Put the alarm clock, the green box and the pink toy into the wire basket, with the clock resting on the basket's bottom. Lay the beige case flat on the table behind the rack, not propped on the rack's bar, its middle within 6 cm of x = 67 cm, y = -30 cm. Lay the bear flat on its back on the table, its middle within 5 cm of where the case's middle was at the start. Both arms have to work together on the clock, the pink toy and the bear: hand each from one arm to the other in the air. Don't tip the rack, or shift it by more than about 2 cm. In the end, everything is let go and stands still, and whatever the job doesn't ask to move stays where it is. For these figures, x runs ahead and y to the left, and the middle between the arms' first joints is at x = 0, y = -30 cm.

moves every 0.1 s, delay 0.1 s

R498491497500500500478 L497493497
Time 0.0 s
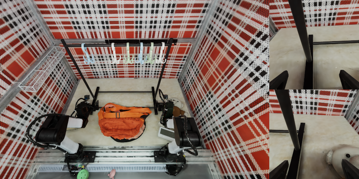C551 R561698382506535594600493496094 L409699384502532595600503497095

R497482493499500500478 L494486493500499500500
R494469488498501502488 L487475486500494499500
R493459486498502503500 L482468481499490499500
R490460485495503505500 L480476478497486498500
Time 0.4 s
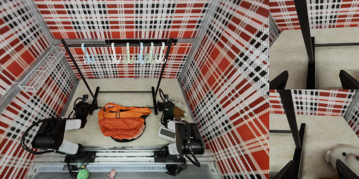C551 R560691378506535593600494496073 L407691382499529596600503500095

R489466483491504506500 L478490478494481496500
R487474479486503508500 L478503480492479495500
R485480475484503509500 L479506481492477495500
R481484470482502509500 L481503482494477495500
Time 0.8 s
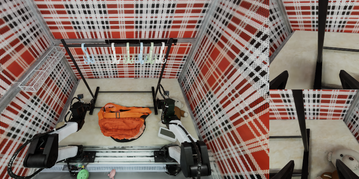C551 R555678374504541591600500496073 L401687376484533593598500517095

R476486466480501510500 L481499483497477496500
R483493473484501507500 L484496489499482497500
R482495472484500507500 L485494491500483497500
R479497470483499507500 L486492491501483497500
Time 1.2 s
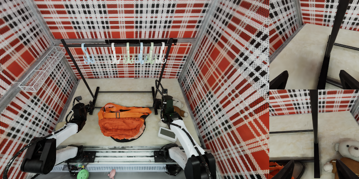C551 R548674367498554584600507497073 L397689371469539587594499534095

R473492470484498507500 L488490491501484498500
R470488469485497507500 L488489490502483498500
R470491468485496507500 L487490489501483498500
R471495467484496506500 L488491488501483497500
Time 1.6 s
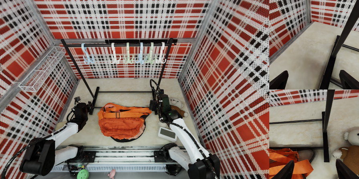C551 R537671358489566574599514503073 L395689369458540582588498546095

R470498467483495505500 L487491487501483497500
R468500466482494504500 L487492487501483498500
R467500466482494504500 L487492486501483498500
R468499465483494504500 L487493485500483498500
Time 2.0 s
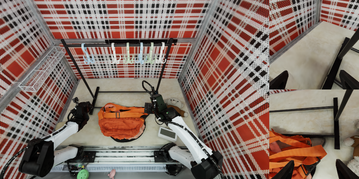C551 R526671350481576562598518508073 L392689365448542575581496558095

R468499464483494503500 L488493485500483498500
R468499463483494502500 L488493484499483498500
R479499473487496502500 L490494488500487499500
R481499472487497501500 L490496487499487499500
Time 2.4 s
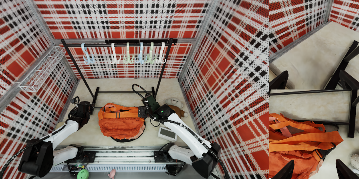C551 R514672340474584547597521515073 L390688362440544567572494569095

R479499469487496500500 L490497486498486499500
R471497465486494500500 L490496485498485499500
R478497472489496500500 L491496488498488500500
R481499471488497499500 L491499486497488500500
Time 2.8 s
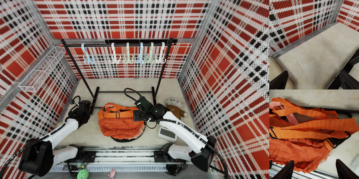C551 R506672331472590535596522518073 L388687359435546560564492576095

R481499468487497498500 L490499486497487500500
R475499462486494497500 L490498485497486499500
R481499470489496498500 L491497487497488500500
R483500469489497497500 L491497486497488500500
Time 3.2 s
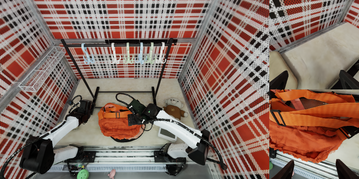C551 R498674322473594522595522522073 L386688357431550552556492582095

R483500466489497496500 L490498485496487500500
R477500461487495495500 L489498485496486500500
R484500469490497496500 L490497486497488501500
R486501469490498495500 L490498485496488501500
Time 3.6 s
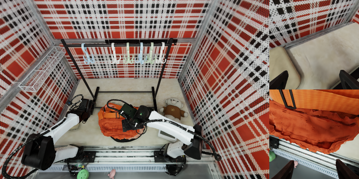C551 R491675313476596511594520526073 L385689355428553544548492587095

R486502466490498494500 L490497485496487500500
R480502460489496493500 L489497485496485500500
R486502468491498494500 L490497486497487501500
R488503469492499493500 L490498485496487501500
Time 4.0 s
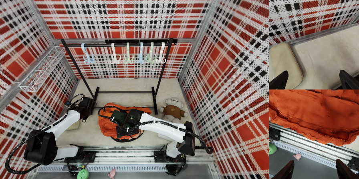C551 R484677303481598502594518529073 L384689353426556536538491592095

R488504467492499493500 L489498484496487501500
R482506461492497492500 L489497485496486501500
R488505469493498493500 L490497486496489501500
R489507470493499493500 L491498485495488501500
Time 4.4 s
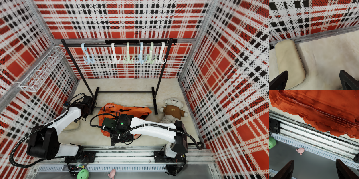C551 R477680293487599495594514532073 L383690351424558527528492596095

R489507469493500493500 L492498484495487501500
R484510462493499492500 L492499485495486500500
R489508469495499493500 L493499485495489500500
R490511470495499493500 L493500484495489500500
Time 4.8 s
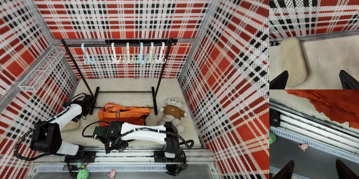C551 R471684284493599490593510534073 L381690350422560518517492598095

R491512470495500493500 L493500483494488500500
R486515465495499492500 L493501484494487500500
R490513471496499493500 L494500485494489500500
R492515472496500493500 L494501484494489500500
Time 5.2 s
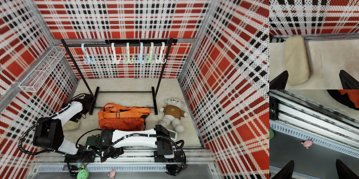C551 R466690275499599486593506537073 L380692348422562509506493600095

R493515475497501494500 L494501483494488501500
R491516474497500495500 L494502484493488501500
R491517475497500495500 L495502484493489501500
R496510483498500496500 L496499485494492501500
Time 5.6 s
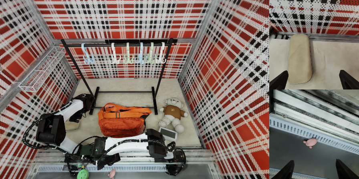C551 R463696268504599484593502538073 L379694346422563501496494600095

R497507488498501497500 L495500486494494501500
R499506491 L495501486494495501500
R499508490 L494503487493495502500
R500510490 L495504487493495502500
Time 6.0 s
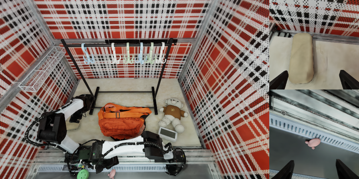C551 R461699265504598483593503537073 L379695345423563497491493599095

R502511491499500497500 L495504487492496502500
R504512492499500496500 L496503487493496501500
R505513493499500495500 L495502487493496501500
R505513492499500495500 L495503487493496502500
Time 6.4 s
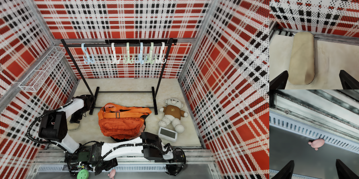C551 R460701264503598482593504537073 L378697345423564494487494599095

R506511493499500495500 L496502487492497502500
R507508494499500495500 L497500488492498502500
R508506496500500495500 L497499488493499502500
R509505497500500495500 L497498488493499502500
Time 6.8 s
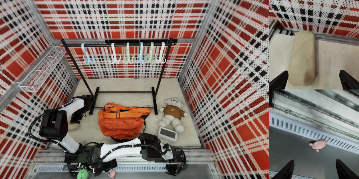C551 R459702263503598482593504537073 L378698345423563493486494599095

R508504497500500495500 L497497488493499502500
R509504497500500495500 L497498488493499502500
R508504497500500495500 L497498489493499501500
R507502498500500496500 L497498491494500501500
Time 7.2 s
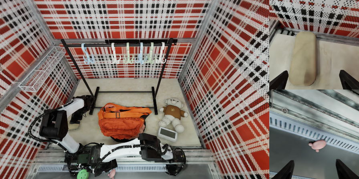C551 R460703262505598482593502537073 L378698343423563491485496599095

R505501499 L498498494496500501500
R503499500 L499498497
L499499499
hold
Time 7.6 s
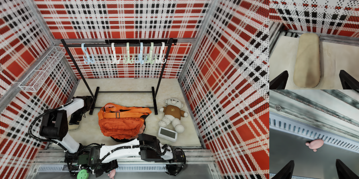C551 R462704262508598482593499537073 L377697341423562488484500599095

hold
hold
hold
hold
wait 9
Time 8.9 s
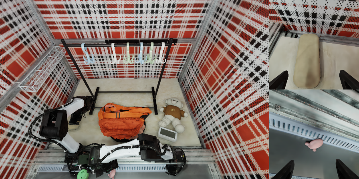C551 R462704262508598482593499537073 L377697342422562488485499599095

hold
L497506496
L494511492
L490519488500502500500
L488522488501503500500
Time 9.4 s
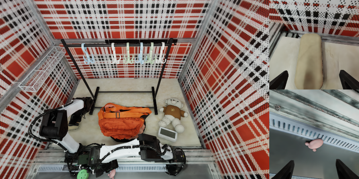C551 R462704262508598482593499537073 L375701338422561486484503599095

L491514495504503500500
L492510502506502500500
L492509507507502500500
L491511504506502500500
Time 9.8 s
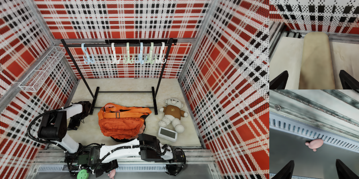C551 R462704262508598482593499537073 L372708335422561486486504599095

L491511504505502500500
L495505507505502500500
L495504509505501500500
L496504508505501501500
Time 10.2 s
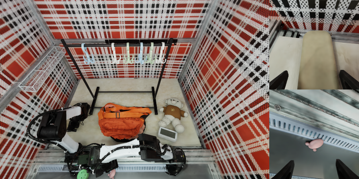C551 R462704262508598482593499537073 L370711334422562488487503599095

L495506504503501501500
L497504503
L496504504
L496505504
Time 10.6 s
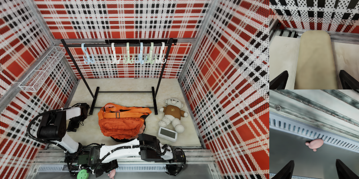C551 R461704262508598482593499537073 L369713335422562489487501599095

L495507502
L496507502
L497504503
L499501504
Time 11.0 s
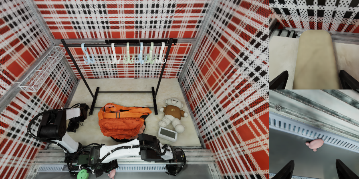C551 R461704262508598482593499537073 L367715334422562489487502599095

L499500504
L500500503
L500500503
L500499502
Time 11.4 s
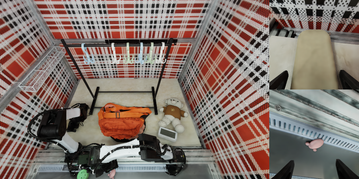C551 R461704262508598482593499537073 L367715335422562490488501599095

hold
hold
L500499501501500500460
L500500501501500500460
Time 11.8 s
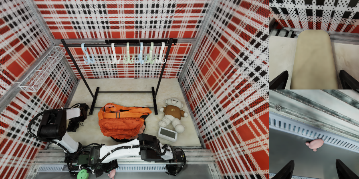C551 R461704262508598482593499537073 L367715335422562490488501599077

R500501500 L500500501501500500460
L500500500501500500460
L500500500500500500460
R500500500 L500500500500500500460
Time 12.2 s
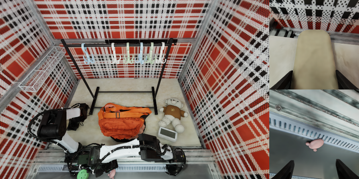C551 R461704262508598482593500537073 L367715335422561490488500599075

L502487503501501499490
R501501500 L504474506501503499490
L510462511502509499490
R501500500 L516455516503514499490
L519460515502516499490
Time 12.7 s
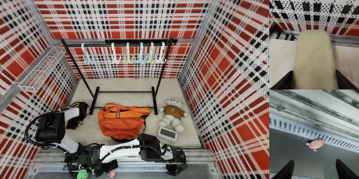C551 R461704262508598482593500537073 L369707338421562497493496600075

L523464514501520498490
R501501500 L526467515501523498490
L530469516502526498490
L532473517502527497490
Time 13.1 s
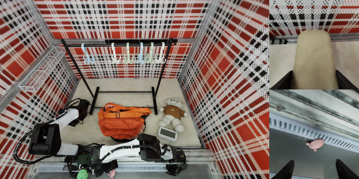C551 R461704262508598482593500537073 L376696343423561517515492599068

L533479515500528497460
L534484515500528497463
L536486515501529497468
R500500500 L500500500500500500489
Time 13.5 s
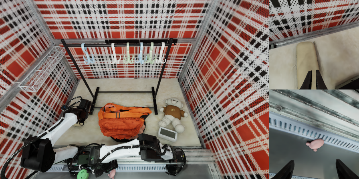C551 R461704262508598482593500537073 L385689346430561537541491591000

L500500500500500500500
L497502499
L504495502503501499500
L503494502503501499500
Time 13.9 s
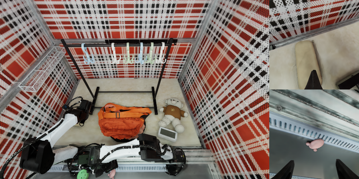C551 R461704262508598482593500537073 L385690346429561536540493591000

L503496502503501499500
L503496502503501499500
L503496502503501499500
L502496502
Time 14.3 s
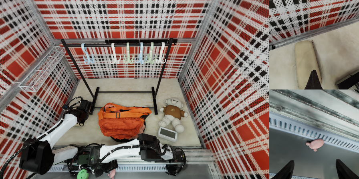C551 R461704262508598482593500537073 L385689346430561537541492591000

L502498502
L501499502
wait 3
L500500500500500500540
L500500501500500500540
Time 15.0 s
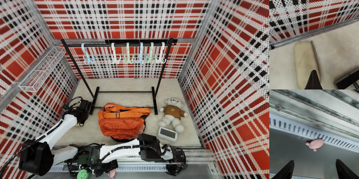C551 R461704262508598482593499537073 L385689346430561537541491591014

L500500501500500500540
L500500501500500500540
L500500501500500500540
L500500500500500500530
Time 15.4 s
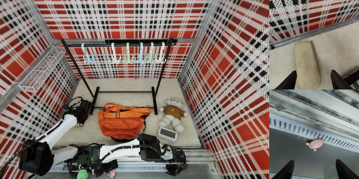C551 R461703262508598482593500537073 L385689346430561537541491591081

L499507500499497499514
L499514500498495498505
L497527499496491497500
L496535498496488496500
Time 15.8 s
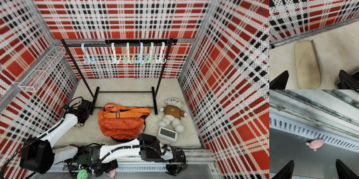C551 R461703262508598482593500537073 L385692346429562534539494592094

L495540497496486495500
L494541496497485495500
L495530496499488495500
L495525496500491496500
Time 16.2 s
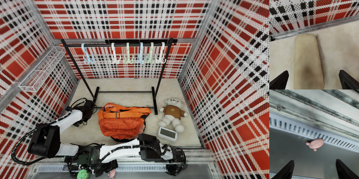C551 R461703262508598482593500537073 L384703346427565522528498596094

L493523497501493496500
L494520496499495497500
L494521496498496497500
L495518497499497498500
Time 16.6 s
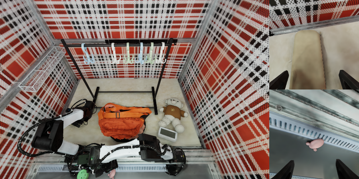C551 R461703262508598482593500537073 L382707347427566520523496597094

L495516496499498498500
L495517495498498498500
L495515496
L495516496497500498500
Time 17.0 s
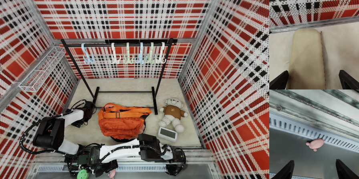C551 R461703262508598482593499537073 L381710347427566519521494598094

L495516496497500498500
L495517496497500498500
L495518497497500498500
L497517497497500497500
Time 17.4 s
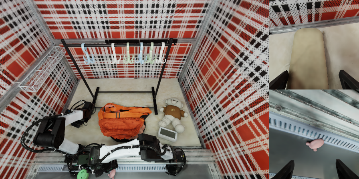C551 R461703262508598482593499537073 L379712347426565518521496598094

L499515498498500496500
L500511497498500497500
L500509495497500498500
L500509494496500498500
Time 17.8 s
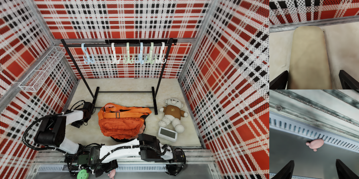C551 R461703262508598482593499537073 L379713348427566519521494598094

L500509493496500498500
L499507494497500499500
L499505495
L500502498
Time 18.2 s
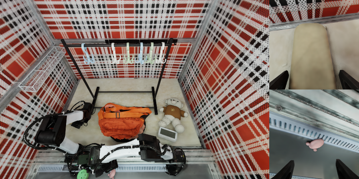C551 R461703262508598482593499537073 L378715346428567518520496598094

hold
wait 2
L498500501499499500500
L496501501
L493501501498497500500
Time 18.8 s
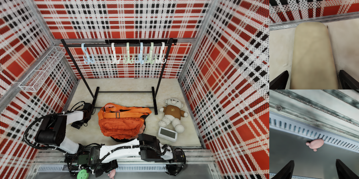C551 R461703262508598482593499537073 L378716346428567516520498598094

L492501503498497500500
L492500505499497501500
L495498506
L498496506
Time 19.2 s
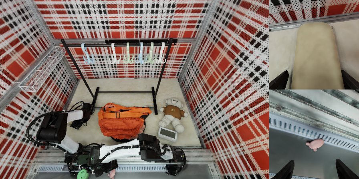C551 R461703262508598482593499537073 L376718345427568512517501599094

L499494506
L499494506
L499495506
L499495506
L499495504
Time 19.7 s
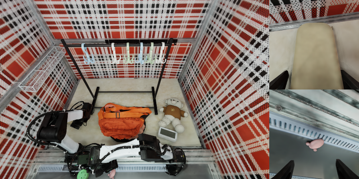C551 R461703262508598482593499537073 L376717346427568512517500599094

L499497502
L499498500
hold
hold
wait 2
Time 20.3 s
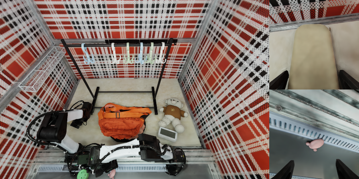C551 R461703262508598482593499537073 L376717347427568513517500599094

hold
L499499500500500500460
L499499500500500500460
L499500500500500500460
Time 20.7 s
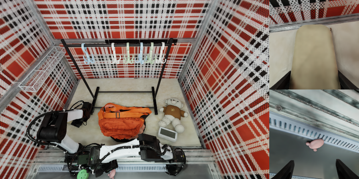C551 R461703262508598482593499537073 L375717346427567512517500599076

R500501500 L500500501500500500460
L500500501500500500460
R500500500 L500500501500500500460
L503487504
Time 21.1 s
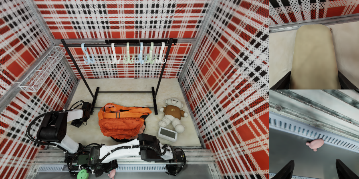C551 R461703262508598482593499537073 L375717347427567512517500599076

L505475507500502499490
L512465511500505498490
L517460512500508497490
L523461511498511497490
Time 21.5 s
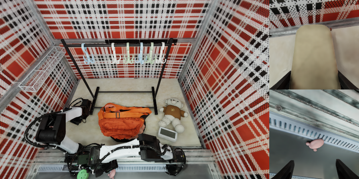C551 R461703262508598482593499537073 L377707351427567515519498598076

L520474506496509497490
L523478504495511496490
L527477504494513495490
L533471508496516494490
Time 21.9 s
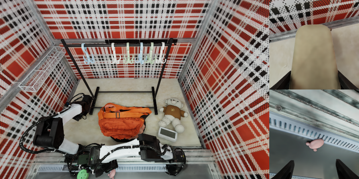C551 R461703262508598482593499537073 L383699354430568520529501596076

L527476507498513494490
L528478505497514494490
L531480504496515495490
L536477506497517494490
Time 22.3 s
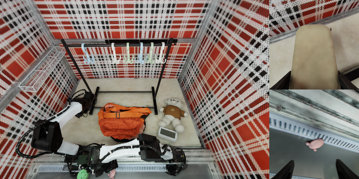C551 R461703262508598482593499537073 L390691357436571528542502591076

L540474507498519494490
L541475505498521494490
L536480503498519494490
L538481503499520494490
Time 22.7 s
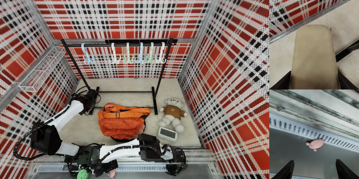C551 R461703262508598482593499537073 L402683360445574539559502581076

L540481504499522494490
L535484504500519494490
L537484506502520494490
L540484507503522494490
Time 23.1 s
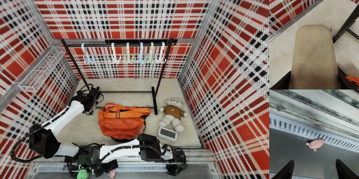C551 R461703262508598482593499537073 L411679361454576546572502569076

L545485511506526494490
L546486516509528494490
L543489524513527494490
L541496529515527496490
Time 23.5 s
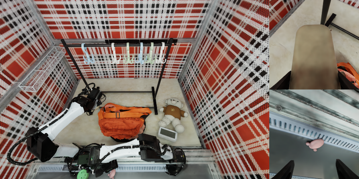C551 R461703262508598482593499537073 L421676364468574559587498550076

L538499538516526497490
L538496545518525498490
L533490542517521497490
L532490545516518498490
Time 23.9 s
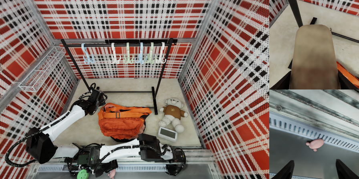C551 R461703262508598482593499537073 L429677373481567572595495530076

L529492547514516499490
L530492551513516499490
L526490541511513498490
L528482542511513497490
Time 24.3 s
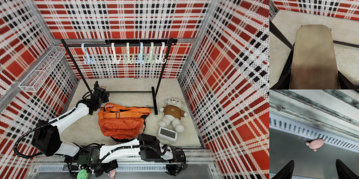C551 R461703262508598482593499537073 L434681384487563576598498518076

L531477545511513496490
L533479551511513496490
L528484540509511496490
L528489538507511497490
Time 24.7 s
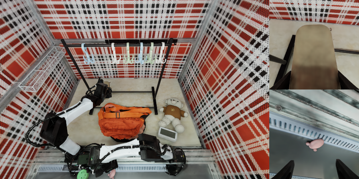C551 R461703262508598482593499537073 L440679396493560580600498509076

L530489540507512497490
L533488547507513497490
L527490537507511496490
L527493535506511496490
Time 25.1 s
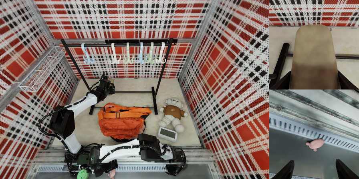C551 R461703262508598482593499537073 L446680407499560580600500502076

L529494537505511497490
L534495545505512497490
L528497535505510497490
R501504499500502500500 L526504531503510497490
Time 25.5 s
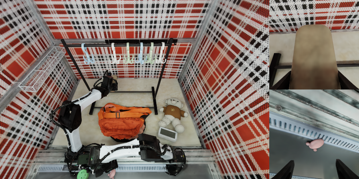C551 R461703262508598482593499537073 L452681417504559581600501495076

R501506498500504500500 L527507531502510497490
R502509497500506500500 L531507540503511497490
R503507497500505500500 L526506530503510497490
R503509496499507500500 L525511527501510497490
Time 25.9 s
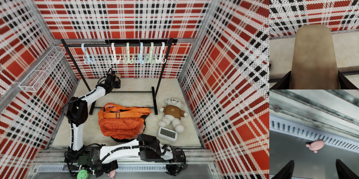C551 R462706261508598482594499534073 L458686427508559580599502489076

R502510495499508501500 L525513527501511497490
R503513494499510501500 L529514535502511496490
R501508494499508502500 L524513526502510497490
R499505494499507503500 L524519523501510497490
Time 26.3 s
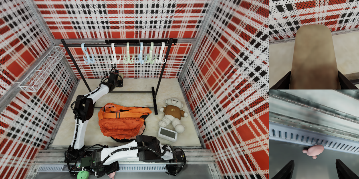C551 R463712260509598482596496527073 L463692435512560579598502483076

R497504495498505504500 L524521523500510497490
R499507495498505503500 L527522529502510496490
R500503496498504502500 L522517521501508496490
R499502496499503503500 L519522516500508497490
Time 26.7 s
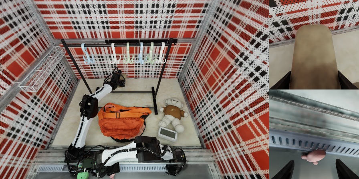C551 R463716259507598481597497523073 L468701442516562577597503477076

R499502497499502502500 L518521516501508497490
R500504497 L519517518503507496490
R500503498 L517519515502506496490
R501504498 L515517512501506496490
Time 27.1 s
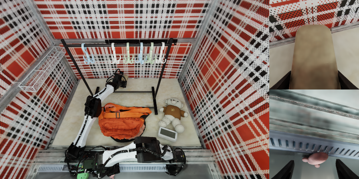C551 R462717258505598481597499522073 L470708446518563575597503474076

R503505499 L514512510502505496490
R503506498 L513508509503505495490
R503506498 L511506507503504495490
R503507498 L511505507503504495490
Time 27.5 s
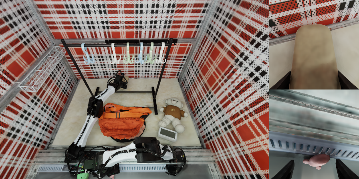C551 R462718258504598481597500522073 L471713447518565574596503473076

R504508499 L511504508504504495490
R504508499 L511503508504504495490
R504509499 L511504508504504495490
R503508499 L511501508505504495490
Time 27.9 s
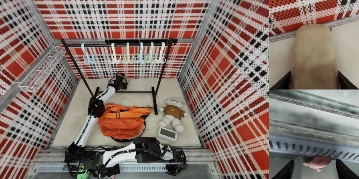C551 R462719258504598481597501522073 L471716448518565574596503473076

R504507499 L511499507505504495490
R504506499 L510499506504504495490
R505505499 L510500506504504495490
R505505499 L510500506504503495490
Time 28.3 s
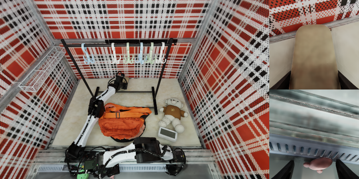C551 R462720258503598481597501522073 L471716448519565574596503473076

R505505499 L510500506504503495490
R504504500 L509500505503503496490
R502502500 L507500503502502497490
R502502500 L505501502
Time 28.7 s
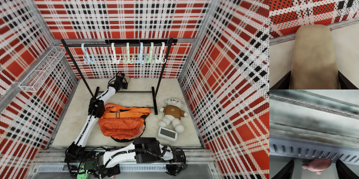C551 R462720258504598481598500522073 L473716449522562576596501471076

R502502500 L502501500
R502502500 L501502500
R502502500 L500502499
R502502500 L500502499
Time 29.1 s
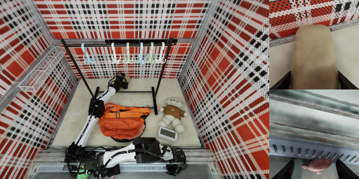C551 R462720258504598481598500522073 L474715450524561576595500470076

R502502500 L500502499
R502502500 L500502499
R502502500 L500502498
R502502500 L499502498
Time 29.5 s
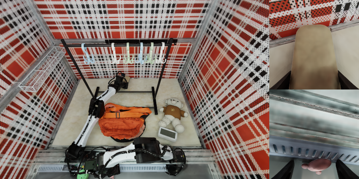C551 R462720258504598481598500522073 L474715450524560576595500470076

R502502500 L499502498
R502502500 L499502498
R502502500 L500502498
R502502500 L500502498
R502502500 L500502498
R502502500 L500502498
R502502500 L500502498
R502502500 L500502498
R502502500 L500502498
R502502500500500500460 L500502499499500500520
R502502500500500500460 L499502499499500500520
R501503501500500500460 L499502499499500500518
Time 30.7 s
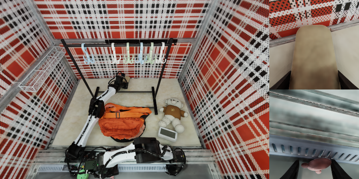C551 R463720257505598479598500522050 L474717449523562575595500470093

R501503501501499500460 L501498502
R501503502501499500460 L500483499
R501503502501499500460 L499469495502501498500
R500500502 L495457488499502496500
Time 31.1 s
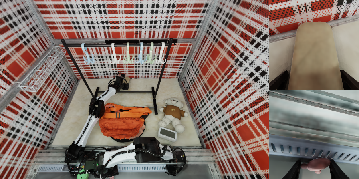C551 R463720257505598479598500522050 L473719448523564573596500471094

R500498503 L491441482498504493500
R500496503 L489429481498505491500
R500496503 L489432489501503491500
R500490504 L487437486500503489500
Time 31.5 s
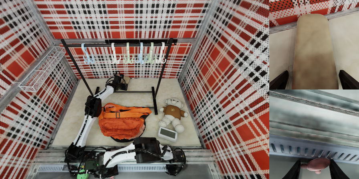C551 R463720257505598479598500522050 L470709441528569567594493468094

R500485505 L486450477496505488500
R500479506 L483458468492506488500
R498479506 L488458477496505489500
R494471507501500503490 L488454476498504489500
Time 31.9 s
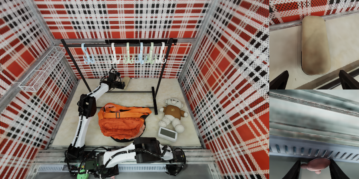C551 R465719257508598480598497522050 L464703433536572559592482466094

R492466508500501504490 L488453472498504489500
R491460509500501505490 L486454466496505488500
R492462509500501506490 L488455476499504490500
R492457512499502507490 L486455475500503491500
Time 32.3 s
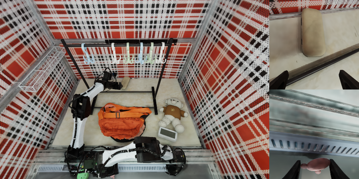C551 R464716259509598480598496520050 L460697424543573552590471466094

R492452515499503509490 L486459471500503492500
R489446518498505510490 L484461463498504492500
R490451515498504510490 L488461473501503492500
R490451516498505511490 L487459473503502493500
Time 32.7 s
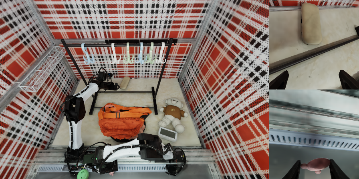C551 R463708263504597478599499515050 L455691414548574548587464467094

R492452519498506511490 L486461470503502494500
R491448522498508512490 L483462464502503495500
R490451520498507512490 L486463473504502496500
R490451520498507513490 L486463473505502497500
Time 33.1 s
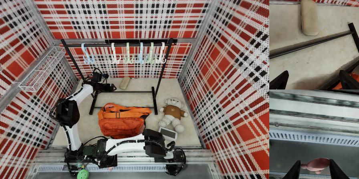C551 R462700269497597476600505508050 L449685405551573546586460468094

R491451520498508513490 L485467469505503498500
R490449524498509514490 L482469463505503498500
R490453520498508513490 L484470471505502498500
R489453521499508514490 L484469472507502499500
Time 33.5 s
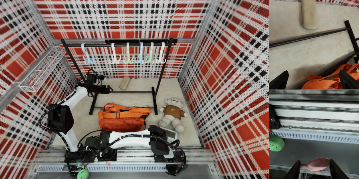C551 R460693275489596474599511500050 L444680395552572546586459469094

R489454521499508514490 L484470470507502499500
R488451525499510515490 L481472463506502499500
R489454521499508515490 L484472471506502499500
R488454523500508516490 L484470471507502499500
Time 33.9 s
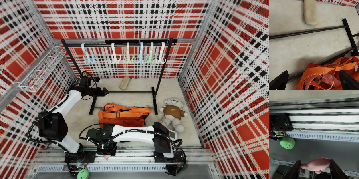C551 R458687281480595474598518491050 L438675386552571548586459469094

R487455523500508516490 L484473469507501500500
R485453527500509517490 L480475462506501500500
R485456523501508517490 L485475470506501500500
R484455524501508518490 L486473471507501499500
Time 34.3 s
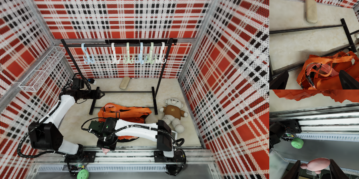C551 R456682288473593475596523482050 L432669377550569552586459470094

R482454525502508519490 L485475469507501498500
R479452529502509520490 L481474463506500498500
R481454525502508519490 L486475470506500498500
R481453527503508519490 L490472470507500498500
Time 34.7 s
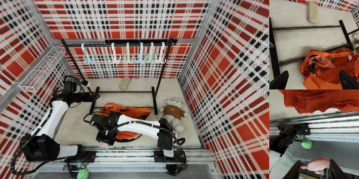C551 R453678295463590477591530473050 L425663368549566556587459472094

R480453528503508520490 L491474467506500497500
R478450532503509521490 L487472463506499496500
R481453527503507519490 L491475469506500497500
R480453528504507519490 L495473469507500496500
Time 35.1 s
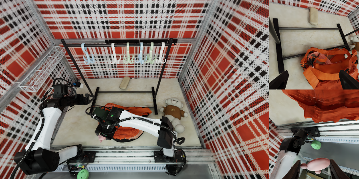C551 R449673303454586480586538465050 L420656360548562561587457475094

R479454529504507520490 L497472467507500495500
R477454534504509520490 L494467464508499495500
R480458529504507518490 L498471470507500496500
R478456533504508519490 L502469470507501496500
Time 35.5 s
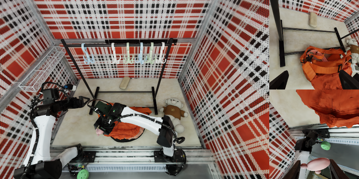C551 R445668310444581485578547459050 L417650351548558566586454478094

R475457536504509520490 L505465470509500495500
R472455541504510521490 L503459466510499494500
R477459535504508518490 L506464472510500496500
R477456535504508519490 L509467475509501496500
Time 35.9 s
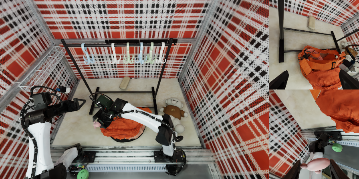C551 R440663320434575491569555452050 L416641343547552571585450480094

R477454536504509520490 L511472477508502496500
R475450541504510522490 L509470475508500496500
R479454534505508519490 L508472480508500497500
R479452534505508520490 L509479485507502499500
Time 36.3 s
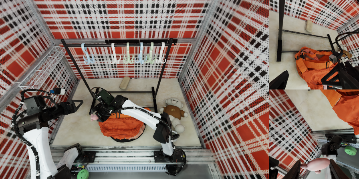C551 R436659330426568497558561446050 L417636338548547574583448480094

R480450531504508520490 L508487491505503499500
R480448532504508521490 L506489494505503500500
R481450529504507520490 L505489496505502501500
R485451526504506518490 L504489496505502501500
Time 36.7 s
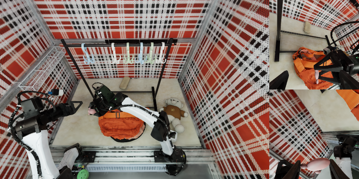C551 R431654337420560502547566441050 L418635336549546574582447479094

R487453522504505517490 L504490497505502501500
R489454517504504516490 L503492497504502501500
R491456515504503514490 L501496498503501501500
R492458514505503514490 L500497499
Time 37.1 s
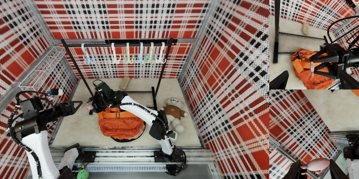C551 R428650341416554505540568438050 L419632335550543575582448475094

R492459514505503513490
R494461513505503513490
R493461513505503512490
R495462512505502512490
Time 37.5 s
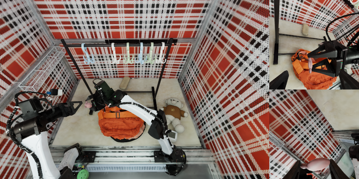C551 R427648343414551506536568437050 L419632335550542575582448475094

R496463511506502511490
R498465509506501510490
R498466508507501510490
R498466507507501510490
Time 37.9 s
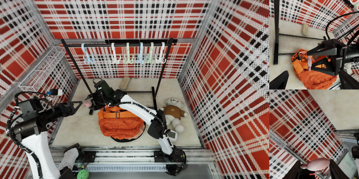C551 R426647344414550507535569436049 L419632335550542575582448475094

R499467507507501509490
R500469506506501508490
R501475504505500506490
R501486501503500504490
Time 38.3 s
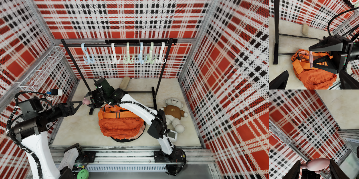C551 R425640346411544510529574439049 L419632335550542575582448475094

R502494499
R502497498
R502499497
R503499498
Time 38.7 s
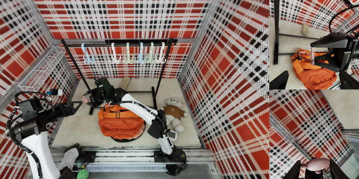C551 R425639346410542510528575440049 L419632335550542575582448475094

R503499498
R502499498
R502500498
hold
R500502499
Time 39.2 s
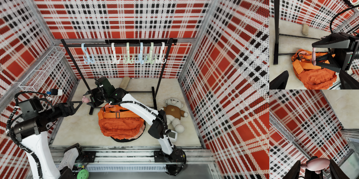C551 R426639346410542510528575440049 L419632335550542575582449474094

hold
hold
L500501501500500500460
L500501501500500500460
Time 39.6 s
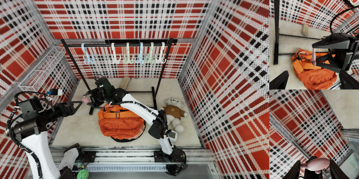C551 R426639346410542510528575440049 L419632335550542575582449474076

L500501501499500500474
L500502501499499500494
L501503502
L503503503
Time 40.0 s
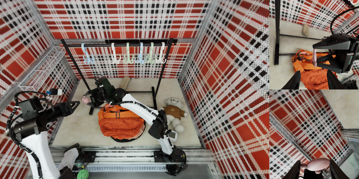C551 R426639346410542510528575440049 L419632336549543576582449475050

L507506505
L508509508499498500500
L508510511
L505509514500496501500
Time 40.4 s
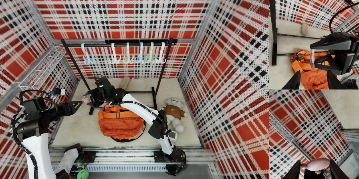C551 R426639346410542510528575440049 L422634337551543574582449473050

L503508516500495501500
L503507517500495500500
L502506516501495500500
L501506515501496500500
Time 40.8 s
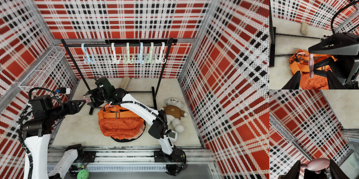C551 R426639346410542510528575440049 L425636341550544574582449474050

L501505513501496500500
L500503510501497500500
L501504509
L501505509
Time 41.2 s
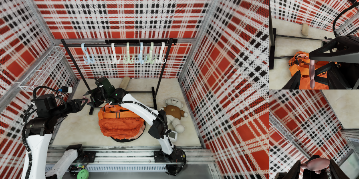C551 R426638346410542510528575440049 L426637343549543576583450475050

L503507510
R500502500 L503507510
L501506508
L500504505
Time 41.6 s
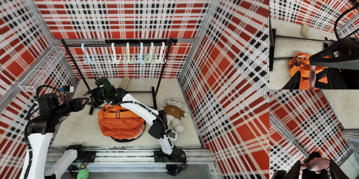C551 R426638346410542510528575440049 L427638346549544576583450476050

L499503503
L500503502
L500503501
L500504501
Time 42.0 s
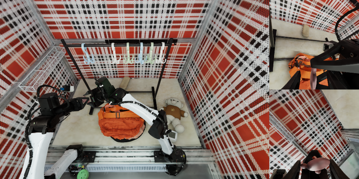C551 R426638346410542510528575440049 L427638346548543576583450476050

L500503501
hold
hold
hold
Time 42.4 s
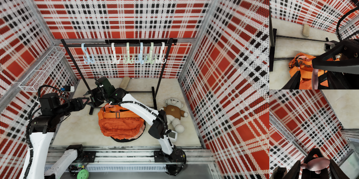C551 R426638346410542510528575440049 L427639347548544576583450477050

hold
hold
L500501500500500500460
L501501500500500500460
L501500500500500500468
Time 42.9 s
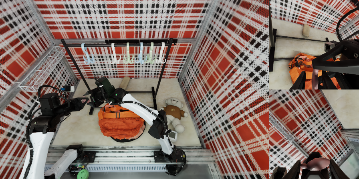C551 R426638346410542510528575440049 L427639347548544576583450476011

L500500500499500500488
L499500500500500500491
L499499499500500500491
L500499499500500500491
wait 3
R499501501500500500538
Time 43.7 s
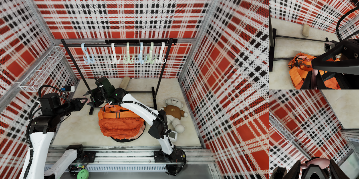C551 R426638346410542510528575440049 L427639347548544576583450477010

R499501501500500499538
R499501501500500500531
hold
R506497500
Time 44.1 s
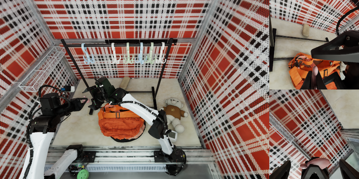C551 R426639346410542510528575440086 L427640347548544576583450477010

R514494499
R527488497
R539478495
R549470493501502500500 L494500502500499501491
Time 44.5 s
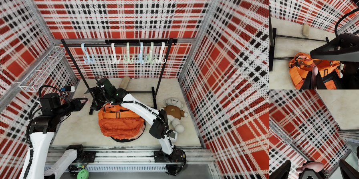C551 R430642346412546510530572438086 L427640346548544576583449477010

R553471491500503499500 L487500504
R543481491498502497500 L487500504501499501491
R541498492495504493500 L484497506501498502491
R542510493493505490500 L483494506501497502491
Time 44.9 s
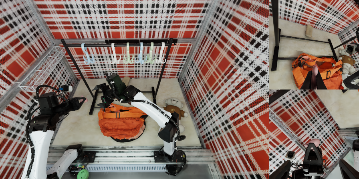C551 R444633346412546513528572436086 L422641349545546577584450481010

R548516492491507488500 L477490509502494503491
R540508493494506491500 L484491506502496503491
R541506493494508491500 L485491506502496503491
R543509492494509490500 L482490507501495503491
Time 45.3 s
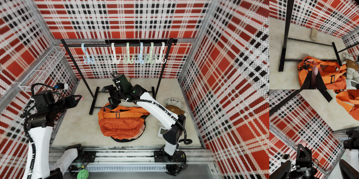C551 R455637345418555514531564430086 L416638351538546580586451487010

R549516492492511488500 L476487510501492504491
R541512494493509490500 L481490508501494503491
R542512494493510490500 L482491507500493504491
R543515492492510489500 L479491506500492504491
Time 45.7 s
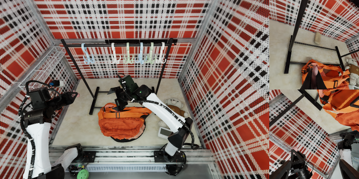C551 R466641343424563516531557424086 L410634354531546583588453493010

R550519490491511487500 L475488508500490505491
R541514491493510490500 L479491507500492504491
R542514490493510490500 L479491506500492504491
R543518489493510489500 L477491506500491504491
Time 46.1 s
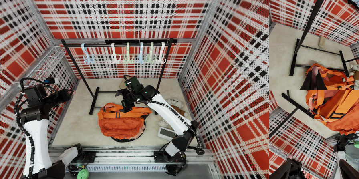C551 R477645341432571517529548417086 L404630357523546586590455500010

R549521489491511487500 L474488507500489504491
R541516490493510489500 L479491506500491504491
R541516488493510489500 L479491506499491503491
R544520487492511489500 L476490505499490503491
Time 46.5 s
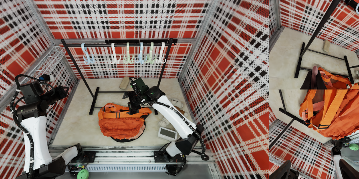C551 R487650340440578517526540412086 L398627359514546587591459508010

R550523486491512487500 L473487506499488503491
R542518488493510489500 L478491505499490502491
R540518487493510489500 L478491504499490502491
R542521485492510489500 L475491504499489502491
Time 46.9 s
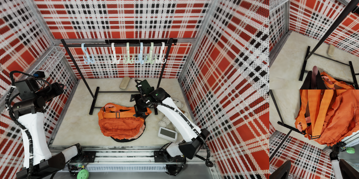C551 R498655337448584517522532408086 L391622361505547588591461516010

R549524484491512487500 L472488506499487502491
R541518486493510489500 L477491504499490502491
R540518485493510489500 L477491504499490501491
R542521484493511488500 L474491504499489501491
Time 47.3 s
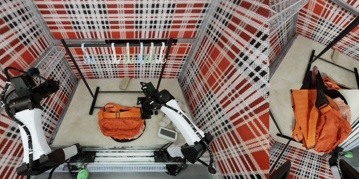C551 R509660335457589516515524404086 L385618363496547588590464524010

R549525483491513487500 L471488506499487502491
R540519484493510489500 L477492505499490502491
R540518484493510488500 L476492505498489502491
R542521483493510488500 L474491504498488502491
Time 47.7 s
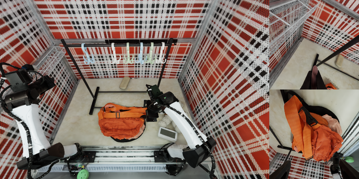C551 R520666333466593514506517402086 L378614365487546588588466532010

R548525480491512486500 L471487506499487502491
R540520482493510488500 L476492504499489501491
R539518481493509488500 L476494503498489501491
R541519481493509487500 L475493503498488501491
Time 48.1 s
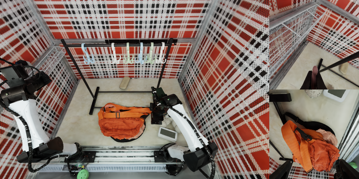C551 R530671331475596512497511401086 L372610367477546586586468540010

R548523480492511486500 L472490505499487502491
R539518481493509488500 L477494503499489502491
R538518480493508488500 L476496502498489502491
R540519478493508487500 L475496502499488502491
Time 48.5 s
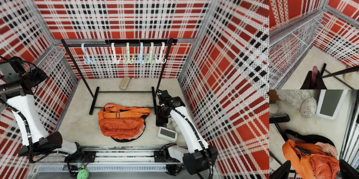C551 R541677328485598510486507401086 L366606369469545584583470547010

R545523475492510486500 L471492504499487502491
R538518478493508488500 L476497503499489501491
R536518477493507488500 L474499503499489501491
R534519478493507488500 L475503502499490501491
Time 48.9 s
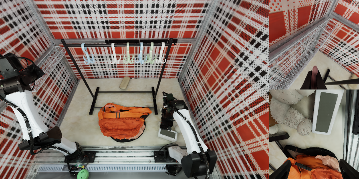C551 R551683325494600506477504403086 L360603371460544581579472554010

R535521476492508488500 L474501503499490501491
R531518479493507489500 L476501503500491501491
R522512484495504491500 L482501502500494501491
R517511486496502493500 L485503501500495501491
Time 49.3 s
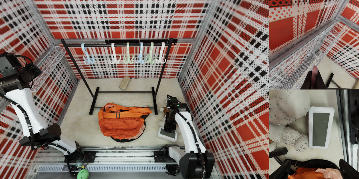C551 R559689321501600501468501405086 L354603372454544577576473560010

R514512487497501494500 L485503502500496501491
R514513486496502494500 L485503504500496501491
R512512486496501494500 L485504505500497501491
R511510487496501494500 L486503505
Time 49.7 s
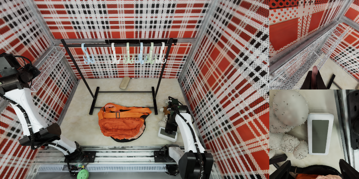C551 R561692320503600500467501406086 L352604372453545576574474561010

R511509487497501495500 L487501504
R511509487497502495500 L488501504
R510509487497502495500 L488501506501498501491
R509507488496501495500 L490502506
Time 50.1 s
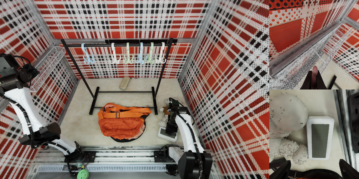C551 R563695319505600499466501406086 L350604372451544575573474563010

R508504488496501496500 L491502506
R507502489496501496500 L493500504
R506502488496500496500 L494499503
R505502488496500496500 L494499503
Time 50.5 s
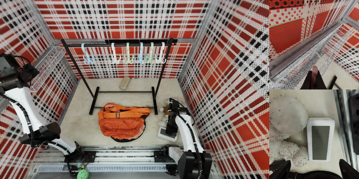C551 R564695319505600500466502406086 L349605373451545575573474563010

R505502488496500496500 L494499503
R505502488496500497500 L495500503
R503501490497501498500 L496501503
R502500493 L498502502
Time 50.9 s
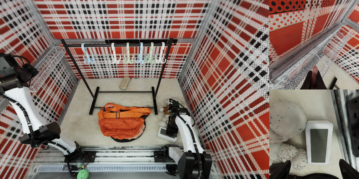C551 R565696317508600498466500406086 L348604373451543576573473563010

R500500496 L499502501
L499502500
L499502500
L500502500
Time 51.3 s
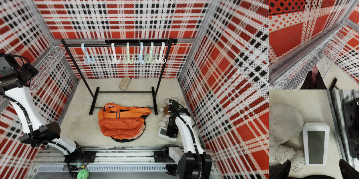C551 R565696316509600496466499406086 L348604374450543576573473563010

L500502500
L500502500
L500502500
hold
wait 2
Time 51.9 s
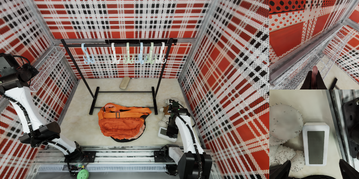C551 R565696316509600496465499406086 L347605374450543575573474563010

R499507500501500502500 L500503501
R499514499501500503500 L499506502498501499491
R497525500502500505500 L498509503498501497491
R496531503504500506500 L499509504497501497491
R496523506505499505500 L500507502498501497491
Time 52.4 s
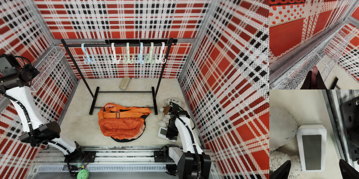C551 R565703313506600493463496407086 L346608375451546574572474564010

R496518510506498504500 L501508502498501496491
R497515513506498503500 L501507502498501496491
R497518510504498503500 L501510503497501495491
R498518509503498503500 L500512504496501494491
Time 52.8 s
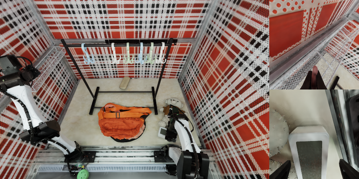C551 R565709313504600495463497407086 L345612377452550572572475565010

R498512509503498502500 L501509501497501495491
R498511509503498502500 L502507500498501495491
R498510508503499502500 L503505499499501495491
R498511506502499502500 L503505500499501495491
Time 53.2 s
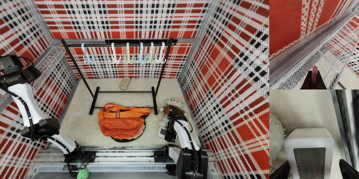C551 R565713313504600496463498407086 L344615378454555570571475566010

R498508506502499502500 L503503501500501496491
R498507507503498502500 L503504501499501496491
R498508506502498502500 L502503500499501496491
R497510505 L502504501499501495491
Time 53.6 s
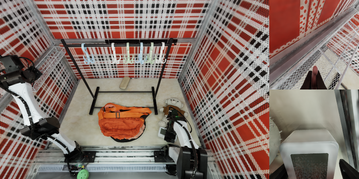C551 R565716314504600497463499407086 L344617379455557569571476566010

R498509505 L502505501499501495491
R498506506 L503504499500501496491
R498503506502499502500 L504501498500500497491
R498502506 L504499497
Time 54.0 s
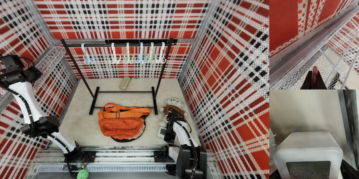C551 R565718314504600497463499407086 L343619380457559568571475566010

R497502504 L504497497
R497502504 L505497498
R497501503 L505497498501501497491
R498501503 L504497498
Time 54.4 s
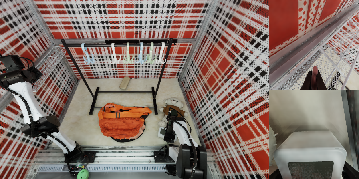C551 R564718314503600497463499407086 L344619379457559568570475567010

R499500502 L503498499
hold
hold
hold
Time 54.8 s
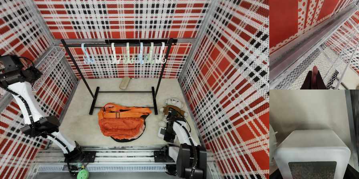C551 R564718315502600498464499407086 L345619379458560569570473566010

hold
hold
hold
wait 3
R500500500500500500460 L499500501501500501515
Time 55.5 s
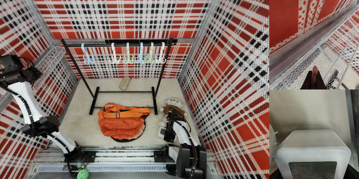C551 R564718315502600498464499407086 L344619379459560569570473566010

R500500500500500500460 L499500501501499501515
R500500500500500500460 L499500501501500501512
R500501500500500500460 L500497499
R500500500500500500460 L504491496503500502500
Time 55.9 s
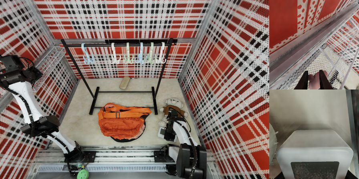C551 R564718315502600498464499407067 L344620380459560569570473566023

R500500500500500500460 L506485493504500503500
R499492499 L509476489507500505500
R499484497 L510468488510500506500
R498471495 L511463487512500507500
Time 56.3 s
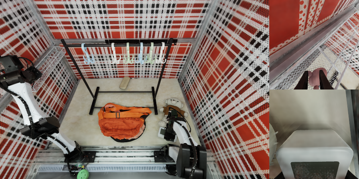C551 R564718314502600497464498407067 L345616377457556571571472565023

R498458496 L511460488513500508500
R497452494 L514466490510501506500
R496452490 L516472491507502504500
R490455492499498502490 L525483491502506500500
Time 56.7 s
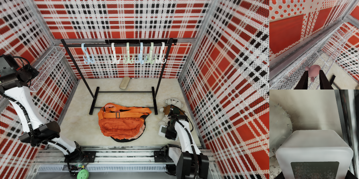C551 R564705315502600501464502407067 L348606373454545576573470562023

R484456498500495503490 L536490489499509498500
R485467501501496504490 L534496489498509498500
R480471507503494506490 L536503488496510497500
R475474511503493507490 L537505487496510497500
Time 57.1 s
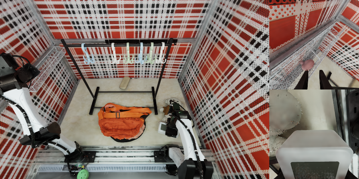C551 R560694316500600503470503405067 L356603371459545579576469557023

R469471518506490509490 L540510488495512496500
R466469523508490510490 L541513489494513496500
R465470523508491511490 L540513488494513496500
R463471522508490511490 L541513489494513496500
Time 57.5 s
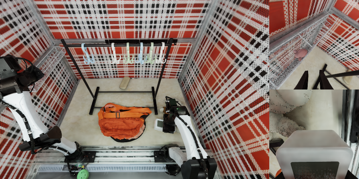C551 R551686322492599508482506402067 L366604367469549581580467550023

R461472522508490512490 L541515489493514496500
R460472522509490513490 L541515488493514496500
R459472523510490513490 L540516488493514497500
R457472524510490514490 L540516487493514497500
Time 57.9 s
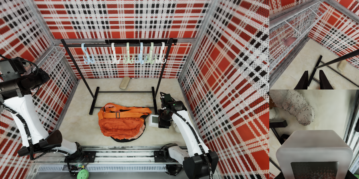C551 R541680327481598511493510401067 L378607364481554582584466542023

R455471524511490514490 L540515487494514497500
R454471525511490515490 L539514487494513497500
R466477519509493512490 L528512490495510498500
R465476520509493512490 L528511491495510498500
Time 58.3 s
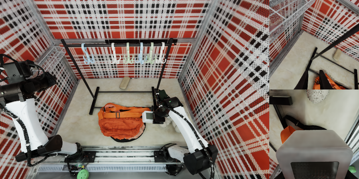C551 R529675333470594514503516401067 L389610361492557582588465533023

R461475520510492513490 L529513490494511497500
R453470523511490515490 L536515489493513497500
R462474519510493513490 L528512490495510497500
R462473519510493514490 L528511489495510497500
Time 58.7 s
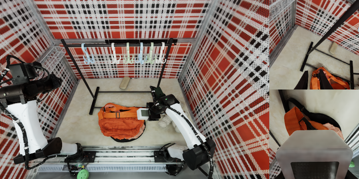C551 R520671337462591516510521403067 L397613359502560580590464526023

R458473519510492514490 L530511488494510497500
R451469522511490516490 L536513488494512497500
R459472519510492514490 L527512490494509497500
R459471518511492515490 L526512489494509497500
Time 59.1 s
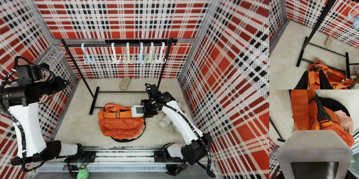C551 R510668341453587516515526405067 L406615356511563577591463517023

R456470517511491516490 L528511489494509497500
R449467519512489517490 L536513487493512496500
R458470517511491515490 L526511488494508497500
R457469517512491516490 L525511488494508497500
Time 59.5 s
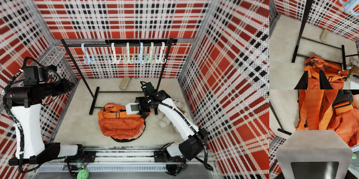C551 R500665345445582516521532408067 L414617354520566573592462510023

R454467517512491517490 L527512488494508497500
R446465518513489518490 L533514487493510497500
R455467516512491516490 L524511489495507498500
R455467515512491517490 L523511490495506498500
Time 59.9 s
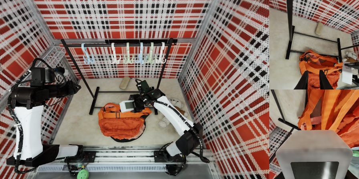C551 R489662348437576516525539411067 L423620351529568568591459502023

R453465515513490518490 L525512489495506498500
R445463516514488519490 L531512489495508498500
R455466513512490517490 L521508493496505499500
R455466513513490517490 L518507494497503499500
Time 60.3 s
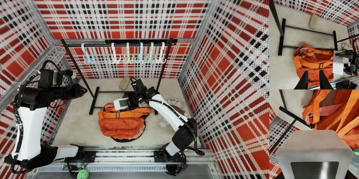C551 R479660352430570515528546416067 L432623348536570561590457496023

R456465512514490517490 L518507495497503499500
R453464512514490518490 L521508494497504499500
R456466510514490517490 L517507495498503500500
R468467507512492515490 L510505497
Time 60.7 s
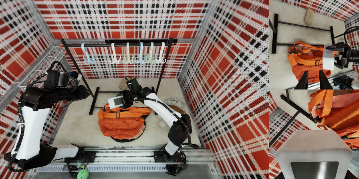C551 R469659355424563514529552420067 L438625346540572557589456492023

R472466507512493514490 L508504497499501500500
R473466506512493514490 L507503497
R472467506512493514490 L508503496500501500500
R473470505511493513490 L507503497
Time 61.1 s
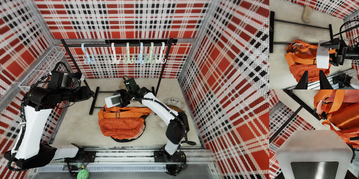C551 R465658356421559514529556423067 L441626345541572556589455491023

R475470504510494512490 L506503497500501500500
R477469504510494512490 L506503498
R477468504511494512490 L506503497499501501500
R477468503511494512490 L506503497
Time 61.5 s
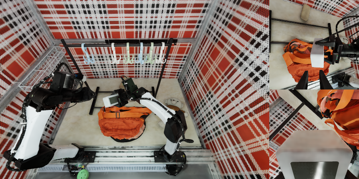C551 R462658357419557513529558424067 L443626345543572555589455490023

R480469503510494511490 L504502498
R482470502509495511490 L502502499
R485470501509495510490 L501502500
R486470501509495510490
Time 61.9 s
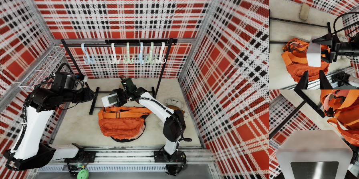C551 R460658358418556513529560426067 L444626344543572555589455490023

R487471500508496510490
R487471500508496510490
R488474501507496509490
R492479501506497507490
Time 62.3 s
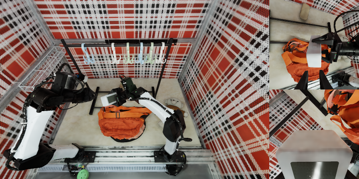C551 R458654358415551513528564429067 L444626344542572555589456490023

R495487501504499504490
R498496501
hold
hold
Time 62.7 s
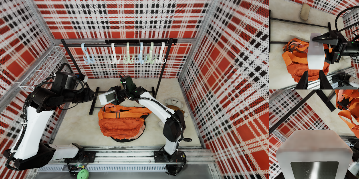C551 R456650358413547513527568432067 L444627344542572555589456490023

R502502501
R502502501
R502502501
R502502501
R501502501
R501502500
R501501501
R501502500
R501501500
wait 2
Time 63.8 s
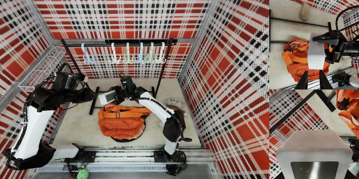C551 R456650358413548514526568432067 L444627344542573555589456491023

hold
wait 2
L500500500500501499540
L500500500500501499540
L500500500500501499540
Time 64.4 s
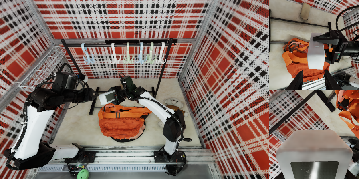C551 R456651358413548514526568432067 L444627344542573555589456490062

L500501500500501500531
L502503504500501500522
L505505507500501499507
L509510513501502499500
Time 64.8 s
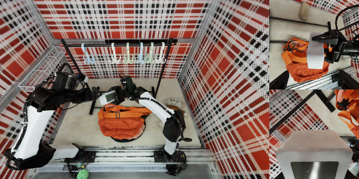C551 R456651358413548514527568431067 L445628344542573554589455490092

L513513518501503498500
L514512519502503498500
L513509519503503498500
L512507517504502498500
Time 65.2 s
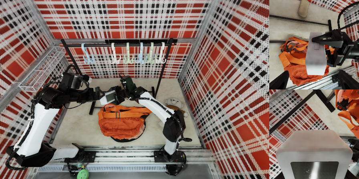C551 R456651358413548514527568431067 L448633348544574552588455490092

L511507516503501498500
L510506514503501499500
L509505513503501499500
L508505511
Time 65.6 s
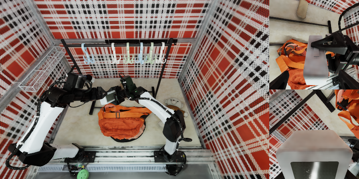C551 R456651358413548514527568431067 L450636351545573552588454489092

L508505510
L508505509
L508506509
L507505508
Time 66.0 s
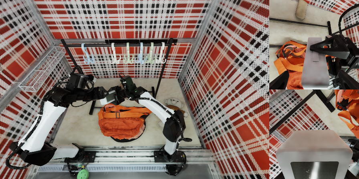C551 R456651358413548514527568431067 L451638353545572552588454488092

L505503507
L504501505
L503500504
L503501503
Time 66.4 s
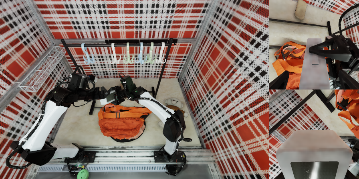C551 R456651358413548514527567431067 L452638354545572553588454487092

L503501503
L502501503
L501501502
hold
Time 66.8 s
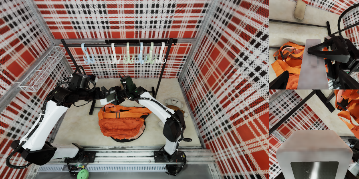C551 R456651358413548514527567431067 L453638354546571553588454487092

hold
hold
hold
L499500500500499500460
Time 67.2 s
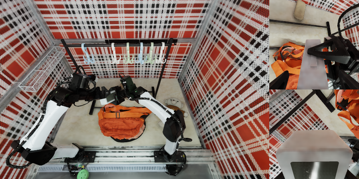C551 R456651358413548514527567431067 L453638355546571553587453487092

L500500500500499500460
L500500500500500500460
L500500500500500500460
L500499500500500499460
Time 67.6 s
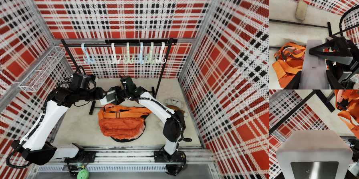C551 R456651358413548514527567431067 L452639355545572553588454488045

L501499500500500499460
L501499500500501499460
hold
hold
hold
L502499500
L502499499
L502499499
L502499499
L502499499
L502499499
L502499499
L502499499
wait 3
R500500500500499500524
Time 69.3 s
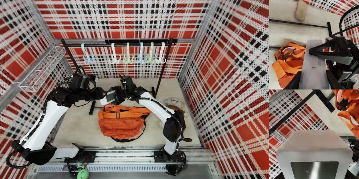C551 R457651358413548514527567431067 L452639355545572553588454488045

R499500500500499500524
R499500500500499500521 L501499500
L496500503501498502490
R507498500 L492500505502496503490
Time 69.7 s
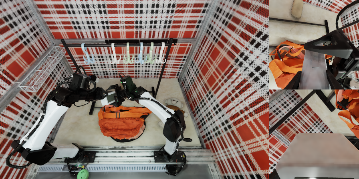C551 R456650358413548513527567431089 L454639354549571550586451486045

R515494499 L489500505503496503490
R528487497 L480499506503496504490
R538483495 L471498507504495505490
R543489495501499496500 L460490506506493507490
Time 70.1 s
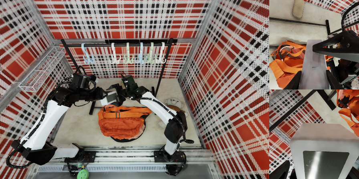C551 R461645357412545514525570433089 L451639356546572552587453488045

R541498493501496493500 L455485502508493509490
R529509493500495492500 L463483497507494508490
R526515494502492489500 L461476495509494509490
R527515494506489487500 L459471494510493511490
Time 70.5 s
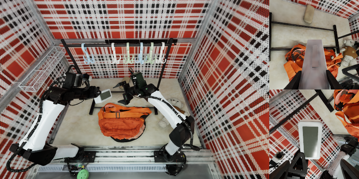C551 R472643356414549513531571437089 L441638358539572557591459491045

R524512494506490488500 L461474494510492510490
R527516495507488487500 L459473493510491511490
R528523494507486485500 L457472492510491512490
R525523495505488487500 L461473493509491511490
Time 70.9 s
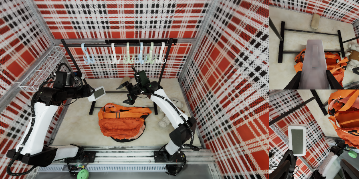C551 R479642355417555510543575449089 L430632358530570565594466494045

R527526496505487486500 L460471492510491512490
R529530494505485485500 L459471490510490512490
R526526495504486486500 L462473491509491511490
R530527495504485486500 L461469491511491511490
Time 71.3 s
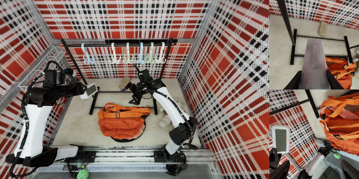C551 R487646354423563507557574463089 L420625358518567572597474499045

R534530494505484485500 L460466492512491511490
R532529495503486486500 L465470492511492510490
R536532496503486485500 L466468494513493510490
R539534496504485484500 L467467495513494510490
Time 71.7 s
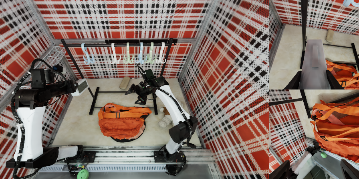C551 R495650353428570503568570478089 L410619358509562578598481504045

R538533497503487484500 L468466497514494510490
R541535498502487484500 L471461500516496510490
R543538496501486483500 L474461503516497509490
R546541496500486482500 L473459503517498509490
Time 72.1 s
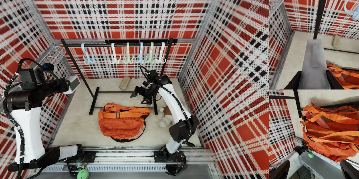C551 R506655353436577502577564494089 L400613358500555583599488508045

R548543496499486482500 L474459507517498510490
R548542495499486482500 L475462510516499510490
R549540495499486483500 L476463513515500510490
R539533494497489486500 L481469510513500509490
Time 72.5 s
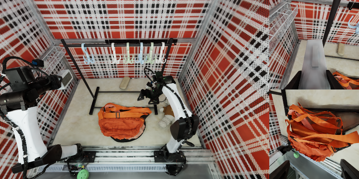C551 R519663355447585502585553507089 L391606361494545589599493510045

R539530494497488487500 L482469510513501509490
R542529494497488487500 L481469511513501509490
R548532493497487486500 L476467514513500510490
R540529492495490488500 L481470512512500509490
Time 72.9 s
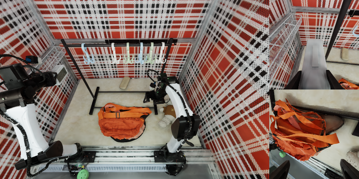C551 R531668356456590503588543519089 L385601365493538592600498509045

R540527492495488488500 L482472513511501509490
R542525492496486488500 L481472513511501509490
R548526492496485487500 L477470516512500509490
R539524491494489490500 L482474513510500508490
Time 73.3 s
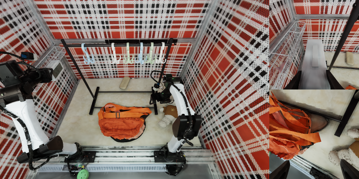C551 R542672357465593504590533531089 L378598370492533594600502508045

R539522491494487490500 L482476514510500508490
R541521491495486490500 L481476516510500508490
R547521491495484489500 L477474519510500508490
R537519490494488492500 L482477514509499507490
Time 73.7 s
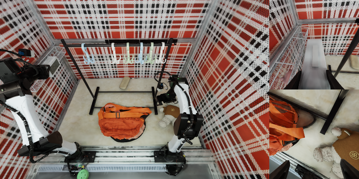C551 R554674358473596506588522542089 L373597376492529596600506507045

R536518489494487492500 L482481515508500506490
R539517489494486492500 L482483515507500506490
R545517489494484491500 L477483519507500506490
R536517489493488493500 L482485515506499505490
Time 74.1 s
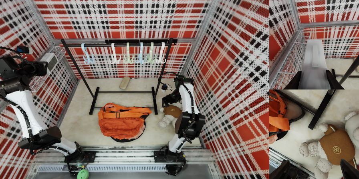C551 R566676358480598506584514552089 L367596383492526596600508506045

R536515489493487493500 L482488514506499504490
R538513488494486493500 L483487513506499504490
R545513487494484492500 L479485516507499505490
R537512488494488493500 L483485512506499505490
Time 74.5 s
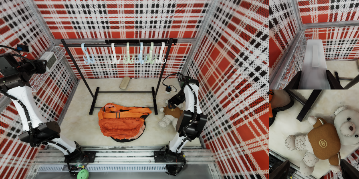C551 R578678357487599506578506562089 L362598389493525597600508505045

R536512488493486493500 L482489512505499504490
R535512488493486494500 L483489510505499504490
R536513487492487494500 L483487509506499504490
R535512486492489495500 L484489508505498504490
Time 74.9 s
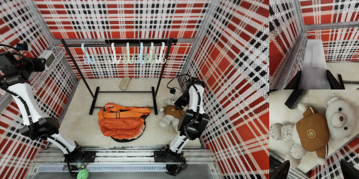C551 R589679356494600507570499571089 L357599394494525597600508505045

R523511488492491497500 L489487505505498504490
R516512488493492498500 L490486503505499504490
R513515488492494499500 L490485502505499504490
R513517487492496499500 L489485502505498504490
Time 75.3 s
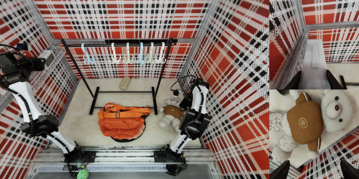C551 R595680356499600508563495577089 L354600397494524597600508504045

R511518485491497500500 L489488502504498504490
R509519484490498501500 L490490501504498503490
R508518484490498501500 L490490500504498503490
R507519484490498502500 L490489500504498503490
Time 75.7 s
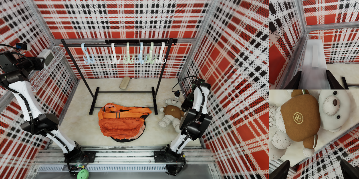C551 R599681356502600508561492579089 L352601398494524597600509504045

R507520484490498502500 L490489501504498503490
R504518484490499502500 L491489501504498503490
R502517485490500502500 L493489499504498503490
R500516485490501503500 L495487498504498503490
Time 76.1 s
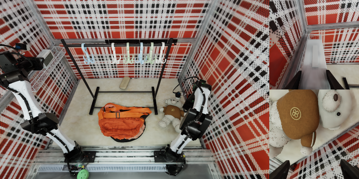C551 R600682355503600508559492581089 L350602399494524597600508504045

R499515485490501503500 L496486497504498504490
R499514485490501504500 L496486497504498503490
R499514484490501504500 L496486497504498503490
R498513485490501504500 L496488497503498503490
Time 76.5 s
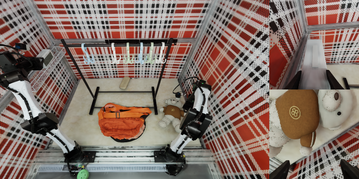C551 R601684355502600506559494581089 L350600399493522597599510505045

R497509488493501503500 L496492498502498502490
R497504493496501501500 L497497500
R498500496 L497502501
L497503501
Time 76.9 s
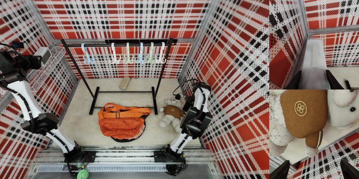C551 R600686352500600499559500581089 L350597398492520598599511506045

L498502501
L499502500
R500498501
hold
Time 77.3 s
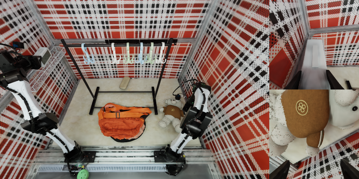C551 R600686351500600499559501581089 L349598399491520598599511507045

hold
hold
hold
hold
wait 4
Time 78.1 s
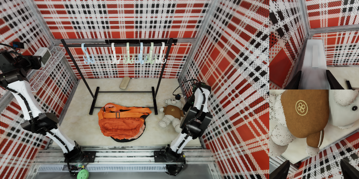C551 R600686351500600499560501580089 L349598399491520598599511507045

hold
L502498499
L502498499
L502498499
L501498499
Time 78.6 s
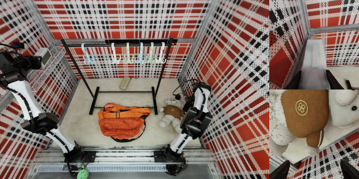C551 R600686351500600499560500580089 L349599399491521597599511507045

L501498499
L502498499
L501498499
L501497499
L501498499
L501499499
L501500498
L501502498
L500503498
L499502499501501502490
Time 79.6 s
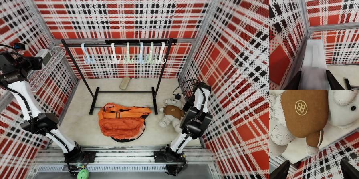C551 R600686351500600500560500580089 L349601398492523597599509506045

L498500500
L498500501501501502490
L498503501
L499504501500501501490
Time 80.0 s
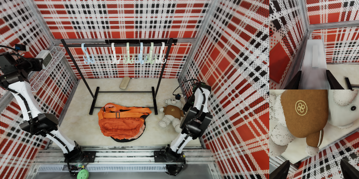C551 R600686351500600500560500580089 L349603398491524597599510506045

L499505500
L499503500500501501490
L499503500
L498502500499501501490
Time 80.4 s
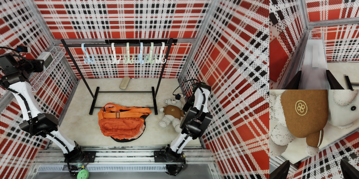C551 R600686351500600500560500580089 L349605399492525596599510506045

L498505500
L498506500
L498509501498501500490
L498510501
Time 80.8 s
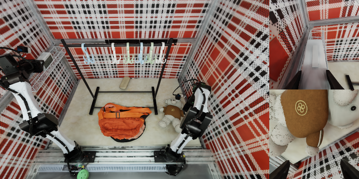C551 R600686351500600500560500580089 L348607399492527596599511506045

L499507500498501500490
L498509500
L498508500498501500490
L498509501
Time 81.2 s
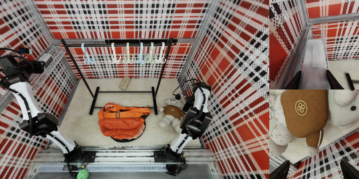C551 R600686351500600500560500580089 L348609399492529595599511505045

L499509500
L499511501
L499510500
L498509500
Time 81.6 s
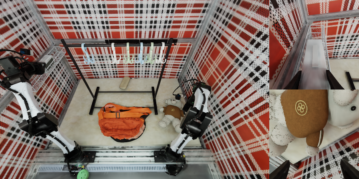C551 R600686351500600500560500580089 L348611399492529595599512505045

L498508500
L498508501
L498508501
L498508501
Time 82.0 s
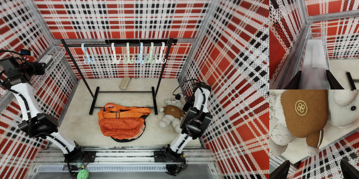C551 R600686351500600500560500580089 L348611399492528596599512505045

L498507501
L498507500
L498507500
L499507501
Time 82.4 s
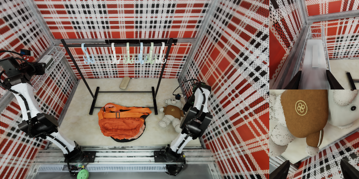C551 R600686351500600500560500580089 L348611399493528596599512504045

L499507501
L499506501
L499506500
L499506500
L499506500
L499506500
L499506500
L499506500
L499506500
L499506500
L499505500
L499505500
L499505500
L499505500
L500505501
L500505500
L500505500
L500505501498500499516
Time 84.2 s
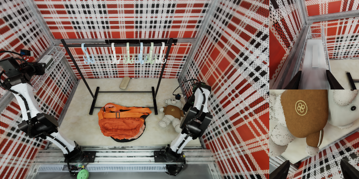C551 R600686351500600500560500580089 L348611399493528596599512504045

L500504501498500499516
L500503501498500500514
L499497503
L499491498
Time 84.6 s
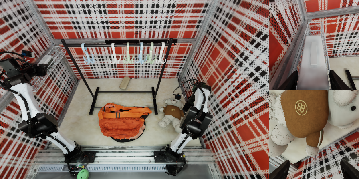C551 R600686351500600500560500580089 L348613398493531595599512503059

L500485492
L504475482
L508466474502500503500
L521466472501501508500
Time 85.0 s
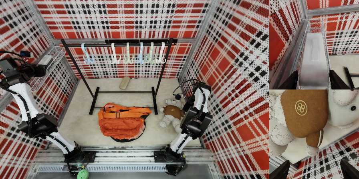C551 R600686351500600500560500580089 L347612394492535593599509505059

L535472473499503513500
L541481475497504515500
L547482474497505517500
L547482473497505519500
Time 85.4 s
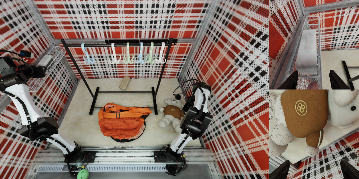C551 R600686351500600500560500580089 L356610387491541591598517502059

L545486472496505519500
L532486479499504516500
L530491479498504516500
L531495478498505516500
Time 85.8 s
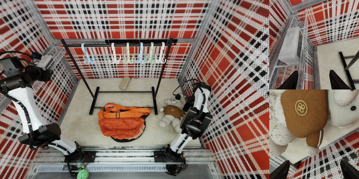C551 R600686351500600500560500580089 L368611379490548587595529495059

L538497475496506516500
L530490479500505514500
L527490477500506514500
L527496476499506514500
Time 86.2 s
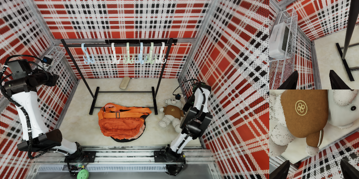C551 R600686351500600500560500580089 L378615373490554583591538486059

L533502475497508515500
L527497480499507512500
L524496478500507512500
L523500477500507512500
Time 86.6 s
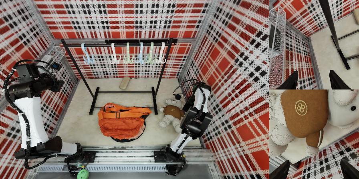C551 R600686351500600500560500580089 L386619366491561579586545475059

L529507474497509512500
L523500479500507510500
L520500479501507510500
L520505479500508510500
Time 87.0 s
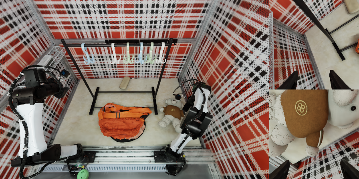C551 R600686351500600500560500580089 L394625359492567574579550464059

L526511475498510510500
L520503481500508508500
L518504481500508508500
L518508481500508508500
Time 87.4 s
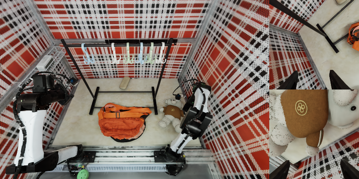C551 R600686351500600500560500580089 L402631351493572569571552452059

L523516478498511508500
L517508483500508506500
L515507483501508505500
L518511483500509505500
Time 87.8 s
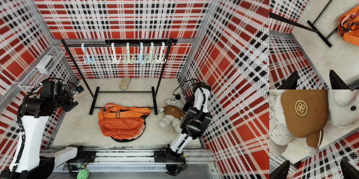C551 R600686351500600500560500580089 L408639344495578563562552441059

L523518479498511505500
L517511485500508503500
L515511485500507502500
L516514484500507502500
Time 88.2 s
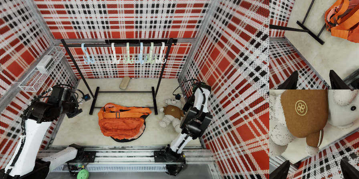C551 R600686351500600500560500580089 L414647338497582556550550429059

L522519480498510502500
L516512485500506501500
L515512485501505500500
L516515484500506500500
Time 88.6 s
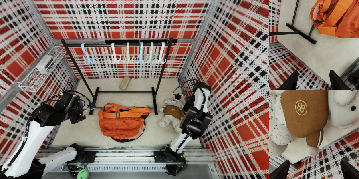C551 R600686351500600500560500580089 L420654331499587550538547420059

L520521479498509501500
L515514485500506500500
L515514484500505500500
L515516482500506499500
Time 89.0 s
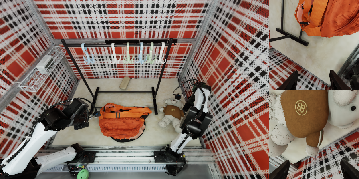C551 R600686351500600500560500580089 L425662324499590544526543413059

L519521477498508500500
L514515483499505499500
L513514482499505499500
L514517479499506499500
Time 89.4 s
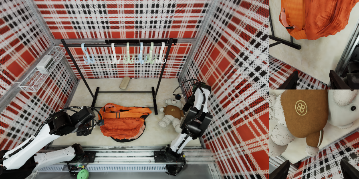C551 R600686351500600500560500580089 L429670316500592539513538409059

L516522473497508500500
L512515481499504499500
L511513479499504499500
L511515475498505500500
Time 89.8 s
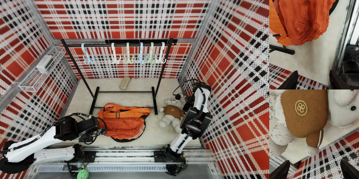C551 R600686351500600500560500580089 L433676308500594535501535406059

L512521468496508502500
L509521465495508503500
L507519463494507502500
L506517461493507502500
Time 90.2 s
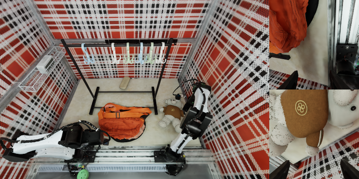C551 R600686351500600500560500580089 L436683297497595531483530406059

L502516458493507504500
L499515456492507505500
L496514456492506506500
L491512456492505507500
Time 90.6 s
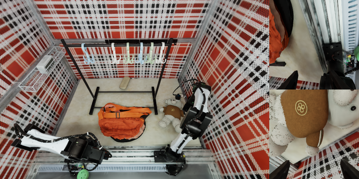C551 R600686351500600500560500580089 L436688284493596526467523408059

L488511455492504508500
L485510453492505509500
L487506467493501506500
L485506468494500507500
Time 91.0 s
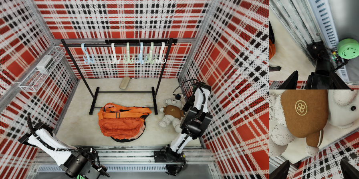C551 R600686351500600500560500580089 L433692271485596523454514412059

L484506469494500507500
L482507466495503508500
L484506469494502507500
L490503477495499504500
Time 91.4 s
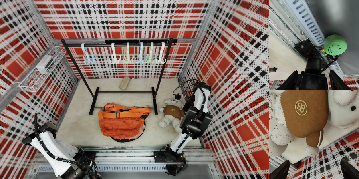C551 R600686351500600500560500580089 L428694263478595522449508414059

L492505482495498503500
L493507484495498502500
L493508484496499502500
L493508486496500502500
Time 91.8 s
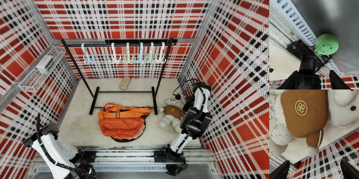C551 R600686351500600500560500580089 L426695260474594520449505414059

L494508487497500501500
L495507488496499501500
L495507489497499501500
L495507489497499501500
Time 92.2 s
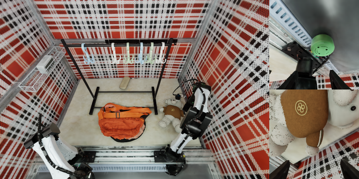C551 R600686351500600500560500580089 L424698258472594520448503415059

L495505490497500501500
L497503492497499500500
L498501494497499499500
L498501495497499499500
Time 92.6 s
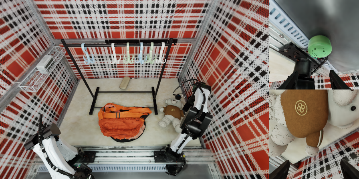C551 R600686351500600500560500580089 L423699256471594520447502415059

L498501495
L498500495
L499500496
L500499497
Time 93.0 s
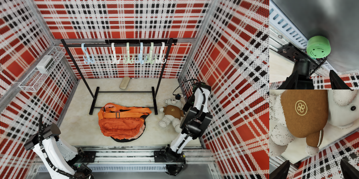C551 R600686351500600500560500580089 L423699256471594519448501415059

hold
hold
hold
hold
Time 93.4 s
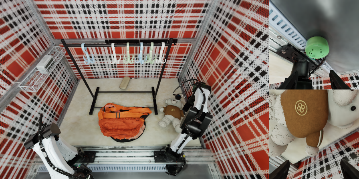C551 R600686351500600500560500580089 L423699255472594517448500414059

hold
L500500500500500500534
L500500500500500500534
L498507499502501503519
L495513498504503505500
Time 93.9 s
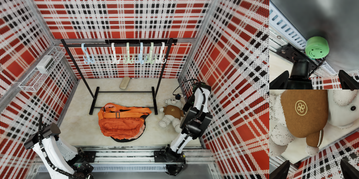C551 R600686351500600500560500580089 L423699255472594517448500414093

L492523497506504508500
L491529496506505510500
L494524496504503508500
L497521496502502505500
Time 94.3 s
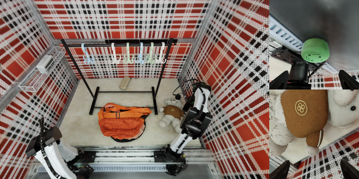C551 R600686351500600500560500580089 L420706255464590525445501416093

L499519497500502502500
L499516499500502502500
L499515499
L500513499
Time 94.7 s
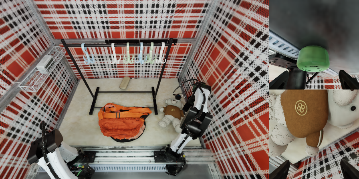C551 R600686351500600500560500580089 L420711254464590525445501417093

L499513500
L499510501
L499509501
L498510501
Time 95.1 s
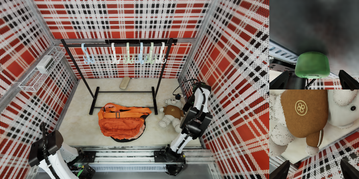C551 R600686351500600500560500580089 L420713254464590524445500417093

L498511502501502502500
L498511502501502502500
L498508501501502502500
L499505501501502502500
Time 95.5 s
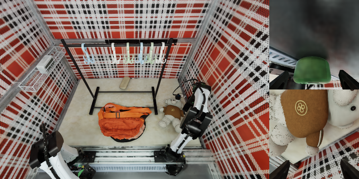C551 R600686351500600500560500580089 L420716254464590524445500417093

L498503502501502502500
L498502503502502502500
L498502503502502503500
L498502503502502503500
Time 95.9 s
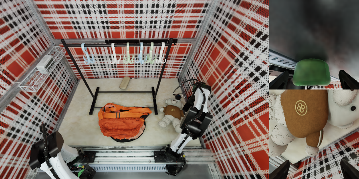C551 R600686351500600500560500580089 L420716253464590524444500417093

L498502503
L499500502
hold
hold
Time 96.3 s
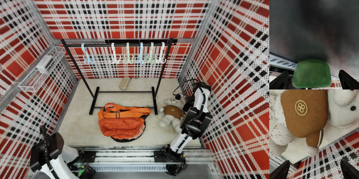C551 R600686351500600500560500580089 L420717254463589526443500418093

R500501500500500500485 L499500501500499500460
R500501500500500500485 L499500501500499500460
R500501500500500500491 L499500501500499500460
L499500500500499500460
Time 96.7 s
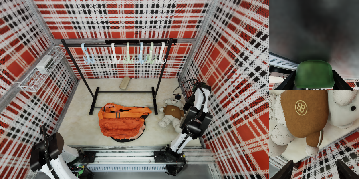C551 R600686351500600500560500580075 L419717254463589526443500418064

L500500500500499500460
L500500500500499500460
L500491500
L500483500
L504469502499499498490
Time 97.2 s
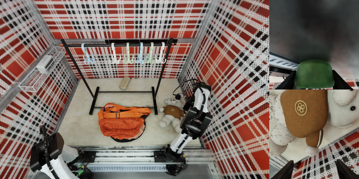C551 R600686352500600500560500580075 L419716255462589527443500418064

L510458502498498496490
L509465503498498496490
L514470513500496494490
L520474523500495491490
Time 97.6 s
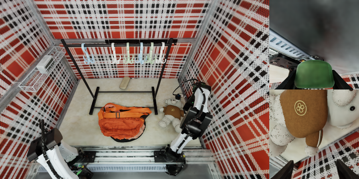C551 R601686352501600500560500580075 L421707254464591521446499416064

L527473525499494488490
L530472529500494484490
L529474532503494483490
L525478532505495485490
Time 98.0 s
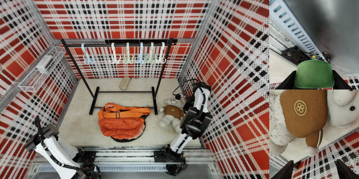C551 R601686352501600500560500580075 L429700262474595516457503410064

L524478535507493484490
L524478538509492484490
L521480533508493485490
L519479535510492485490
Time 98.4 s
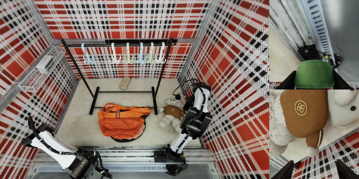C551 R600686351500600500560500580075 L435695272484597518469513406064

L518478538512490485490
L516481532510492487490
L515479535512491486490
L514478538514489485490
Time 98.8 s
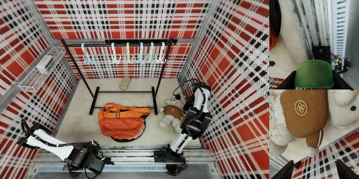C551 R600686351500600500560500580075 L437691281491596525481523404064

L513474544517485484490
L511472546518483484490
L509470546519482484490
L507469546520481485490
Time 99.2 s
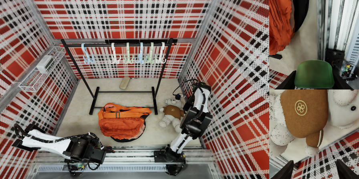C551 R600686351500600500560500580075 L439686293496593536501536407064

L505468546521481485490
L503467545521480485490
L500465545521479485490
L499463544522479485490
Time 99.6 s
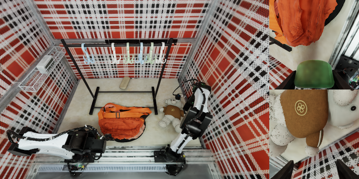C551 R600686351500600500560500580075 L438679305495587549523549416064

L497461543522479485490
L495461542522479486490
L494459541522478486490
L493458540523478486490
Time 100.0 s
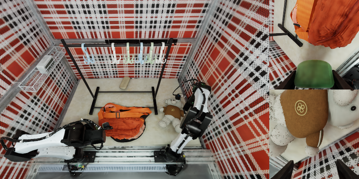C551 R600686351500600500560500580075 L435671316490579561544558432064

L492456539523478487490
L490456539523478488490
L489455538523477488490
L487455537524477488490
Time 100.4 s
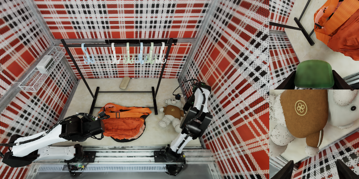C551 R600686351500600500560500580075 L430662325481570569562563453064

L486453536524477488490
L484452536524477489490
L483451535524477489490
L481451534524476490490
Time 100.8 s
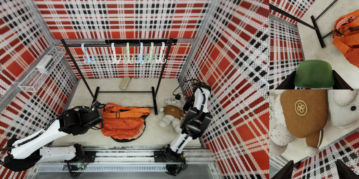C551 R600686351500600500560500580075 L424652334469561573574563478064

L480451533524476490490
L478450532524476490490
L484460524520483492490
L483460523520483493490
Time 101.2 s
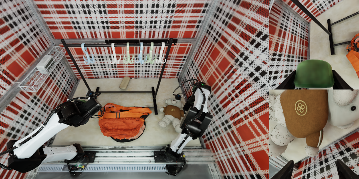C551 R600686351500600500560500580075 L418642342456553572580559505064

L480459524520482493490
L482463522518484494490
L480461522519483494490
L477460521520482494490
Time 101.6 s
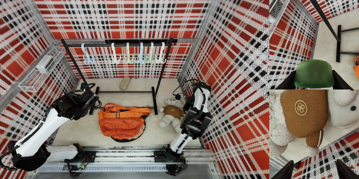C551 R600686351500600500560500580075 L413636347448549570581555521064

L479462520519483495490
L476461520520482495490
L473460520520482495490
L474462518519483495490
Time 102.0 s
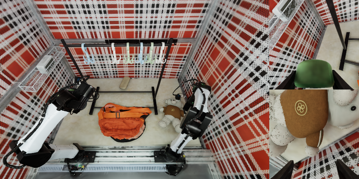C551 R600686351500600500560500580075 L405629352439545565578549540064

L472462517519483496490
L470461517519482496490
L471464516519483497490
L469463515519482497490
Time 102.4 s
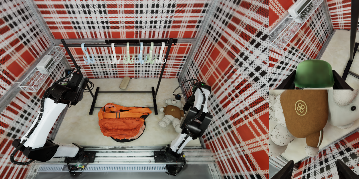C551 R600686351500600500560500580075 L396622357430542558572541556064

L466464514520482498490
L467464513519483498490
L464466511519482499490
L463464510519483499490
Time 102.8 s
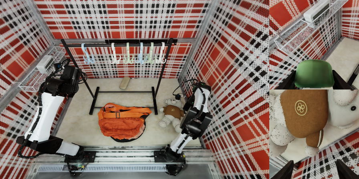C551 R600686351500600500560500580075 L387616361423539551563533570064

L462465510519483500490
R500503500 L460466507520483500490
R500507501 L459467506519483501490
R500509501 L457467506519483501490
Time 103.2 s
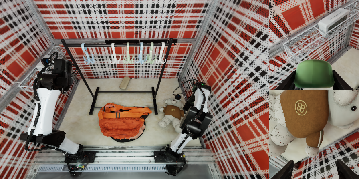C551 R600687351500600499560501580075 L374610363416536541550523583064

R501513502 L457468505519484501490
R502517503 L457470503518485502490
R503517503 L462473502517487502490
R503518505 L465476502516490503490
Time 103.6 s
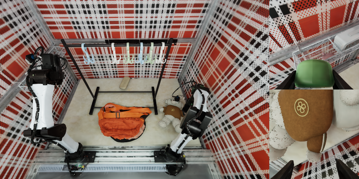C551 R600692350499600498560502580075 L360605363410532530536514592063

R504519506 L466479502515491503490
R503520506 L473489504512494501490
R504518505 L480498508509497498490
R504516506 L487506512506499496490
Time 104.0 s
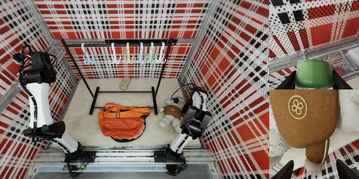C551 R600698350499600498560502580075 L351604362408531525529508596063

R503515505 L489510513505500494490
R503510505 L492505510505499496490
R502510504 L493502506506499496490
R502510504 L493499504507498497490
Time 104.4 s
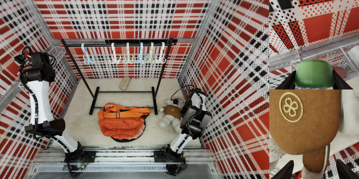C551 R600701351500600500560500580075 L349610365411538525530509595063

R501512502 L492499503507498497490
R502509502 L493497504507498498490
R502509502 L494497505507498499490
R502509502 L494496505507498499490
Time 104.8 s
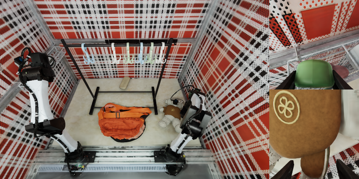C551 R600702351501600501560499580075 L348613365413543524530508595063

R501511501 L493496505507498499490
R501511501 L492497505506498499490
R501511501 L492497505506498499490
R501510501 L493494504506498500490
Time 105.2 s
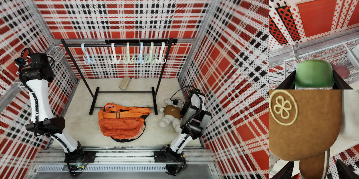C551 R600704352501600501560498580075 L347615366414545524530507595063

R501509501 L494494504506498501490
R500508501 L495493504505498501490
R500507501 L496493504505498501490
R500508501 L496493504505498502490
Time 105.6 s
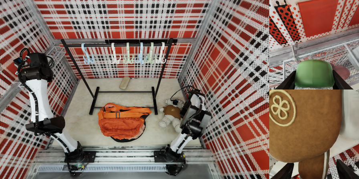C551 R601704352501600501560498580075 L347615366415546524530506595063

R501507500 L496493503505498502490
R501507500 L496493503505498502490
R500504500 L496493503504498502490
L497494502504499502490
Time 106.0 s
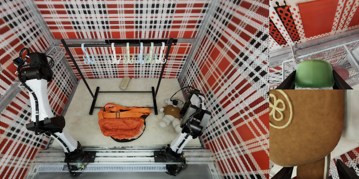C551 R601706352500600500560500580075 L346615367415546524529504596063

L498494501503499502490
L499495499
L500496497
L500497496
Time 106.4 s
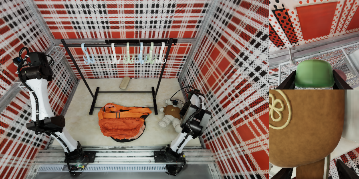C551 R601706352500600500560500580075 L346614368414544525529502596063

L500498496
L500498497
L501499497
L501498496
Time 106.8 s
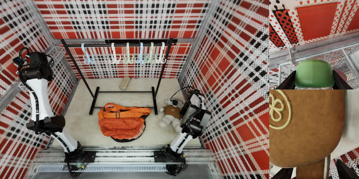C551 R601706352500600500560500580075 L345614368414544525528502596063

L501498497
L501497497
L501498499
hold
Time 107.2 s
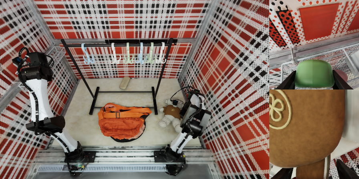C551 R601706352500600500560500580075 L345614367414544525528502596063

hold
R500500500500500500460 L500499500500500500514
R500500500500500500460 L500499500500500500510
R500501500500500500460 L500499500500500500509
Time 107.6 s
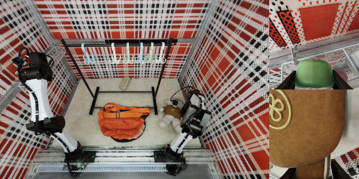C551 R601706352500600500560500580038 L345614367413544525528502596074

R500501500500500500462 L499501500
R500501500500500501465 L502495499500500502500
R500500500500500500465 L505489498500500504500
R500500500500500500465 L510478495502500509500
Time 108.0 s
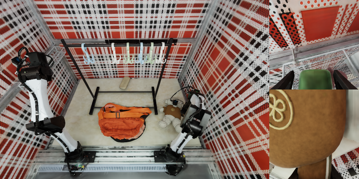C551 R601706352500600500560500580037 L345613366413542524527502596073

L514468492503501513500
R500492500 L518465492503502513500
R500484500 L517464492503501512500
R500470500 L522471492500505508500
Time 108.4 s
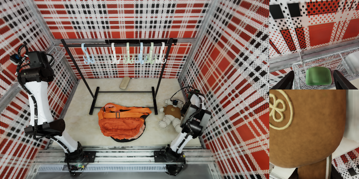C551 R600706352500600500560500580037 L350602363409531527528500596073

R500456500 L530479493496510504500
R497449499501502498490 L539488489494515502500
R492449493500503497490 L543494483492517500500
R489455488499504496490 L537500483491516500500
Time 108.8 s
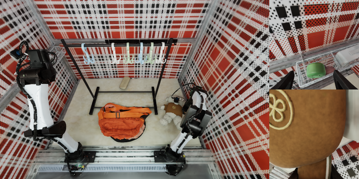C551 R601696352500600499561500579037 L361595360411527537539502592073

R483453484501505494490 L534505484491516500500
R478451483503506491490 L534513489489517500500
R475448482505507490490 L539517492488518500500
R482459486504506492490 L528513497491514500500
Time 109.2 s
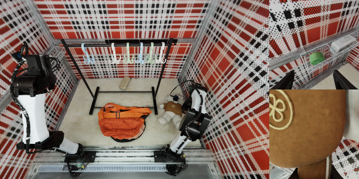C551 R595685349506600499563497577036 L371594352418528549553506585073

R482463486505505493490 L527514496491514501500
R479465486507504494490 L528516495491514501500
R472460485510503493490 L535517493491517502500
R478465487509503495490 L527513494493513502500
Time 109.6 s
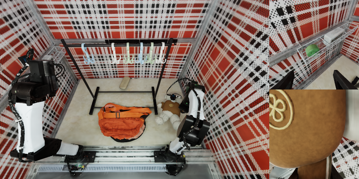C551 R587676346510599503564491576036 L380596349425530559564509576073

R476469486509502498490 L525515495493512502500
R473474487509500500490 L526516498492512503500
R465471488512497501490 L532520501491515503500
R471474490511497501490 L524517501492511503500
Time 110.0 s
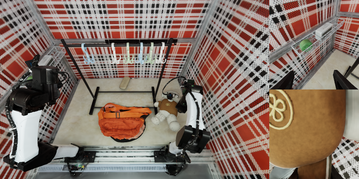C551 R579669342512599511563484576036 L389598346434531569575514565073

R470475492511496504490 L524519502493510503500
R466477495511494507490 L527520503493512503500
R460474498513491508490 L533524505492514503500
R455470501514489509490 L535524505491514502500
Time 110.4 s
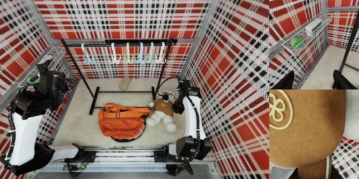C551 R569665340507598517557482580036 L397602346443533575582519554073

R455468504514489510490 L536525506491514502500
R454467508514489511490 L537527506491514502500
R455469512513489510490 L538530506490515503500
R454470514512490510490 L538530504490515502500
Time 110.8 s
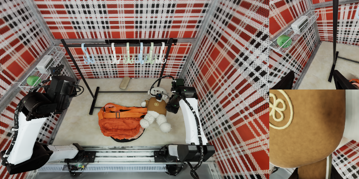C551 R556659341497597525547479586036 L408608347454537581589524540073

R454471517511490510490 L538529502490515502500
R466477514509494508490 L529523501492511501500
R466479516508495508490 L530525499491512501500
R463479518508495507490 L533528498491512501500
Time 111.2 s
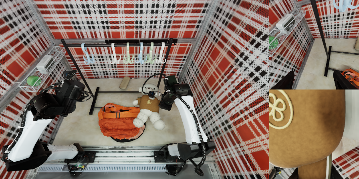C551 R545655344489596528540479589036 L416613347463540584592528527073

R456476523509494508490 L539533498489515502500
R465479519508496507490 L531528498490511502500
R465481519508497507490 L530528497490511502500
R462481519508498507490 L534530495490512502500
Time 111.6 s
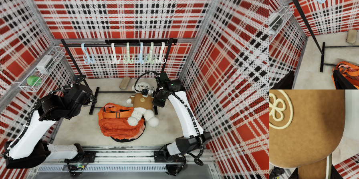C551 R534654349485595527534479592036 L425619346473545585594530514073

R454481522509496507490 L540536493488515504500
R465482520509498507490 L532530495490511503500
R466484519509499506490 L531530493490511503500
R463484519509500506490 L534533491489511503500
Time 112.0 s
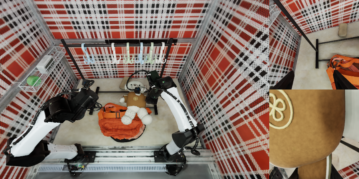C551 R523654353482595526529480593036 L433625344481550584594534501073

R453484521509498506490 L539538488488514504500
R463485519509500505490 L531532491490511503500
R466487518508501505490 L531533489489511504500
R466487517509502505490 L533534486489511504500
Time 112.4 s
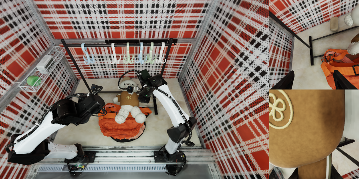C551 R511655356480595525526480595036 L441632340489556582592536487073

R459486517509501505490 L538538482488513505500
R459488516509500505490 L536542480487513506500
R465488515509501505490 L531539480488512505500
R473487513509502505490 L526534481489510504500
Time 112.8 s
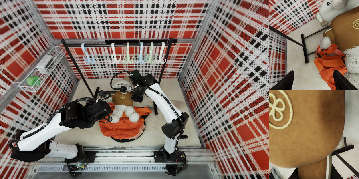C551 R500658359480595525523480595036 L451641335497563578588539472073

R477485512509502505490 L523530483490508504500
R483482511509502506490 L517523488492506503500
R488482511508502506490 L514523489493505504500
R492481510508502506490 L512521489494504504500
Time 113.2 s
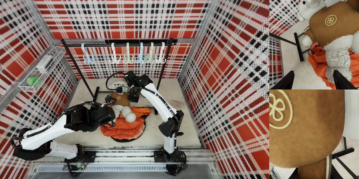C551 R496658359480595526523479595036 L455645332501567575585538464073

R493481510508502506490 L512521489494505504500
R493482509508502505490 L511521490494504504500
R493482509508502505490 L510521490494504504500
R494484508507501505490 L510520490494504504500
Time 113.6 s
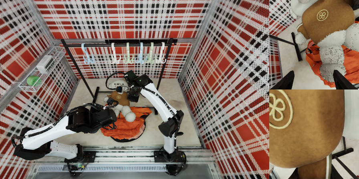C551 R496657360479593529525477594036 L457648330503568573583539461073

R495489505505501504490 L510520490494504504500
R498494502503500502490 L509518491494503504500
R499495500 L508517493495502504500
R500496499 L506515494495502504500
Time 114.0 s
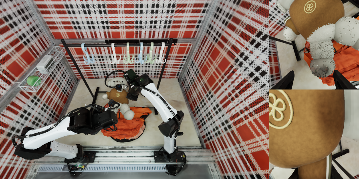C551 R494655362477592532526474593036 L459649328504570572582539458073

R501497498 L505514494496501503500
R501497498 L504513495496501503500
R501497498 L504513495496501503500
R501497498 L503511496497501503500
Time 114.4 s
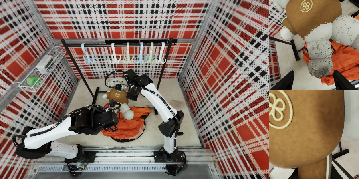C551 R494655362477592532526474593036 L459651328504571571582539457073

R501497499 L502508497498501502500
R501498499 L500504498
hold
hold
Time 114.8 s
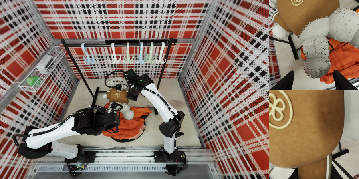C551 R494654362476591533526473593036 L460653327503572569581539455073

hold
hold
L502503504499499500515
L504507508499497500515
L507513514498496499509
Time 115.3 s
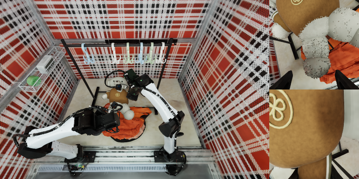C551 R494654362476591533526473593036 L460653327503572569581539455087

L509518518497495499500
L508514515498496499500
L508511513
L506510513
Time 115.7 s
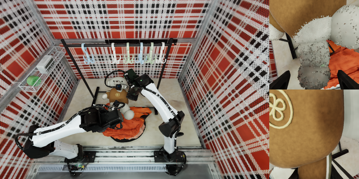C551 R494654362476591533526473593036 L462659331500574567583537459088

L503507511
L502507511
L503506510
L502507511
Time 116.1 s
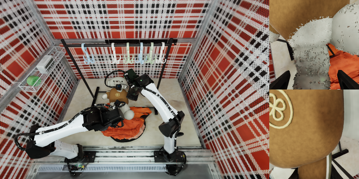C551 R494654362476591533526473593036 L462662333499575567583537459088

L502503509
L502502509
L501503509
L500505509
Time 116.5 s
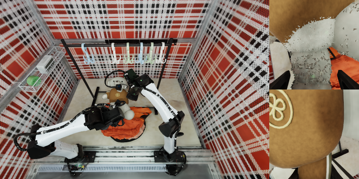C551 R494654362476591533526473593036 L463664335499575567583537459088

L501505509
L501501508
L501499506
L501498505
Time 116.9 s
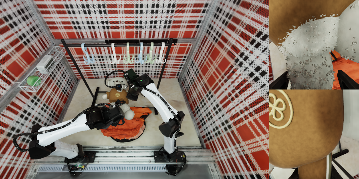C551 R494654362476591533526473593036 L463665337499575567583537459088

L500498504
L500498503
L499498503
L499498503
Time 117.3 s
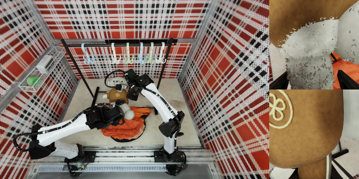C551 R494654362476591533526473593036 L463665337500574567583537459088

L499498502
hold
hold
hold
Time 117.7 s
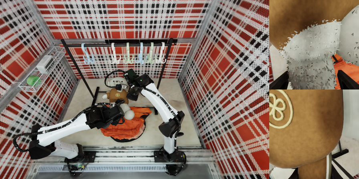C551 R494654362476591533526473593036 L463665338500574567583538458088

L500499500500499499460
L500499500500499499460
L500499500500499499460
L501499500500500499460
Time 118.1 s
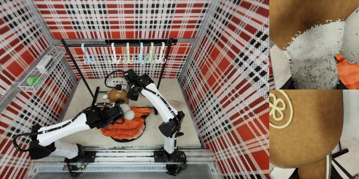C551 R495654362477592533526473593036 L463665338500574567583538459054

L501499500500500499460
L501499499500500500460
hold
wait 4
R499500501500500501540
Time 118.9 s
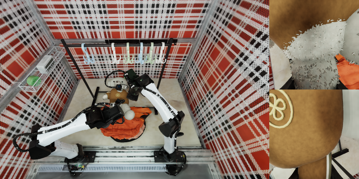C551 R495654362477592533526473593036 L463665338500574567583537459053

R499500501500500501540 L500500501
R499500500500500501533
R499503498 L503498503
R503504497 L491498500500500498490
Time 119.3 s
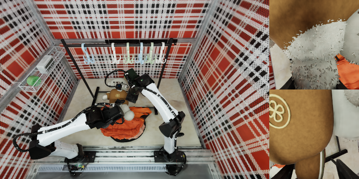C551 R494653362475591534526472592074 L462666337498575566583538459053

R506504497 L479498498498500498490
R509504496 L465501496494500496490
R513506495498500497500 L455503494491500495490
R514508494497500496500 L452507493488501495490
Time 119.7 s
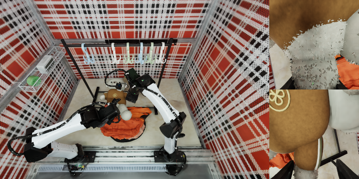C551 R494651361472590535526472592074 L453665337501578563585532459053

R513510496497501496500 L468508492490502498490
R514510497497501496500 L471512489488504498490
R515511496497500495500 L470515488487505497490
R515510496497500496500 L462515487486504495490
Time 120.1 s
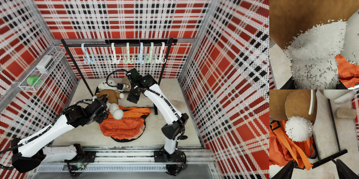C551 R497651361473590535527472592074 L442666336504584554587524457053

R516510495498500496500 L459512483488504495490
R517510495497500496500 L464512480490506495490
R516509496497500496500 L470513480491507496490
R515509496497500496500 L471516479492507497490
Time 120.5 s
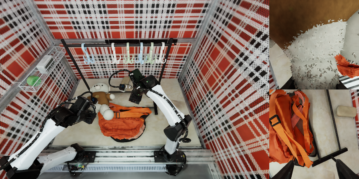C551 R500650360472589535527472592074 L426668333507588546590515458053

R516511495497500495500 L471516478493506497490
R515512494497500495500 L475516479494506498490
R516510495497500496500 L476516477495506498490
R518510495497500496500 L477518476496506499490
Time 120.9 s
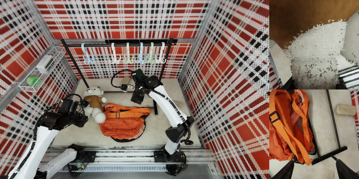C551 R503651359473590535527472592074 L414671328507590542591512460053

R516510496497500496500 L482517480496505499490
R517510496497501495500 L483519479496505499490
R518510497497501496500 L483521480497505498490
R523512498496503495500 L478525480496503498490
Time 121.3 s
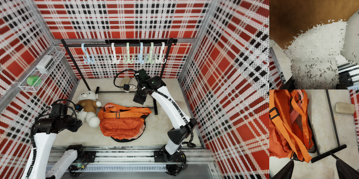C551 R506650358473589536528471592074 L404676321503592539592512463053

R526512499496504495500 L480524481497503498490
R526512501496505495500 L481522487498505496490
R526513502495505496500 L481522491500505495490
R526514504495506496500 L477522496501505493490
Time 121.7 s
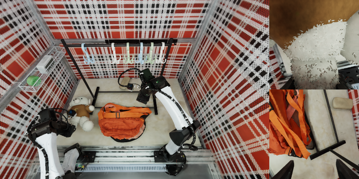C551 R513650360475589538532471590074 L393682315499594535595512472053

R525515504495507496500 L475522500503506492490
R519514502495505496500 L482516505505507493490
R517513502496505496500 L480516506508507494490
R517513503496505496500 L478517505510506495490
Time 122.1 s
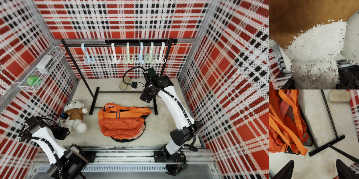C551 R518651362477590538538472588074 L383688313504595532596505473053

R519513504496506496500 L473519503511502494490
R520514505496506496500 L473523502511502494490
R520514506496506496500 L474526502512502495490
R518514506495506496500 L477525501513502496490
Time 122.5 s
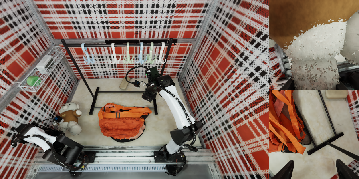C551 R523651364479589540542472586074 L371695310506593536597502477053

R519514507495507497500 L481529502512502496490
R519515508495507497500 L486530503512502497490
R516515507495506497500 L494524506511503497490
R515516507495506497500 L499521508510502498490
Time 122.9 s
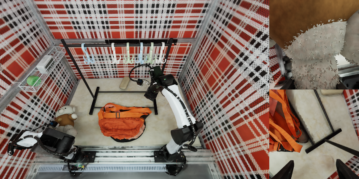C551 R527651367482589541547471583074 L363705307508592539598501478053

R514517508495506497500 L503519510509502498490
R513517507495506497500 L507515509509501497490
R513518507494506497500 L509515508508501496490
R512519506494506497500 L509513508508500496490
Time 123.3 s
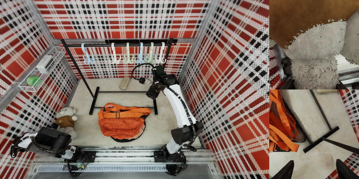C551 R530650368483588543551470581074 L361710307506591541597504477053

R513519507493506496500 L511514509508500495490
R511519505493505496500 L512510509507500494490
R510519505493504496500 L511508509507500495490
R510517504494504496500 L512508508507500495490
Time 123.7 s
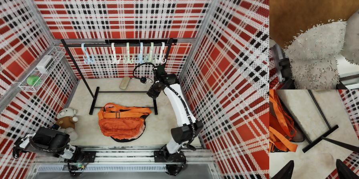C551 R532652370484589543553471580074 L361713308505591541597506477053

R511515504495504497500 L514510508507500494490
R511515504495505497500 L515512507506500493490
R510515504495504497500 L515512506505500493490
R508516503494504496500 L515510504504500493490
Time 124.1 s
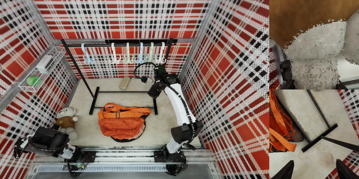C551 R533651371484589543555471579074 L360715309504590544597507477053

R507516502494503496500 L516508503503500493490
R507516502494503496500 L516507502503500492490
R507516501494503496500 L517507502502500492490
R507515501494503496500 L517506502502500492490
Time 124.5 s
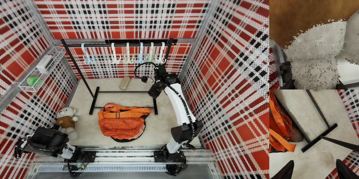C551 R534652371485589543555471579074 L360716309504589545597507477053

R506514501495503497500 L517506501502500493490
R505510499496502497500 L516506501502500493490
R504505497497501498500 L513504500501500494490
R502504497 L509503499500500495490
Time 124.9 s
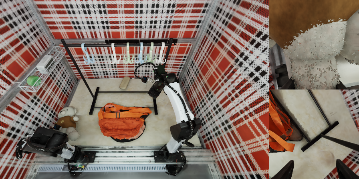C551 R535655372488591540556473578074 L362717310507588547597505477053

R501503498 L507502498499500496490
L507502498499500497490
L506501498
L506501498
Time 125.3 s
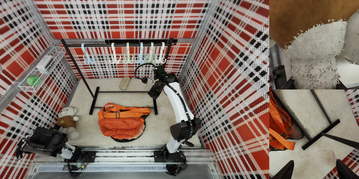C551 R535655371489592539556474579074 L363717310508587548597504477053

L505501498
L504501498
L504501498
L503501498
L503501498
L503501498
L503501498
L502501498
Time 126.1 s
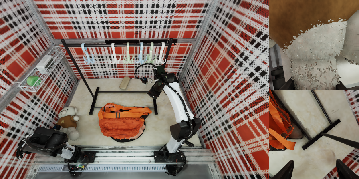C551 R535656371489592539556474579074 L363717310508587548597503477053

L502501498
L502501499
hold
hold
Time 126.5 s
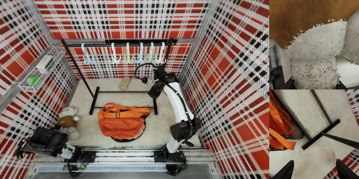C551 R535656371489592539556474579074 L364717310509587548597503477053

hold
L501501499499500499535
L500501499499500499535
L499501500500500500529
L486496506504499506500
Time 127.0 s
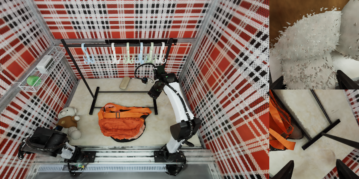C551 R535656371489592539556474579074 L369719307516589543597494477086

L481485508505499508500
L481475507505500508500
L482459506505500508500
L485448505505500507500
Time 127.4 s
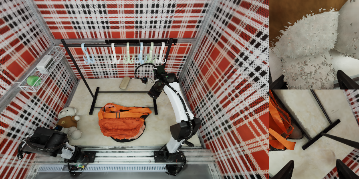C551 R535656371489592539556474579074 L366715308514589543597497476086

L491443504505500505500
L497442503505500502500
L500445503504500501500
L502447504504500501500
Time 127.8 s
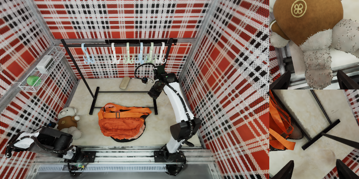C551 R535655371489592539556474579074 L364699307510590543597500477086

L502462505504501501500
L502477505504501501500
L500488505505501501500
L496491505505501503500
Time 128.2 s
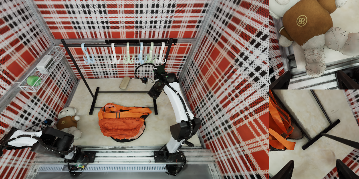C551 R535655371489591539556474579074 L366692307513589543597497477086

L493491506505500505500
L491491506505500505500
L491492506504500505500
L492493504503500505500
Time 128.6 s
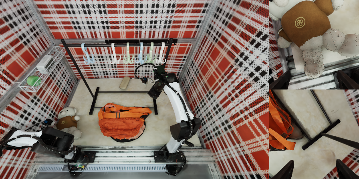C551 R535655371489591539556474579074 L365690308513588545597498477086

L494496503502500504500
L496498501501500503500
L497499500
hold
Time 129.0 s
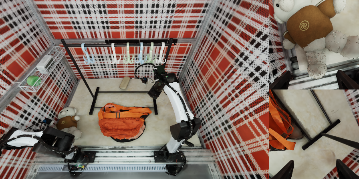C551 R535655371489591539556474579074 L364689309510588547597501477086

hold
hold
hold
hold
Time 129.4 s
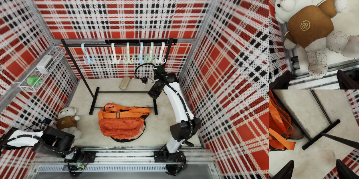C551 R535655371489591539556474579074 L364689309510588547597502477086

hold
hold
hold
hold
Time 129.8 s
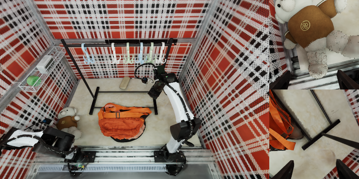C551 R535655371489591539556474579074 L364689309510588547597502477086

hold
hold
hold
hold
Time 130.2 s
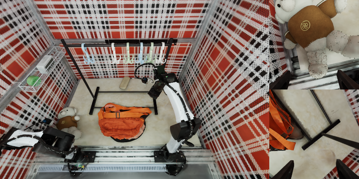C551 R535655371489591539556474579074 L364689309510588547597502477086

hold
hold
hold
hold
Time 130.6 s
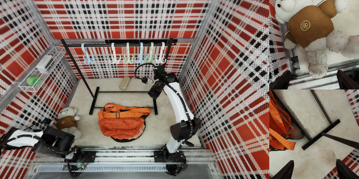C551 R535655371489591539556474579074 L364689309510588547597502477086

done
